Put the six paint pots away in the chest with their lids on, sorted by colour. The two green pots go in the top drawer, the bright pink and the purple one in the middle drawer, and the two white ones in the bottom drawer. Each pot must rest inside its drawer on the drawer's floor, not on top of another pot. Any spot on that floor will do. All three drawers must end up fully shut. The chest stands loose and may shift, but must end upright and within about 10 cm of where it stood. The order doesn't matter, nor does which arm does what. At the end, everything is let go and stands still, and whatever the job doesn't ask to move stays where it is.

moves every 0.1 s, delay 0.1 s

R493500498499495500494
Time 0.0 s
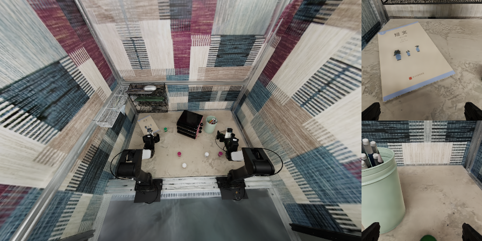C551 R590694376503520598600500497092 L427703374477541588597508522092

R486501497499491500494
R471502493497479499488
R459501490496470499488
R446501486494457498488
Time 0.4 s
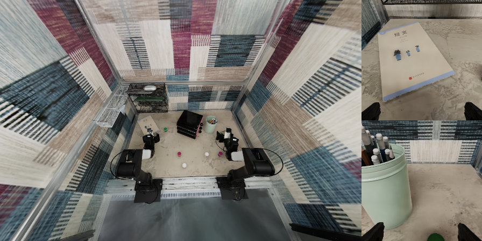C551 R585694375489522597599501511077 L427703374477541588597508522092

R436503484493448497488
R429503483493442496488
R425502480493439495488
R429506478493442495488
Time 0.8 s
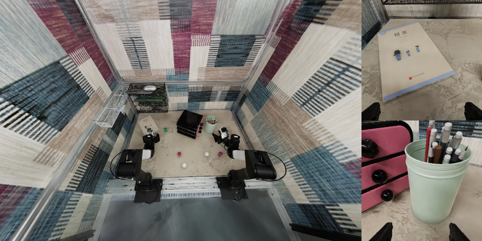C551 R568693373446528579582498557060 L427703374477541588597508522092

R435511476491447495488
R447513476492458497488
R459511478493468498488
R476509482494480500488
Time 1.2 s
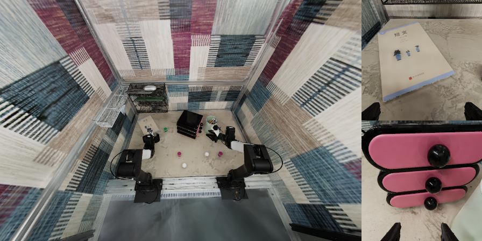C551 R552695370420535548550498586041 L427703374477541588597508522092

R486506487496487500488
R493503490497492501488
R495500493498495501488
R495499495498496502488
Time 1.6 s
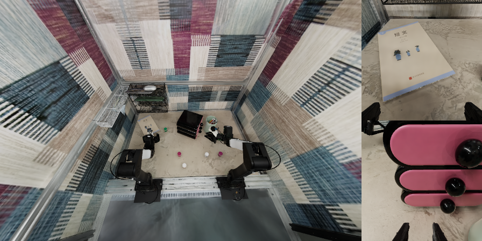C551 R549697368417537540543500590023 L427703374477541588597508522092

R495498497498496502488
R496498498499497502490
R497498498499498501492
R498500498499499500494
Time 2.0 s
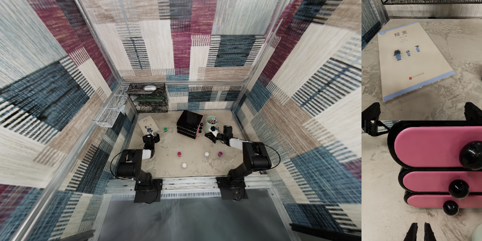C551 R548696367415536538541501591005 L427703374477541588597508522092

R499500499500500500495
hold
hold
hold
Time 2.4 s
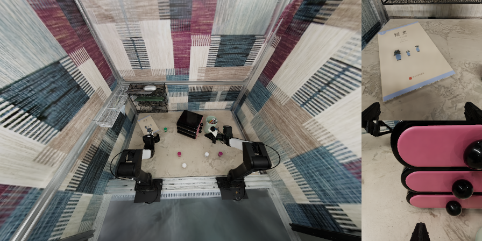C551 R548696366415537537540502591000 L427703374477541588597508522092

R494500503501500500504
R487501504
R478502507
R475505511499503500500
R477505515499505499500
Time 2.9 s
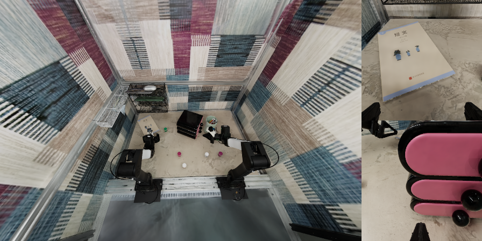C551 R541697366413536533536502593000 L427703374477541588597508522092

R481504518500506499500
R485501520501506499500
R487500520502506499500
R485500518501508499500
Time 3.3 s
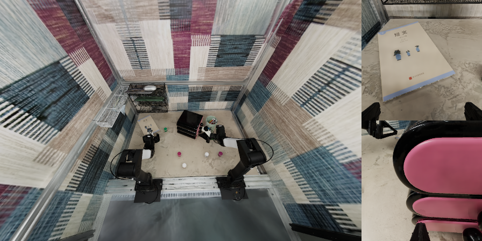C551 R535698368413537534537503593000 L427703374477541588597508522092

R483500515501510500500
R481500514501514500500
R480499514501517500500
R479500514501520500500
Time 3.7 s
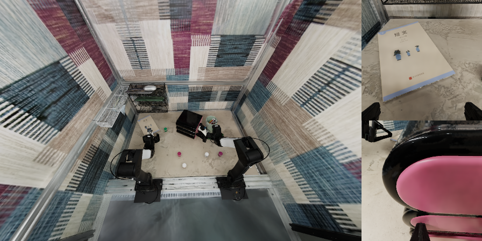C551 R526698371416537539543502590000 L427703374477541588597508522092

R481501514501521500500
R483502516501523500500 L503500502498501499500
R485502517501523500500 L505500504496503499500
R487502519501523500500 L512498509491507498494
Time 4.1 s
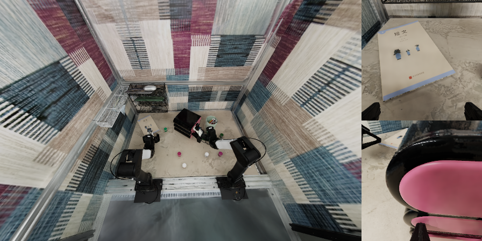C551 R517698372423538550555501584000 L427704374477544587597508521092

R489500520501522501500 L517494515489510496494
R501497515502518501500 L524491520483515495488
R512493509503514502500 L529495519476519495488
R527490500503510502514 L533500517469523497488
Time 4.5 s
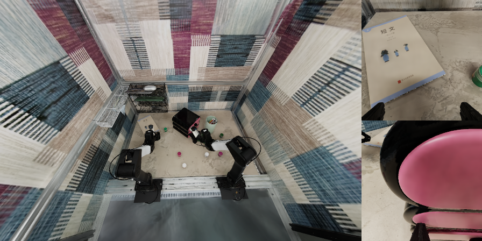C551 R514701373430541559565501576000 L432700381489554583599506509077

R537488491502507501514 L536510512464526498488
R548474496501504500540 L537521505459527501488
R554461506501502499539 L538526499456528503488
R549460515499499497525 L536524495460526504490
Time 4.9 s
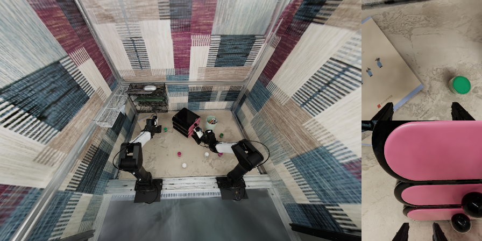C551 R524697371433540562568501573038 L440698392504573568599505488062

R539466518496496495506 L531521492464523505495
R520478518495495495500 L522520485471518504500
R506489512495495495500 L516519483476514504500
R500501503495496496500 L509515481483509502500
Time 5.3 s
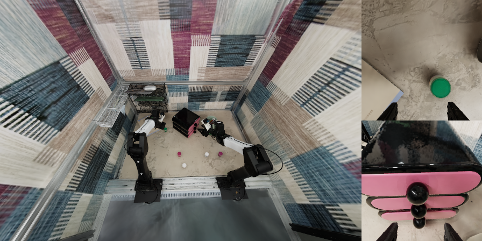C551 R536683380434541563568500573052 L449702396512589543594503466055

R501508500495498497500 L505510485489506501500
R503509499497499498500 L504505489493504500500
R503505501 L504502494496503500500
R503502502 L504501497497502499500
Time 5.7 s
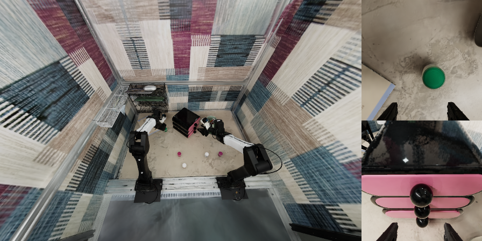C551 R535684379432545558565501576052 L450704393512594533592501462055

R503502503 L504501498497502499500
R503501503 L503501499
R502501502 L503502499
R502500502 L502502498
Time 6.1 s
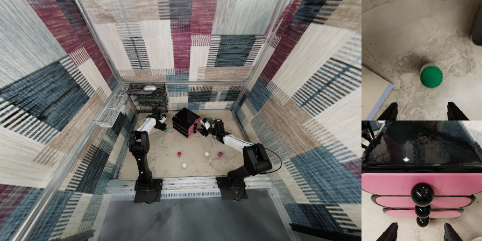C551 R535685379432545558565501576052 L451704393513594531592500460055

R502499502
R502499502
hold
hold
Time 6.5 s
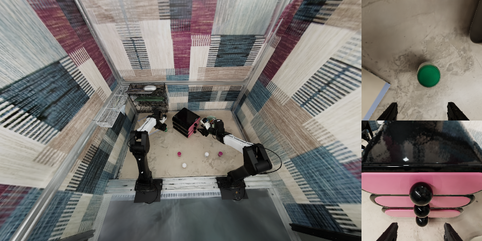C551 R536685380432545558565501576052 L451705392514594530592499460055

hold
R495499506 L504503503
R489499511 L508507505
R482499517 L511518509
R476498520 L512528512
R478497516 L509531515502498500500
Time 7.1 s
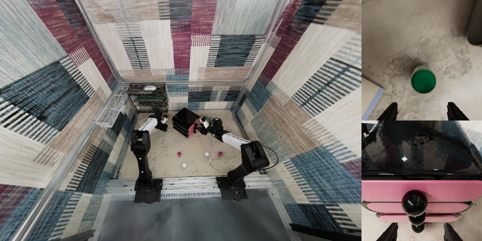C551 R532685385433546558565500576052 L455709393515595528590499457055

R483497512 L505530515503497500500
R491497506499501501494 L502522512503496501500
R495497503499501501494 L500517509503496501500
R496498501499500501488 L499512505502497501500
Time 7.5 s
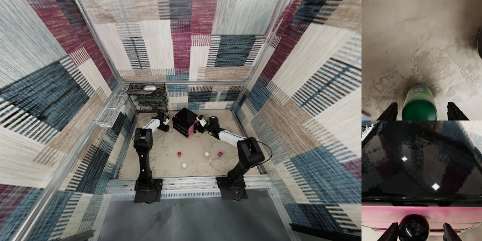C551 R529685388433546558565499576049 L457716396515594529591499458055

R497500499499500501488 L498510502501497501500
R497501499499500501488 L497508499500497501494
R499501500499501501488 L496508497499497501494
R497501497499504501488 L496508497499497501488
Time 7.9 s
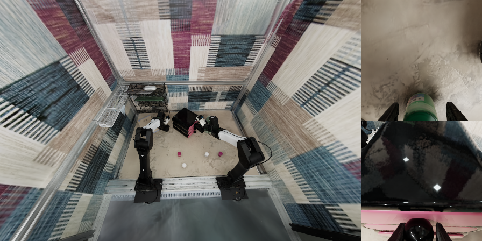C551 R527684387431545557564500577030 L457717398515594531591500458049

R495501494500507500488 L496509497499497501488
R490501488500512500494 L497507497499498501488
R486501482500516500494 L497504498499498501488
R484501476499518500494 L498494499500499501488
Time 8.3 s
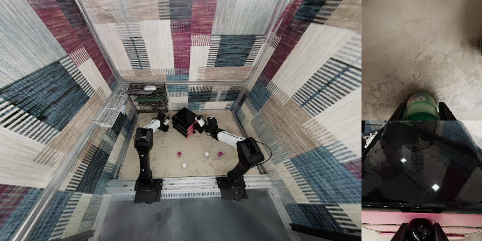C551 R524684386437545563570500571030 L456719397514594531591500459033

R484501475499519500504 L499486500500499500488
R489502471500518500500 L496475492501500499494
R493502467500517500500 L493464485503501499494
R503501459500514500500 L490452465506503498494
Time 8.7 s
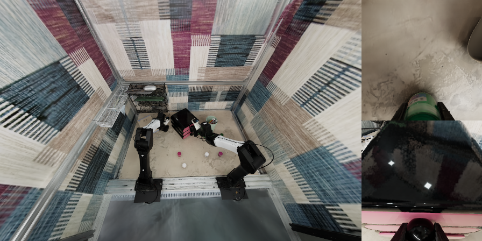C551 R518684378449545573582500557030 L456718396514595530592499460033

R511501454500511499500 L490441450510505496504
R522501446500507499500 L497433441512507495500
R528501442500505499500 L506430442514510494500
R530501444 L523432444513513494500
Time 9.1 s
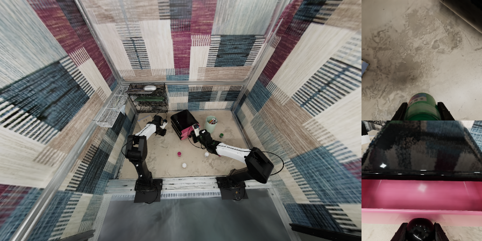C551 R521684365455545577586500550030 L453706378516593533591499458033

R529500449 L533438442509515495500
R523500461 L549443443505518496500
R519500470 L556447444502518497500
R512499483 L562452452498518499500
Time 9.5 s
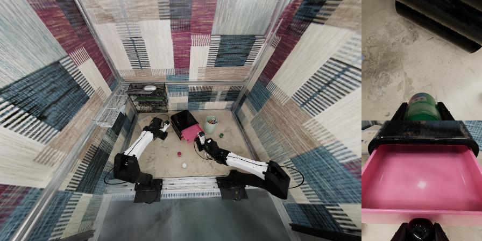C551 R529684350456546578587500549030 L465687362525588540584502445033

R507499491 L564450463498516500500
R504499496501500499524 L568450480498515502500
R504499497502500499524 L569458489496514504500
R506493493502500499515 L565473500494513506500
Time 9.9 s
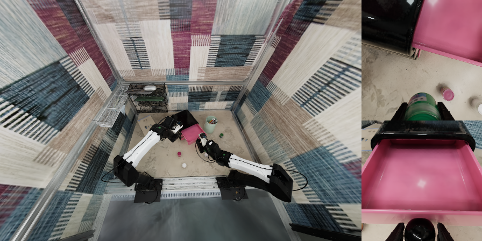C551 R530684348457546578587500549052 L494671352534588532567501426033

R507488489 L559482506493513508500
R516487484501503499500 L542489510494511508500
R525489482499506499500 L530493512495510508500
R544501486496513497500 L514499506496509507500
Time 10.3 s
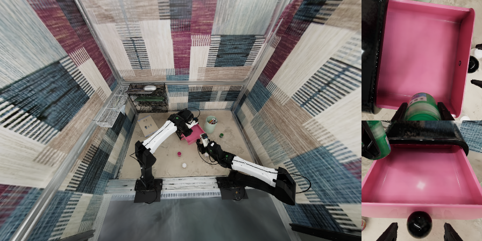C551 R533679344458544579588499548053 L514669358532592522558499418033

R560513491493518496500 L507502503497508506500
R575529500487521494500 L499500496498507504500
R585543506482523492500 L498495495499505502500
R582550511476519491500 L498491495501504501500
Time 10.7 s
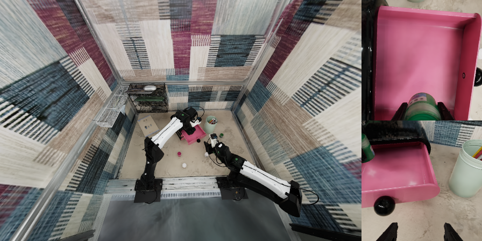C551 R555680345478548585597500525053 L516672360528595517555499416033

R572550512473513493500 L499489496501504500500
R561548519469506495500 L499490497502504499500
R553540527468501498500 L500490497502503499500
R541528539470496501500 L500492497501503499500
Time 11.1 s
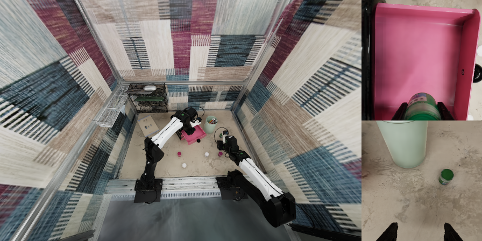C551 R581694352501570571600497501053 L516671359527595517554500416033

R533522546472493503500 L500492498
R518516545476490503500 L500493498
R509513541478490503500 L500495499
R499514525482491502500 L500498498
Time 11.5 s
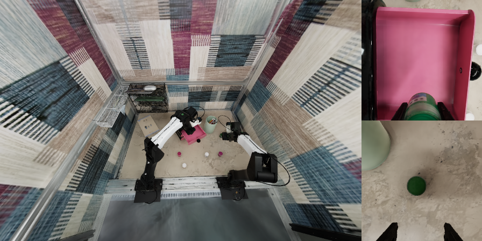C551 R596702371502590544600497501053 L516670359528594517552501414033

R495516512484493502500 L500498499
R494514497487495502500 L500498499
R494509492491496502500 L500498499
R494505491494497502500 L500498500
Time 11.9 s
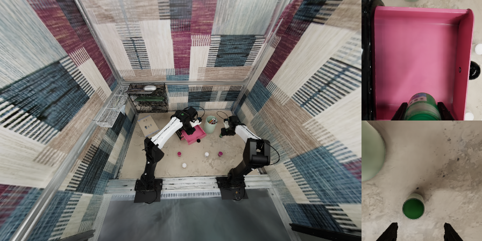C551 R596705376501594534600498504053 L516670359528594517551500414033

R494503492496497502500 L500498500
R494503494497497502500 L500498500
R494502495497497502500 L499498500
R495502496498498502500 L499498500
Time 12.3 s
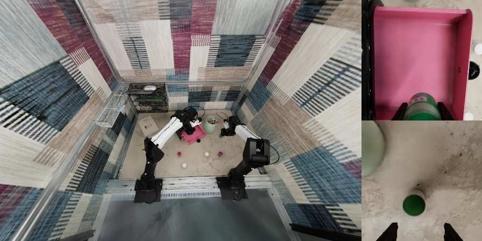C551 R596706375500595532600498506053 L516670359528594517551500414033

R496501498
R497501499
hold
hold
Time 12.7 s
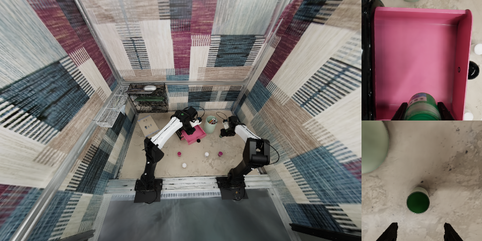C551 R595706374498595531600500507053 L516669359529594517551500414033

hold
hold
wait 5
R500506502 L500508502
R499511503 L501514503
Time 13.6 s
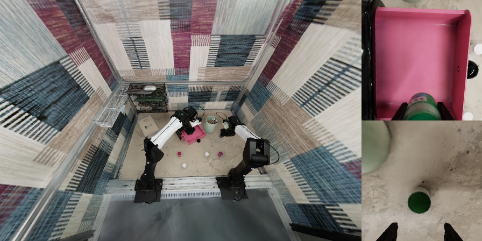C551 R594706374498595531600500507053 L516669359529594517551500414033

R498522506 L501525503500501500500
R497531508 L503531504501502499500
R498535508 L504529505502502498500
R499533508 L506522508504502497500
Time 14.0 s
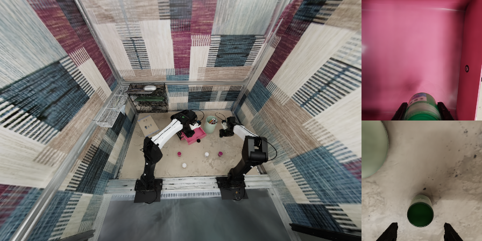C551 R593713376498595530600500508053 L515681357525596513550498414033

R500523507 L507512510505501496500
R501515506 L506506509505501496500
R501509503501501499494 L504500508504500497500
R501507500500501500494 L503499506503500498500
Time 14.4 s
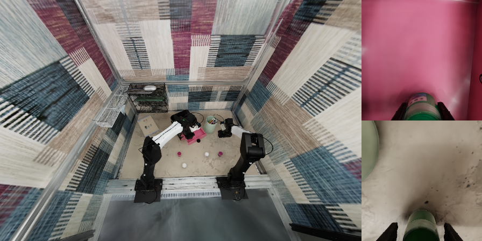C551 R593718379497595531600500508052 L516685358527595515550499413033

R501506497500501500488 L502499505502500499515
R501505497500501500488 L500499504501500499515
R501505497500501500488 L500493503501500500510
R501506496499501500488 L499486502
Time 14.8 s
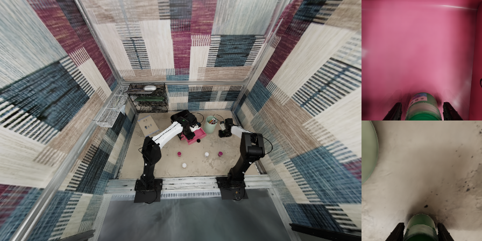C551 R593719380498595532600500508035 L516685358529594516550500413046

R501497496499501500488 L499471502
R501488496499501500488 L499460502
R501475487500501500494 L489463493500497500500
R501461479502500500494 L477479482497494502500
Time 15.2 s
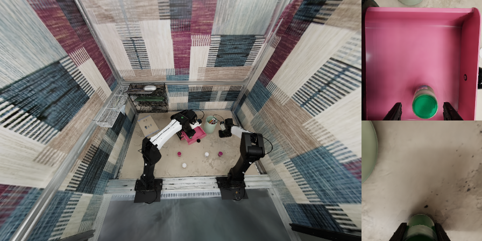C551 R593719379497595531600500508033 L517672360533592521550502413046

R498445461506498500494 L457494467495489503508
R496437447509497500504 L444492460497484500508
R487434438508494501500 L442499461501480498500
R480434439506492501500 L450507468505479495500
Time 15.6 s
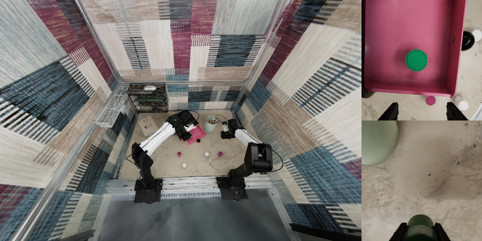C551 R591701365497592539599499510033 L501669345530593520559499419053

R466435449503490501500 L464532473506478495500
R454438454500489501500 L475551477506477496500
R440441473498489501500 L485564480507475496500
R437443487498492500500 L494565483509475494500
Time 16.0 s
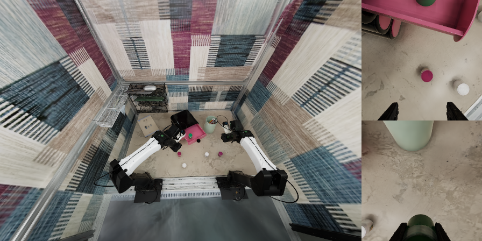C551 R576680353489590543597500525033 L488684331527592527573499431053

R434455503496495499500 L500557490510476493500
R434468513494497498500 L503548498511477493500
R435481523493498496500 L507532507511480493500
R435487528493497496500 L507523510510484494500
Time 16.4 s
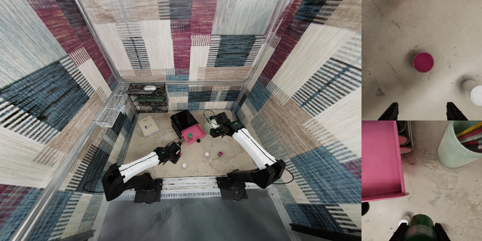C551 R550668357484592537592501538033 L485704322523591535583501444053

R443494528494497496500 L507509513508488495500
R451499526495497496500 L505502512506491496500
R469505516496498496500 L503500510504494498500
R481507510497498496500 L501502507503496500500
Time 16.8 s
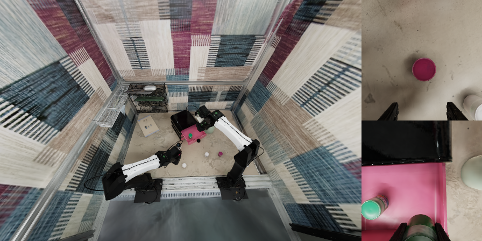C551 R529670368485594530590501544033 L487706324526587542587498450053

R495502503498500497500 L499503505502497502500
R501495502 L498504504501497503500
R503491501 L498504502501497503500
R503491501 L499503501
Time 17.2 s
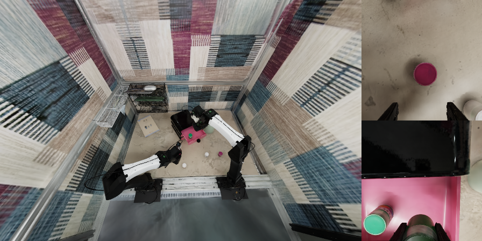C551 R528673368487596526589500545033 L487707325524587544588500453053

R502491501
R502491501
R502493501
R502496501
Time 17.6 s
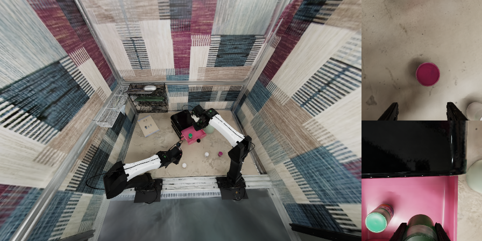C551 R528671368487595527590500544033 L487707325522587545589501454053

R501498500
R501498500
hold
hold
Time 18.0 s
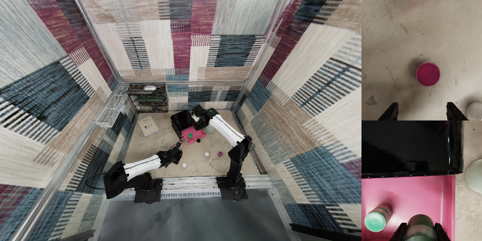C551 R528671368487595528590499544033 L487707325522587545589501454053

R500505498
R500511495500499501500
R500524495500498501500
R500530495
R497525499503498503500
R495519503505498504500
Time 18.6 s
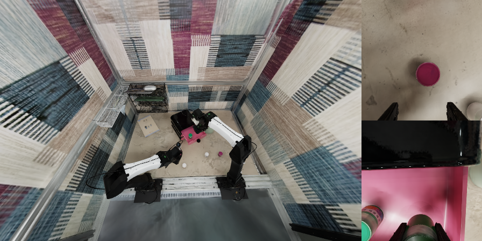C551 R530682366491597523590498544033 L487707325522587545589501454053

R493510505506498504500
R494505504505498504500
R496502501503498503500
R497502499502498502500
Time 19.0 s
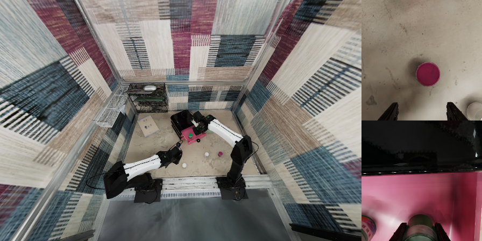C551 R529685367488595527590499544033 L487707325522587545589501454053

R498502498501498501515
R499502497500498501515
R500495497500498501510
R500488496
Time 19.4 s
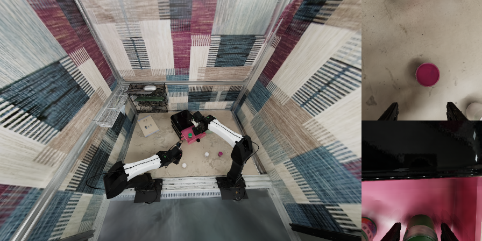C551 R529685368487595528590499544046 L487707326522587545589501454053

R500471496501498501500
R500455496503498502500
R502444485511498506507
R508444470516497508507
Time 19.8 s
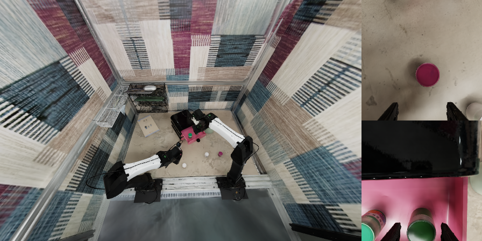C551 R528675368484593532589500545049 L487707326522587545589501454053

R515457454520497510505
R515466453523498512500
R512491460524500513500
R506508468525501514500
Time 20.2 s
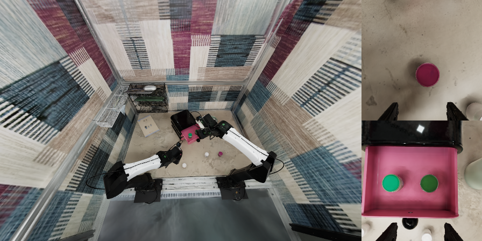C551 R533665351475585546587499549053 L487707326522587545589501454053

R502525478525502514500
R499527485526503516500
R495522496525503517500
R493516503524504517500
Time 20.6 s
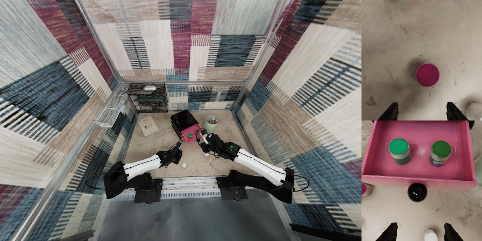C551 R537680337465570562585496552053 L487707326522587545589501454053

R490504512519504515500
R488496516516503513500
R486489522512503511500
R485491524508502508500
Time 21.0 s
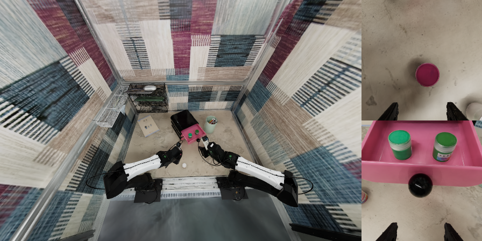C551 R535684338460558571586498550053 L487707325522587545589501454053

R484497529505501505500
R482499533504501503500
R476494538506499505500
R470485543508498507500
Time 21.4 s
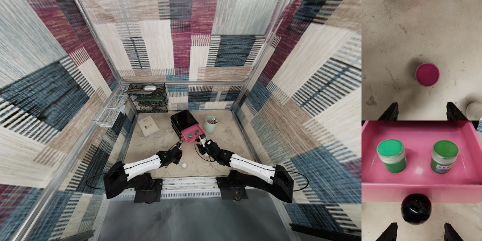C551 R532688345463558572588497548053 L487707325522587545589501454053

R464479553511498509500
R460478560513498510500
R460478560512497509500
R463477556512497509500
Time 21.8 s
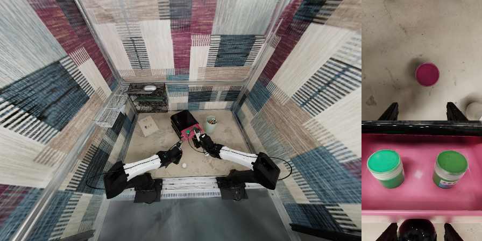C551 R522690362462555574588497547053 L487707325522587545589501454053

R470476546510497508500
R475477537509497507500
R480480530507498506500
R483484526506498505500
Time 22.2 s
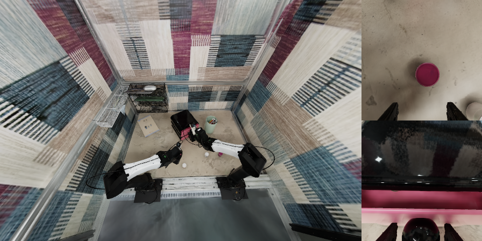C551 R516688373460551576588498548053 L487707325522587545589501454053

R487487519505498504500
R491489514504499503500
R497489504504499503500
R501490497504499503500
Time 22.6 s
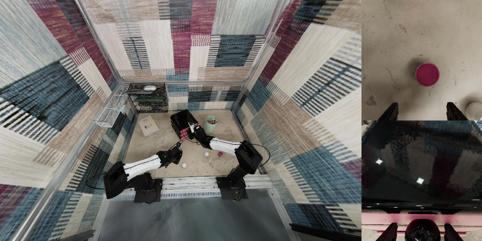C551 R514687376459550577588498548053 L487707325522587545589501454053

R507492488505499503500
R513494480505499504500
R513503478506499505500
R510510480508499506500
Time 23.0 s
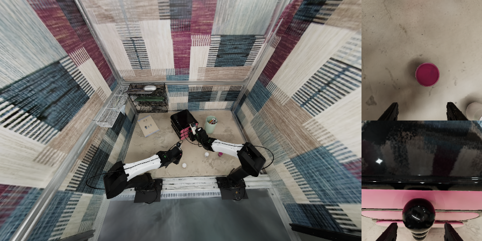C551 R518689371458549577587498549053 L487707325522587545589501454053

R507520484510500506500
R506522488510500506500
R501512497511500507500
R498506503510501507500
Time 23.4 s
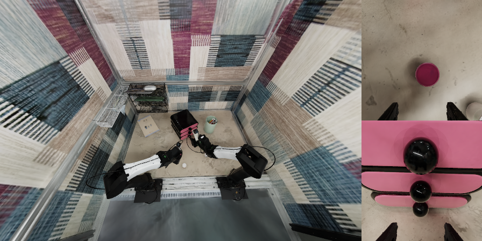C551 R521700364457546578587498549053 L487707325522587545589501454053

R496496505509501506500
R496492505507500505500
R498491503506500503500
R499495502504500502500
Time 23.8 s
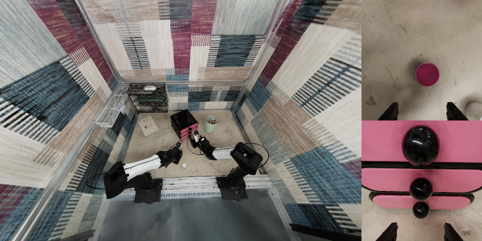C551 R520699365455540580587500549053 L487707325522587545589501454053

hold
hold
hold
R501503500
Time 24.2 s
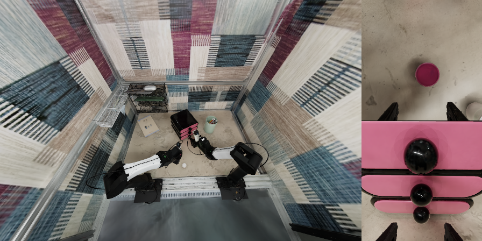C551 R520699366455538581587500549053 L487707325522587545589501454053

hold
hold
hold
hold
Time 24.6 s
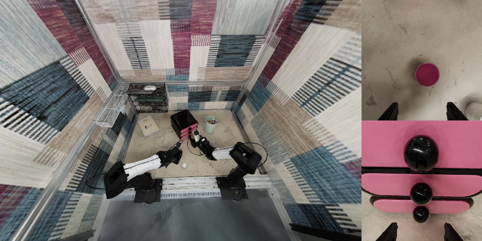C551 R520699366455537581587499549053 L487707325522587545589501454053

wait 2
R497500506 L503504503
R493499513 L507508506
R487498523 L512517512
R481493531501501501500 L517523518
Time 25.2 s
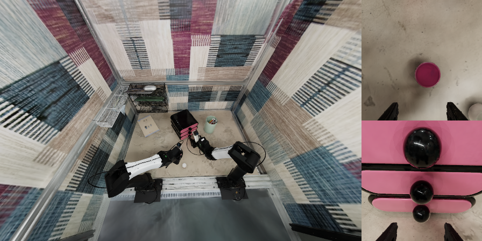C551 R518701367455538581587499549053 L487710326520588543588502453053

R484493528 L517524520502501496500
R488495521 L515522520502501495500
R494497511499499500494 L511515517503500495500
R495498507499499500494 L507513511503500497500
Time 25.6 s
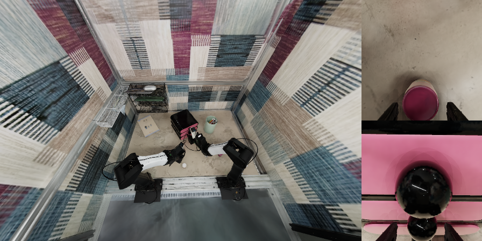C551 R515699375457537582588499547052 L492717331521588542588501453053

R496498504499499500488 L503509506502500498494
R496498503499499500488 L499506503501500499494
R496497504499499500488 L497505501501500499488
R496496504499499500488 L495505500500500500488
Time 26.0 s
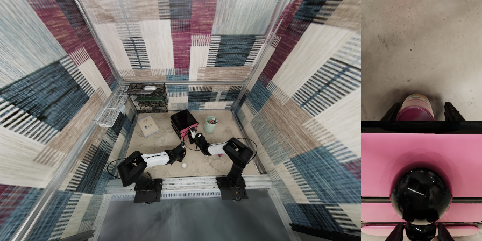C551 R515700375457537582588498547037 L494718332523587544588500453047

R499497499500499500488 L495506500500500500488
R502498493500499501488 L494506500500500501488
R509498482499499500494 L495498499500500501488
R515498472497499499494 L496491498500500501488
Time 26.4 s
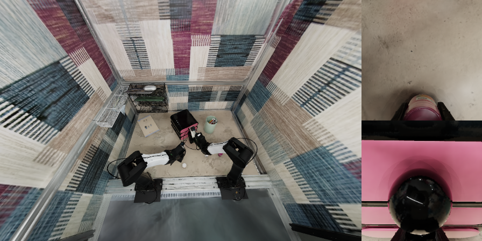C551 R515699375457538582588498547030 L494718333524586544588500453033

R524499458495500498494 L496474500500503501494
R527499449493500497504 L497458502500506501494
R529499444492500496500 L505436511501512499494
R529499443492500496500 L509424516501518499504
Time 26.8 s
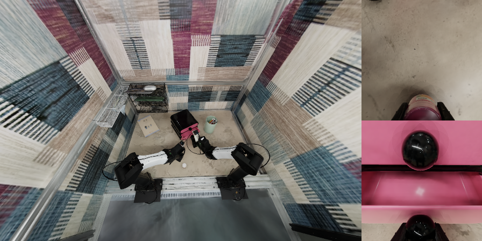C551 R522699363458543580588499548030 L493712333524587543587500450032

R526499448492500496500 L516424520500523501500
R524498453493500496500 L520430521498528503500
R519499464495500497500 L531450525497529504500
R516501471497500498500 L538469528496530505500
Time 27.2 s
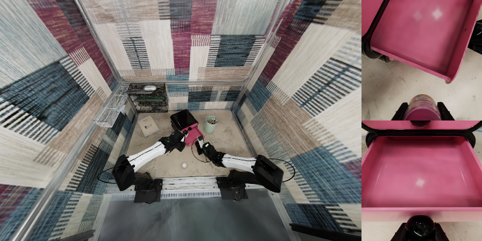C551 R531698346460551576588499547030 L502683346537583541574500432032

R510502482 L539493525495527505500
R505501489 L537503523495524504500
R502498495501499500524 L526509515497518502500
R501496497502499500524 L518510509498514501500
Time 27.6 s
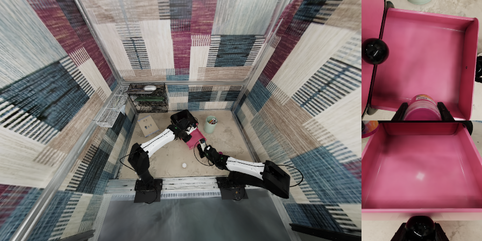C551 R533700343461554574588499547034 L513683356540587530558501419033

R503492493502499500515 L508505502499509500500
R504489490 L506498501500505499500
R511486487499501499500 L504493502501503498500
R517486485496503497500 L504492502501502497500
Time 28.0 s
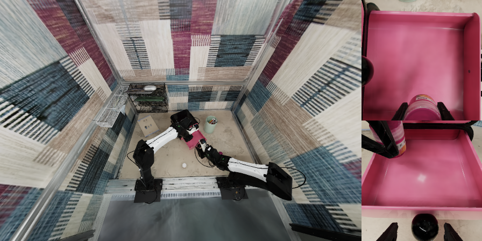C551 R533696340458552574587499550052 L516687357541588524551500414033

R533491484490505494500 L504492502
R546496482485507491500 L504492502
R565510480476509487500 L503492503
R578524476468510483500 L503494502
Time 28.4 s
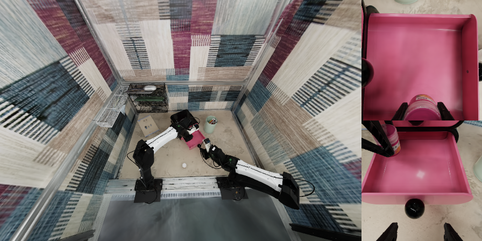C551 R541690337463558573589500546052 L516686357542587524550500413033

R581534471462509482500 L501497501
R577539465460506483500
R563538464463501488500
R549534466468498492500
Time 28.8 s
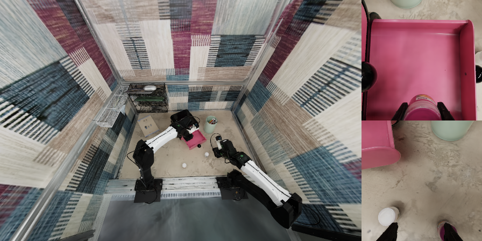C551 R572698334489584553597497525052 L517685357543587524550500413033

R529528472475494496500
R516521480482493498500
R504511488490493500500
R500504493495495501500
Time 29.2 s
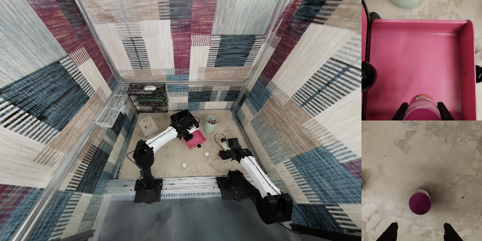C551 R581706328493594534597498525052 L517685357543587524550500413033

R498500494498496501500
R498499495499497501500
R498499495
R498499495
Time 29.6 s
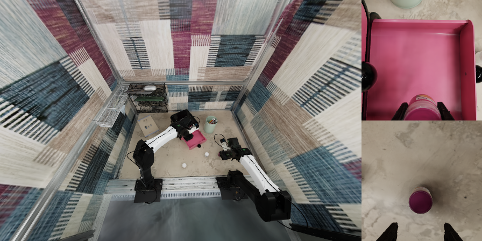C551 R581707327492595531596498529052 L517685357543587524550500413033

R499499496
R499499497
hold
hold
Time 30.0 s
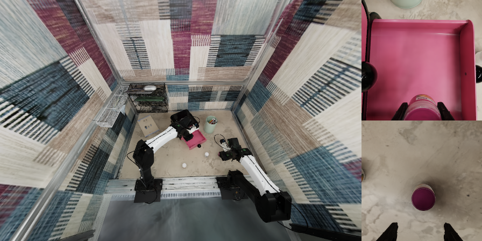C551 R581707326491595530595499530052 L517685357543587524550500413033

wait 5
R500505504 L502506500
R500510507 L504512499
R499522512 L504525499
R499532514 L503537498
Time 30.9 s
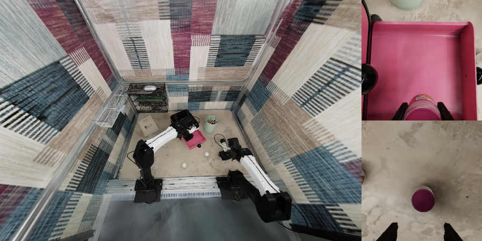C551 R581707328491594532595499530052 L517686358544586525550500413033

R498539512 L502539498
R498535512 L504534500
R498524513 L505526502
R498517511504501500500 L504521502
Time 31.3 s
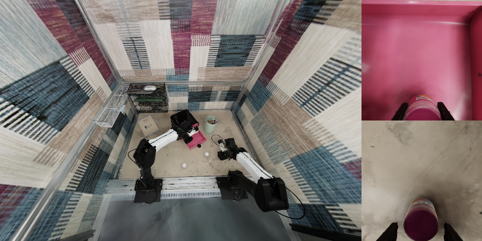C551 R580718331491596528595500530052 L517696357543587524550499413033

R499512507502501500494 L503515501
R499510502501501500494 L502512500
R500509498499501500488 L502511499499500502515
R500508496499501500488 L501511498498500502515
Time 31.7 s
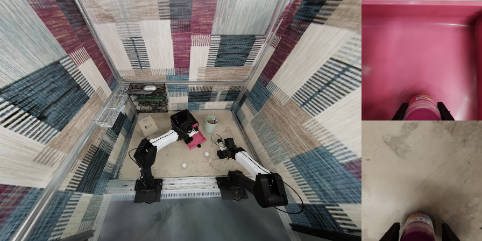C551 R580718334491594532595499530044 L517696358545586526550500413036

R500509494498501500488 L500504497498500502510
R500510494498501500488 L500495497498500502500
R500500495498501500488 L499477496
R501490495498501500488 L499460495498499502500
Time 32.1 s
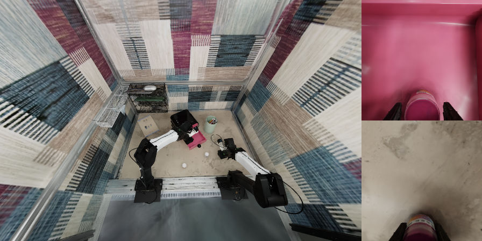C551 R580719334491594532596500530033 L517695358544586525550500413046

R493474498498500499494 L492453480498498503507
R485458504498498499494 L483453461497498505507
R467444517500497499494 L471467433495497507505
R456442521499497499504 L465477417495496508500
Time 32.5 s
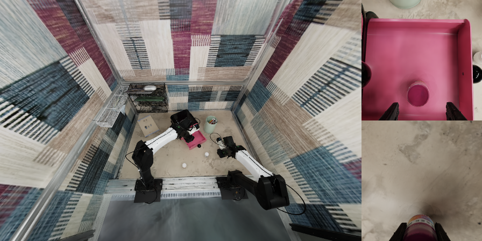C551 R576710335489594531594500533033 L517683354543586526550501413052

R447445523497498499500 L460504411493495509500
R447449524496499498500 L459525414493493511500
R447452529496500497500 L460546425493492511500
R446455533497500497500 L463555434494491510500
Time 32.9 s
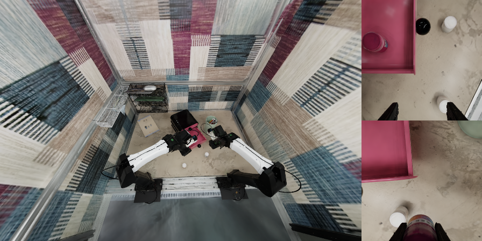C551 R555691345484594531591501542033 L507682325539590521549500413053

R450472534497500497500 L470554451496490507500
R455486532498500496500 L479548464499490504500
R472505522498501496500 L490536481501491501500
R483514515498501496500 L495527490502493499500
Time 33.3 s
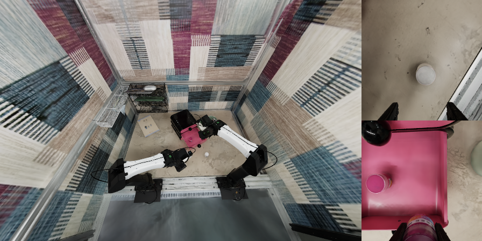C551 R534682358484595528589501546033 L497703305527595516552499415053

R495510507499501497500 L500513499502494498500
R498502507 L501504502503495498500
R498497506503501499500 L501500502502497499500
R498495506503501500500 L498500501502498500500
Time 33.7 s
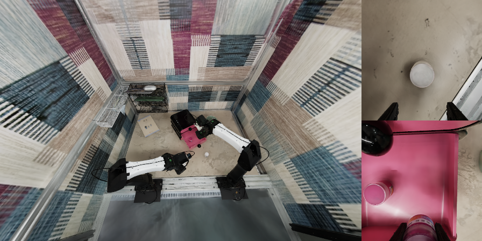C551 R534686359486596525589501545033 L497706305528594517555499416053

R498496506503501500500 L496501500
R499496506 L496501499
R499496505 L496502499
R499497504 L496501499
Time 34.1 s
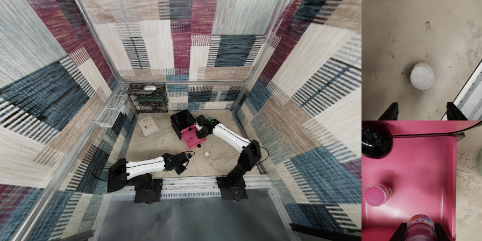C551 R534685360486595527589500545033 L497706305528594519556500417053

R499499502 L497501500
L498500500
hold
hold
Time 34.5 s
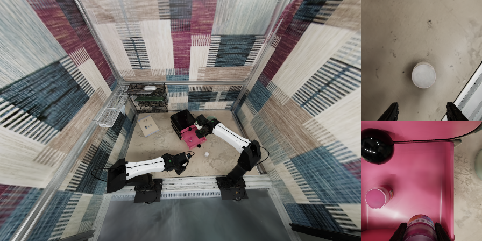C551 R533685360486595528590500544033 L497706305528594520556500417053

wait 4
R499506498
R499513497500499499500
R499526497
R501538495499498499500
R502538496
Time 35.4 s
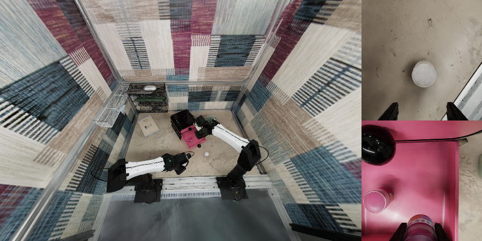C551 R533690359487595528589499545033 L497706305528594519556501417053

R501532499
R499521502
R499517502
R500512501
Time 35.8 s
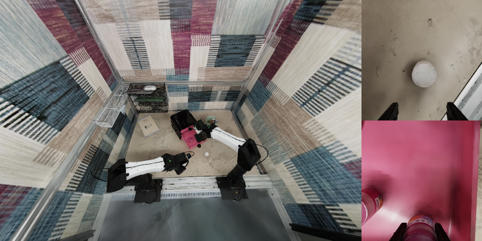C551 R533698359486595529589499545033 L497706305528594519556501417053

R501509499
R502507498499499499515
R503507496498499499515
R504501496498499498510
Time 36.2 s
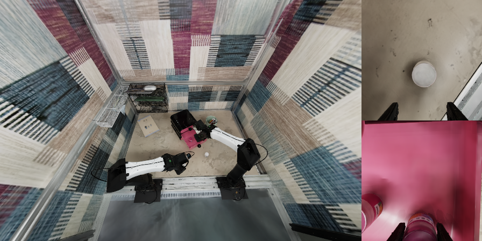C551 R532698360485594530589500545046 L497706305528594519556501417053

R504494495
R504478495499499499500
R503462496
R505449486509498504506
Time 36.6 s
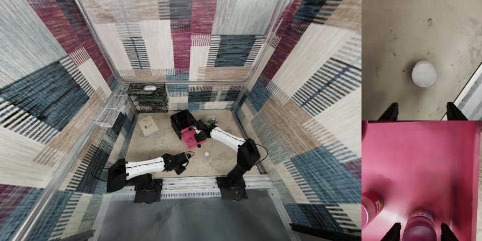C551 R532694360486595529589500545046 L497706305528594519556501417053

R509443473516498508506
R515454456520498510505
R515465453523499512500
R513493458524500513500
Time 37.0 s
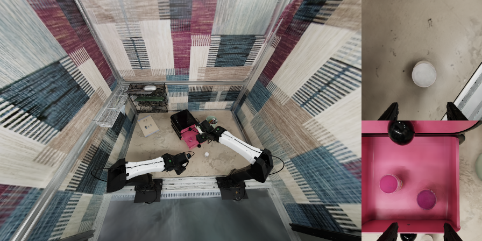C551 R535680348475586545587499549053 L497706305528594519556501417053

R511512464524501513500
R507527475525502514500
R503528484527503516500
R498522496525504517500
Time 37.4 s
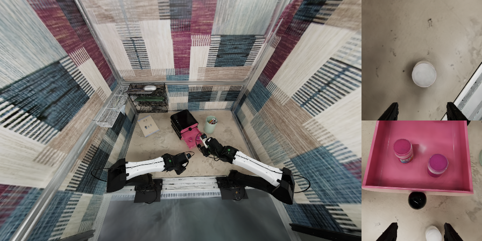C551 R539690335467575557585497552053 L497706305528594519556501417053

R494512504523504517500
R491497513518505515500
R490490515515504513500
R489486519511503511500
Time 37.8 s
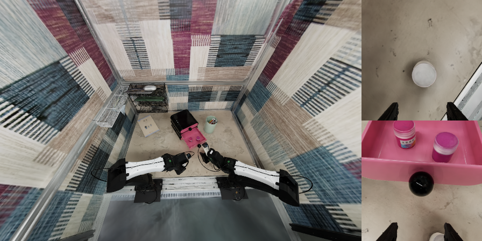C551 R539700333462562569586496551053 L497706305528594519556501417053

R489492519507502508500
R488497524505502505500
R485499528504500504500
R480494533506499505500
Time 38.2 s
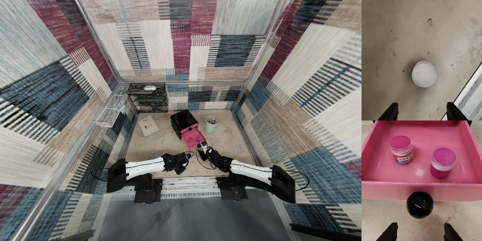C551 R536703339463558572588496548053 L497706305528594519556501417053

R474484537508498508500
R466476546512497511500
R463475553515497512500
R460475558517497513500
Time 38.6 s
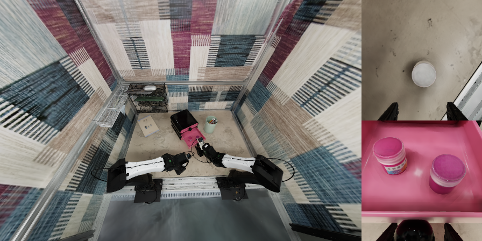C551 R530705351463556574588496548053 L497706305528594519556500417053

R459472560519497514500
R461469557517497513500
R464466554516497511500
R470466544513497510500
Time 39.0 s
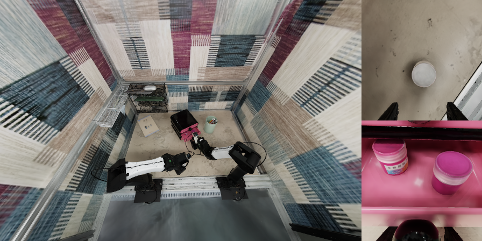C551 R520707367460549577588497547053 L497706305528594519556500417053

R475468536511497508500
R480471529510498507500
R485478524507498505500
R491486516505498503500
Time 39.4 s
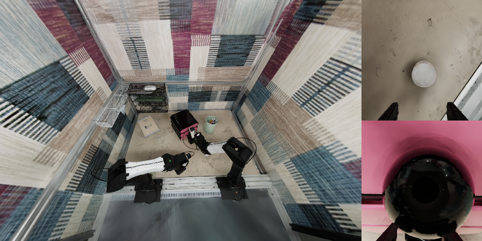C551 R513702376457541580588499548053 L497706305528594519556500417053

R495489510504499503500
R500489502504499503500
R504489495504499503500
R509492486501499505500
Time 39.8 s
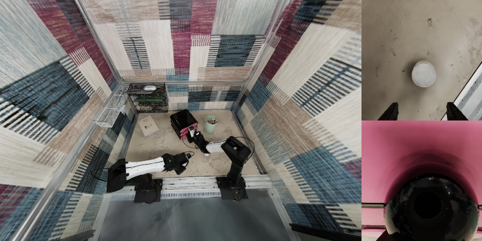C551 R513702377456541580587499548053 L497706305528594519556500417053

R514494479498499507500
R514499478491499515500
R511503481486500523500
R507512483481499528500
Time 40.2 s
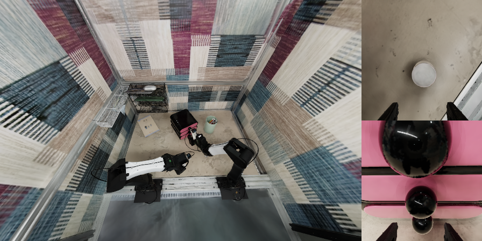C551 R517705370453545576587509549053 L497706305528594519556500417053

R506517484479498529500
R501513488482497526500
R497512491486496522500
R495506493491497515500
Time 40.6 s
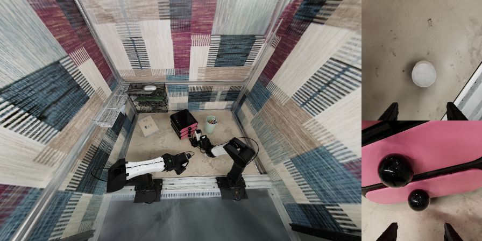C551 R520712367444548568583537542053 L497706305528594519556500417053

R495499495496497510500
R497495496499498507500
R499495498500499505500
R500497498500499503500
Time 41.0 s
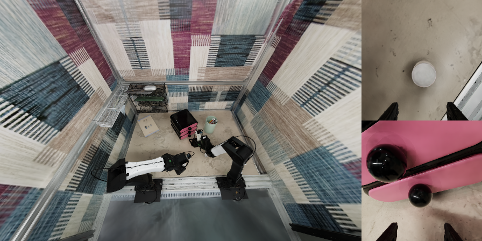C551 R519712367440546565579545541053 L497706305528594519556500417053

R501498498
R501498498
R501498499
R501498500
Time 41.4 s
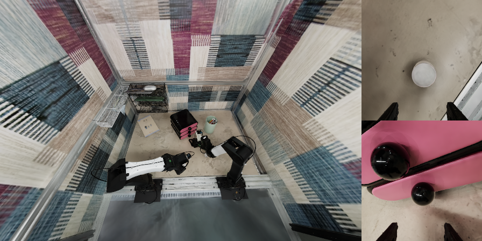C551 R519712365438546564578546542053 L497706305528594519556500417053

R500497501
R500498501
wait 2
R497500507503501501500 L503505501
R494501514505502502500 L507509503
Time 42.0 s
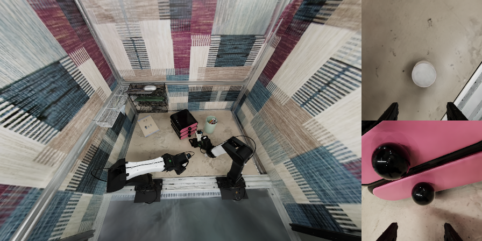C551 R518712366438545564578546543053 L497706305528594519556500417053

R489503523507504503500 L512521506
R485502532508505504500 L516531508
R486496531508505504500 L515534508
R489492526507504503500 L516530508
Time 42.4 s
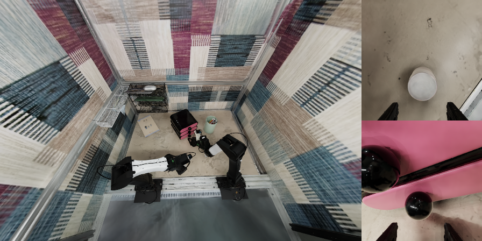C551 R515715372438540568578546543053 L499714305525595518556501417053

R494492516504503502494 L515520509501500496500
R497496511502502501494 L513513508501500496500
R499501507501502500488 L509507507501500497494
R499502506500502500488 L507505504501500498494
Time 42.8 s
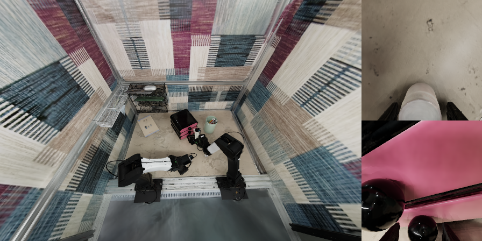C551 R514712375438537570577546544046 L502719307527595518556500417052

R499502505501501500488 L503504503501500500488
R499502506500502500488 L501504502500500500488
R501502500500501500488 L500505502500500501488
R504501495500501500488 L500505502500500501488
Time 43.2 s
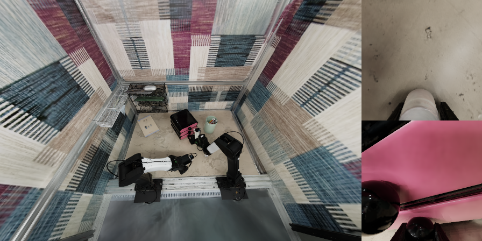C551 R514713376439537570577546543031 L503719307529594519556500417037

R511501484497498498494 L500497501500500501488
R517501473493496495494 L499489501500500501488
R524502458485491491494 L500473506500499501494
R527503448478487487504 L501458512500498501494
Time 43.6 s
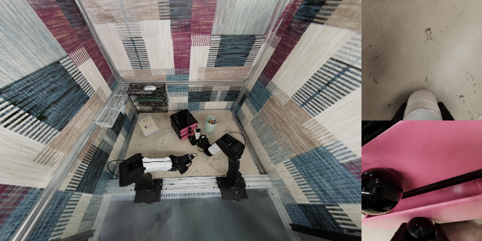C551 R517713370438542567578546543031 L502719308527595518556500417032

R530504442474484485500 L510445533501496499494
R530504438473483485500 L515441550501496498504
R528507438473483485500 L516450564500495500500
R526511437473482486500 L514464568498496503500
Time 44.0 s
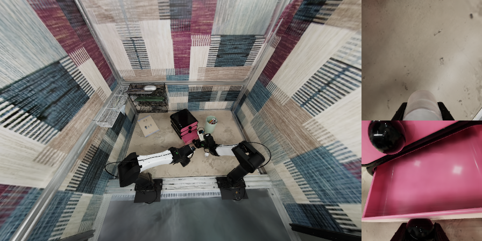C551 R527711357439563548579545541031 L508701324529593524563500422032

R520511445478485489500 L514478567497498504500
R514505456484488494500 L515483567497498503500
R507501468490491497500 L515491560498499502500
R503500477493493499500 L514497553498499501500
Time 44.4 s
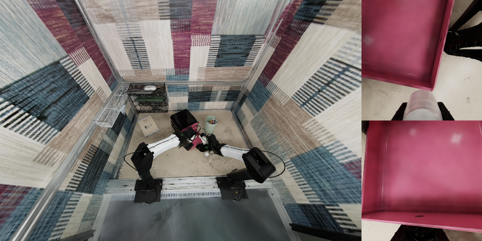C551 R533713346442575533580544541031 L513696349525594525568501427032

R500500482494494500524 L509506532
R500500485495495501524 L506512518
R504494484496495501515 L504507505
R509488484498496501500 L505500503
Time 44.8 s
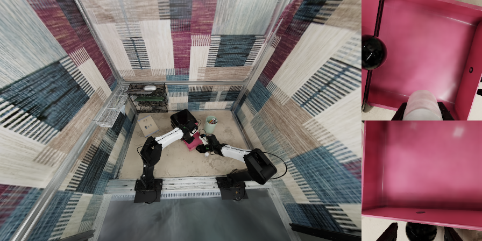C551 R533714344442576529579545541053 L515700358523595523569501427032

R514484482499495496500 L505495503
R518486481499494491500 L505494504
R526490472500490480500 L505494504
R534491468501488470500 L505494504
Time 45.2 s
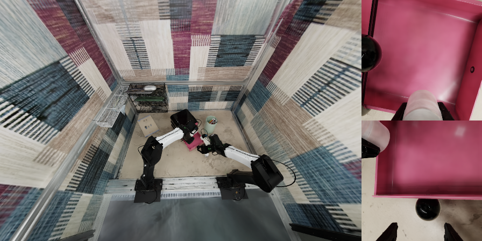C551 R537708340444578527579541546053 L515701357523595522568500427032

R542494463503487464500 L505494504
R545498460502487461500 L504495503
R544506464501490465500 L502497502
R540510470500494470500
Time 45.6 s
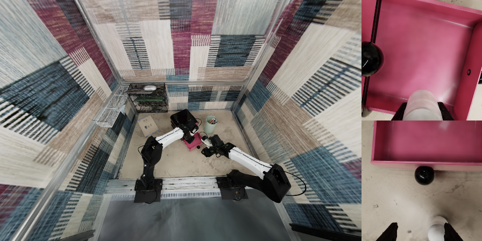C551 R545704331466590526580514558053 L516700358524594523568500426032

R530509481500497479500
R521506489500498487500
R514504493499499492500
R510503494499499495500
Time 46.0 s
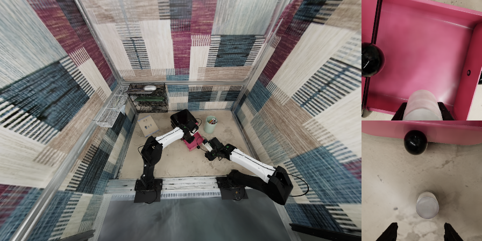C551 R551706327478594526580502560053 L516700358525594523568500426032

R508502495499500496500
R507502495499500496500
R506501496
R504501497
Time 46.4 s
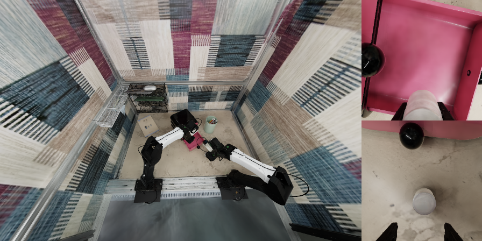C551 R553706326481595525580500560053 L516700358525594523568500426032

R501500498
hold
hold
hold
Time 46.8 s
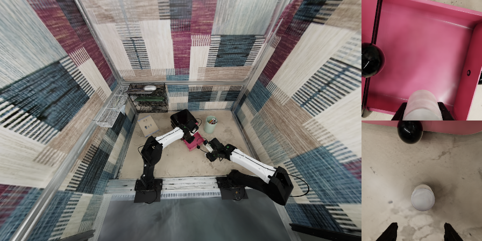C551 R553706326482595525580499561053 L516700358525594523568500426032

hold
L504505501
L507510503500499500500
R499505503 L508522503
R498510505 L507532502
R495521510 L504533501
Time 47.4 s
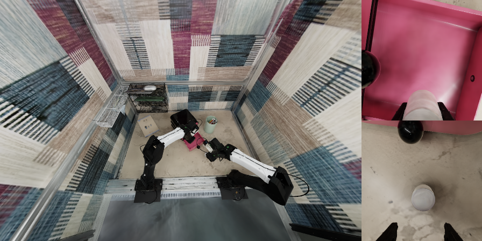C551 R553706326482595525579499561053 L518704360525594523568500427032

R495533512 L500534498
R495537511 L500527497
R493532512 L500520498
R492522512503500503500 L500512498
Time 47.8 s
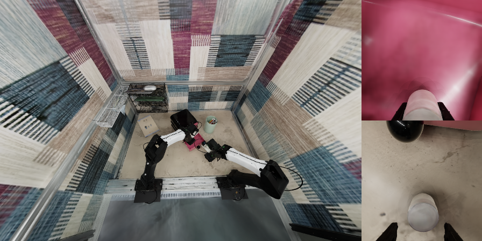C551 R552716328484596523579499561053 L518712360525594523568500427032

R493515511503500503500 L499509497
R496510507502500503494 L498508496500498501515
R498508504501500502494 L496509495499498502515
R501507501500500501488 L495502494499498502510
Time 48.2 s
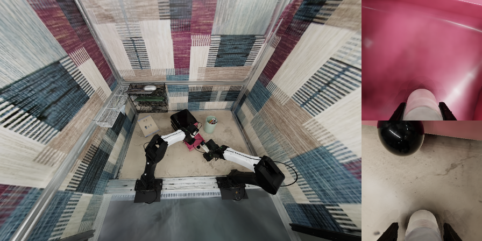C551 R550718330482595526579499561050 L519712361526593524568500427041

R502507500499500500488 L495495493498498502500
R503507499498500500488 L495480493
R503507498498500500488 L495465493
R502499497498500500488 L488454489502499499505
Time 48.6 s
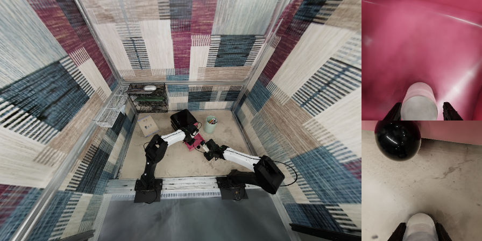C551 R550719332481594527579499561034 L518711360524595522568500427045

R502492496498500499488 L478449482504499496505
R500476500498502499494 L459449467506499494506
R498460505498505499494 L446454458508499492500
R487446526500511501494 L438462454509500491500
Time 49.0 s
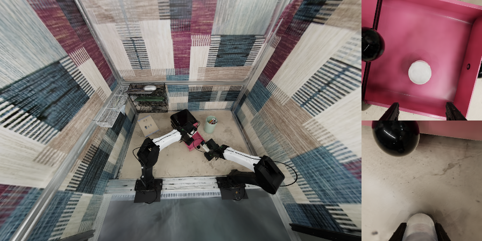C551 R550717331482595525579499561033 L511698354528592526569500427052

R480441542501517501504 L438467457511500489500
R476452553500522500500 L447474463511501489500
R477464557498524498500 L455481466510502490500
R481481552497523498500 L470491475507503493500
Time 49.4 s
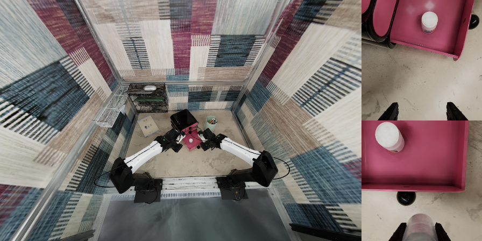C551 R539699349484594529588500548033 L488688338537585537571500429053

R483490548498521498500 L479500481504503495500
R492502532498517498500 L490504489502503497500
R497508521499514498500 L496504494501502498500
R502505510500509499500 L500500497502502498500
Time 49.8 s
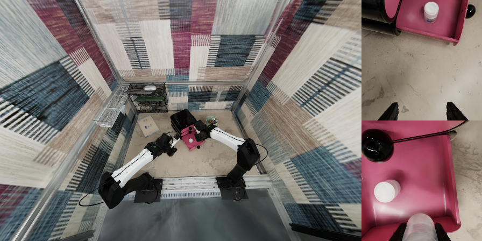C551 R533699360489595529594500535033 L483688334539584538570500429053

R502499507502507500500 L501498498502502498500
R501494507503505500500 L501499498
R501494507503504500500 L500499498
R501494506502503500500 L500499498
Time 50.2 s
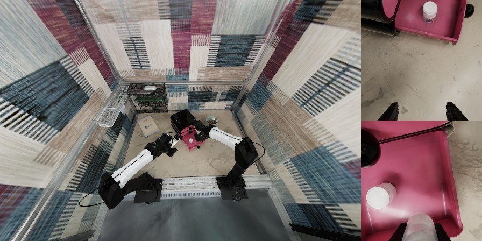C551 R534701361491596528595499531033 L483688333540583538569500428053

R501494506502503500500
R500494506502502500500
R500495505
R500497503
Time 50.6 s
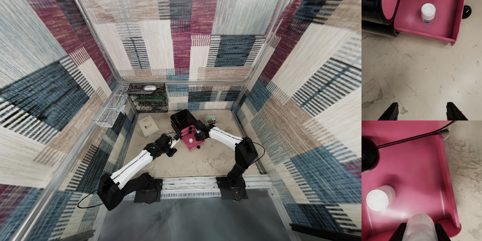C551 R534700362492595530596499529033 L483688333542582539569500427053

hold
hold
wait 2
R499507500
R497513501
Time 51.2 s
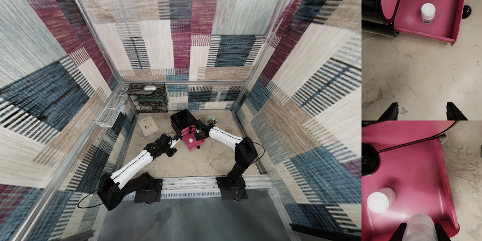C551 R534699362492595530596499529033 L483688333542582539569500427053

R497525502
R497536502500499501500
R499539500
R499535499
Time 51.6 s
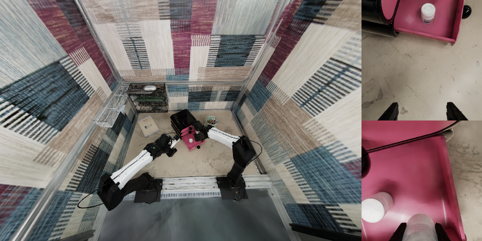C551 R534708363493596529596498528033 L483688333542582539569500427053

R497524501
R496516502502498502500
R497510501
R498508499
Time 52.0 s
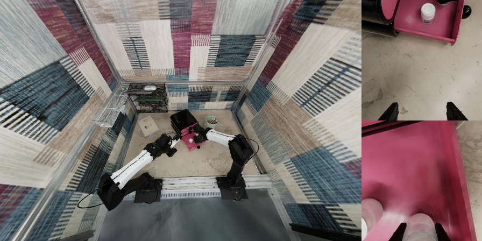C551 R533713363493595530596498528033 L483688333542582539569500427053

R500507497500499500515
R500508496499499500515
R501500495499499500510
R502493495
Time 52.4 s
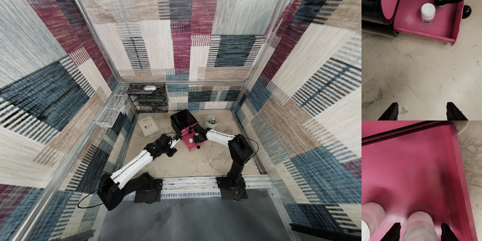C551 R533713364492595531596499528046 L483688333542582539569500427053

R502477494500498500495
R502462494502497500495
R509451487511494504488
R517446479519491507488
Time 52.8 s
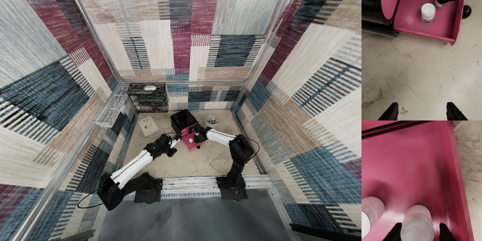C551 R534707363492595532596499529038 L483688333542582539569500427053

R526464469523489509488
R527484468526487509488
R521510476527486510488
R514521483528486512488
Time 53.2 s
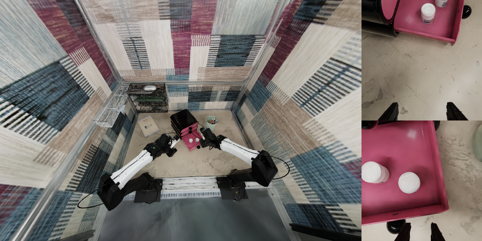C551 R545703349480585549592499539020 L483688333542582539569500427053

R504519495527487513489
R496509503526487514491
R487494512523489513494
R484486515520491512495
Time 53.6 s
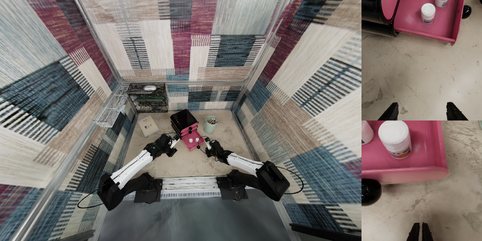C551 R551716344471576559589498546001 L483688333542582539569500427053

R480484520516493510500
R481492520511495507500
R480496524508496505500
R477493530508496506504
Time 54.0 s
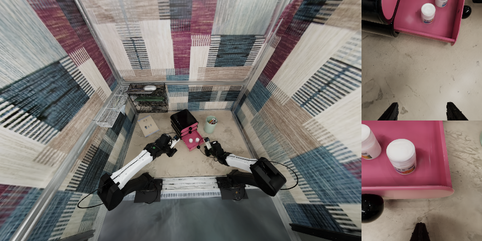C551 R548717348466570563587498549000 L483688333542582539569500427053

R469484543515497510500
R463478553521497513500
R459476560526497516500
R457471566530497518500
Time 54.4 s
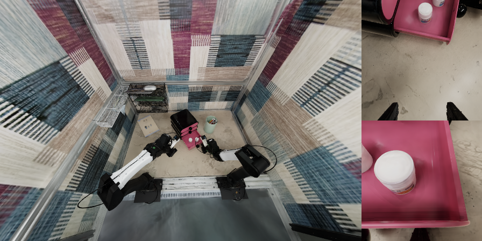C551 R540720361462562569587499549000 L483688333542582539569500427053

R458472562527497516500
R462473556522497513500
R470474543516497509500
R475475534512497506500
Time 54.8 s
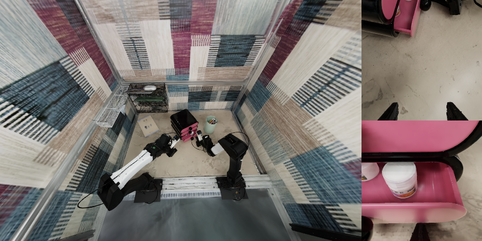C551 R529719379457546578587500549000 L483688333542582539569500427053

R480477526509497505500
R483482521507497504500
R488488513504497502500
R491491507503497502500
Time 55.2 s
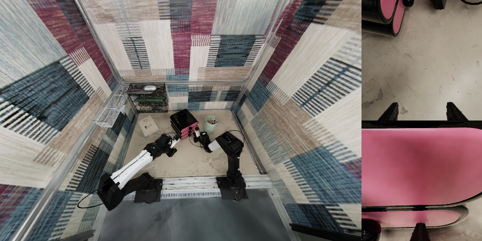C551 R525716386455540580587500549000 L483688333542582539569500427053

R495491498503497502500
R500492491503497502500
R506488482503497501517
R512485473502497501517
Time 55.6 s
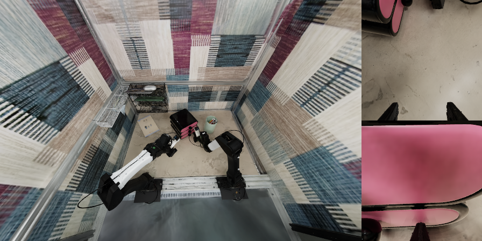C551 R526718384456542579587500549005 L483688333542582539569500427053

R517467474501497500540
R518451479501497500540
R518448481499497499540
R517458476495497497530
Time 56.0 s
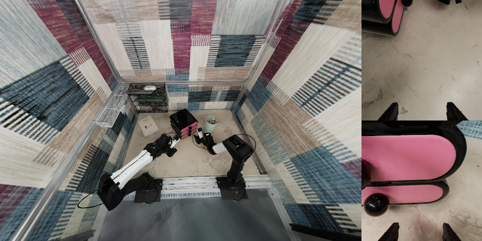C551 R533704379456541580588500548062 L483688333542582539569500427053

R505480467490496494517
R494495461488496493505
R488506465489497494500
R485509471491498495500
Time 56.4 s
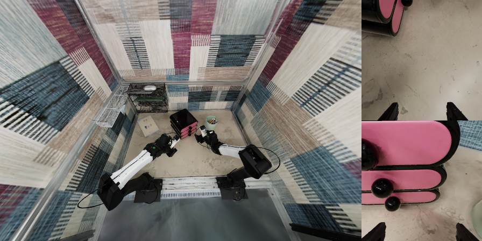C551 R534697371456547576586499550079 L483688333542582539569500427053

R492505484495500497500
R497498493
R499491499
R498488500502501503500
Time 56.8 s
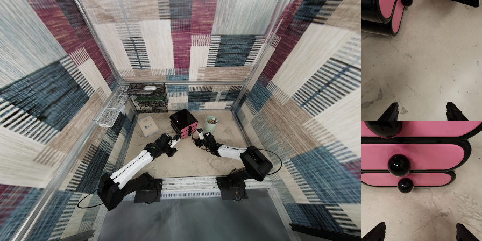C551 R532702366458556572586498551079 L483688333542582539569500427053

R496486501503500503500
R496486501503500504500
R495486501503499503500
R496489501503499503500
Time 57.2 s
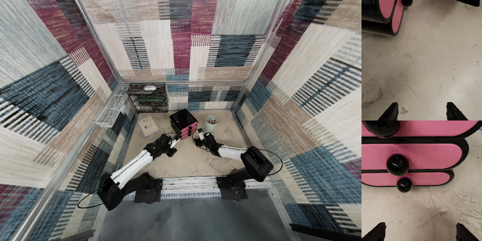C551 R532700366458555572586499551079 L483688333542582539569500427053

R497493501
R498497500
R498498500
R498499500
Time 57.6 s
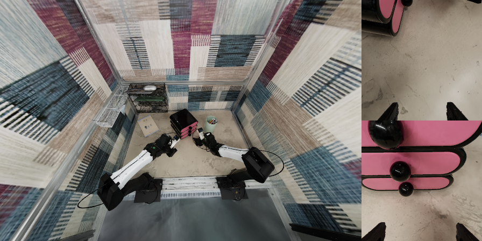C551 R531699366458554573586499551079 L483688333542582539569500427053

hold
hold
hold
hold
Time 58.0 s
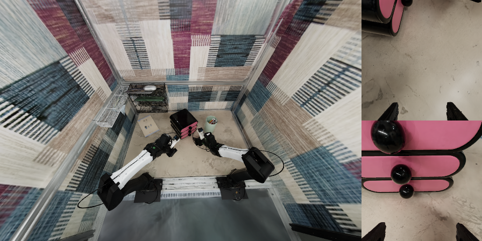C551 R531698366457552574586499551079 L483688333542582539569500427053

R500502499
R501502499
R501503499
R501502499
R501502499
R501502499
R501502499
R501502499
R501502499
R501502499
R501502499
R501502499
R501502499
R501502499
R501502499
R501502499
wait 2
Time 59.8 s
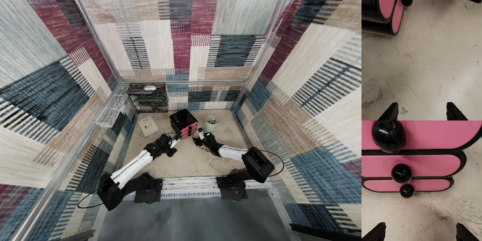C551 R531698366457553573586499551079 L483688333542582539569500427053

hold
hold
hold
hold
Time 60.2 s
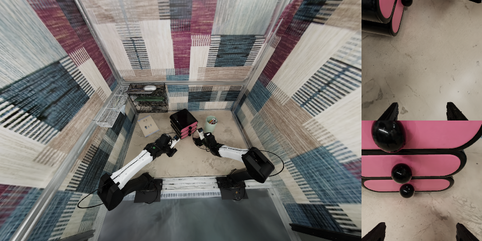C551 R531698366457553573586499551079 L483688333542582539569500427053

done
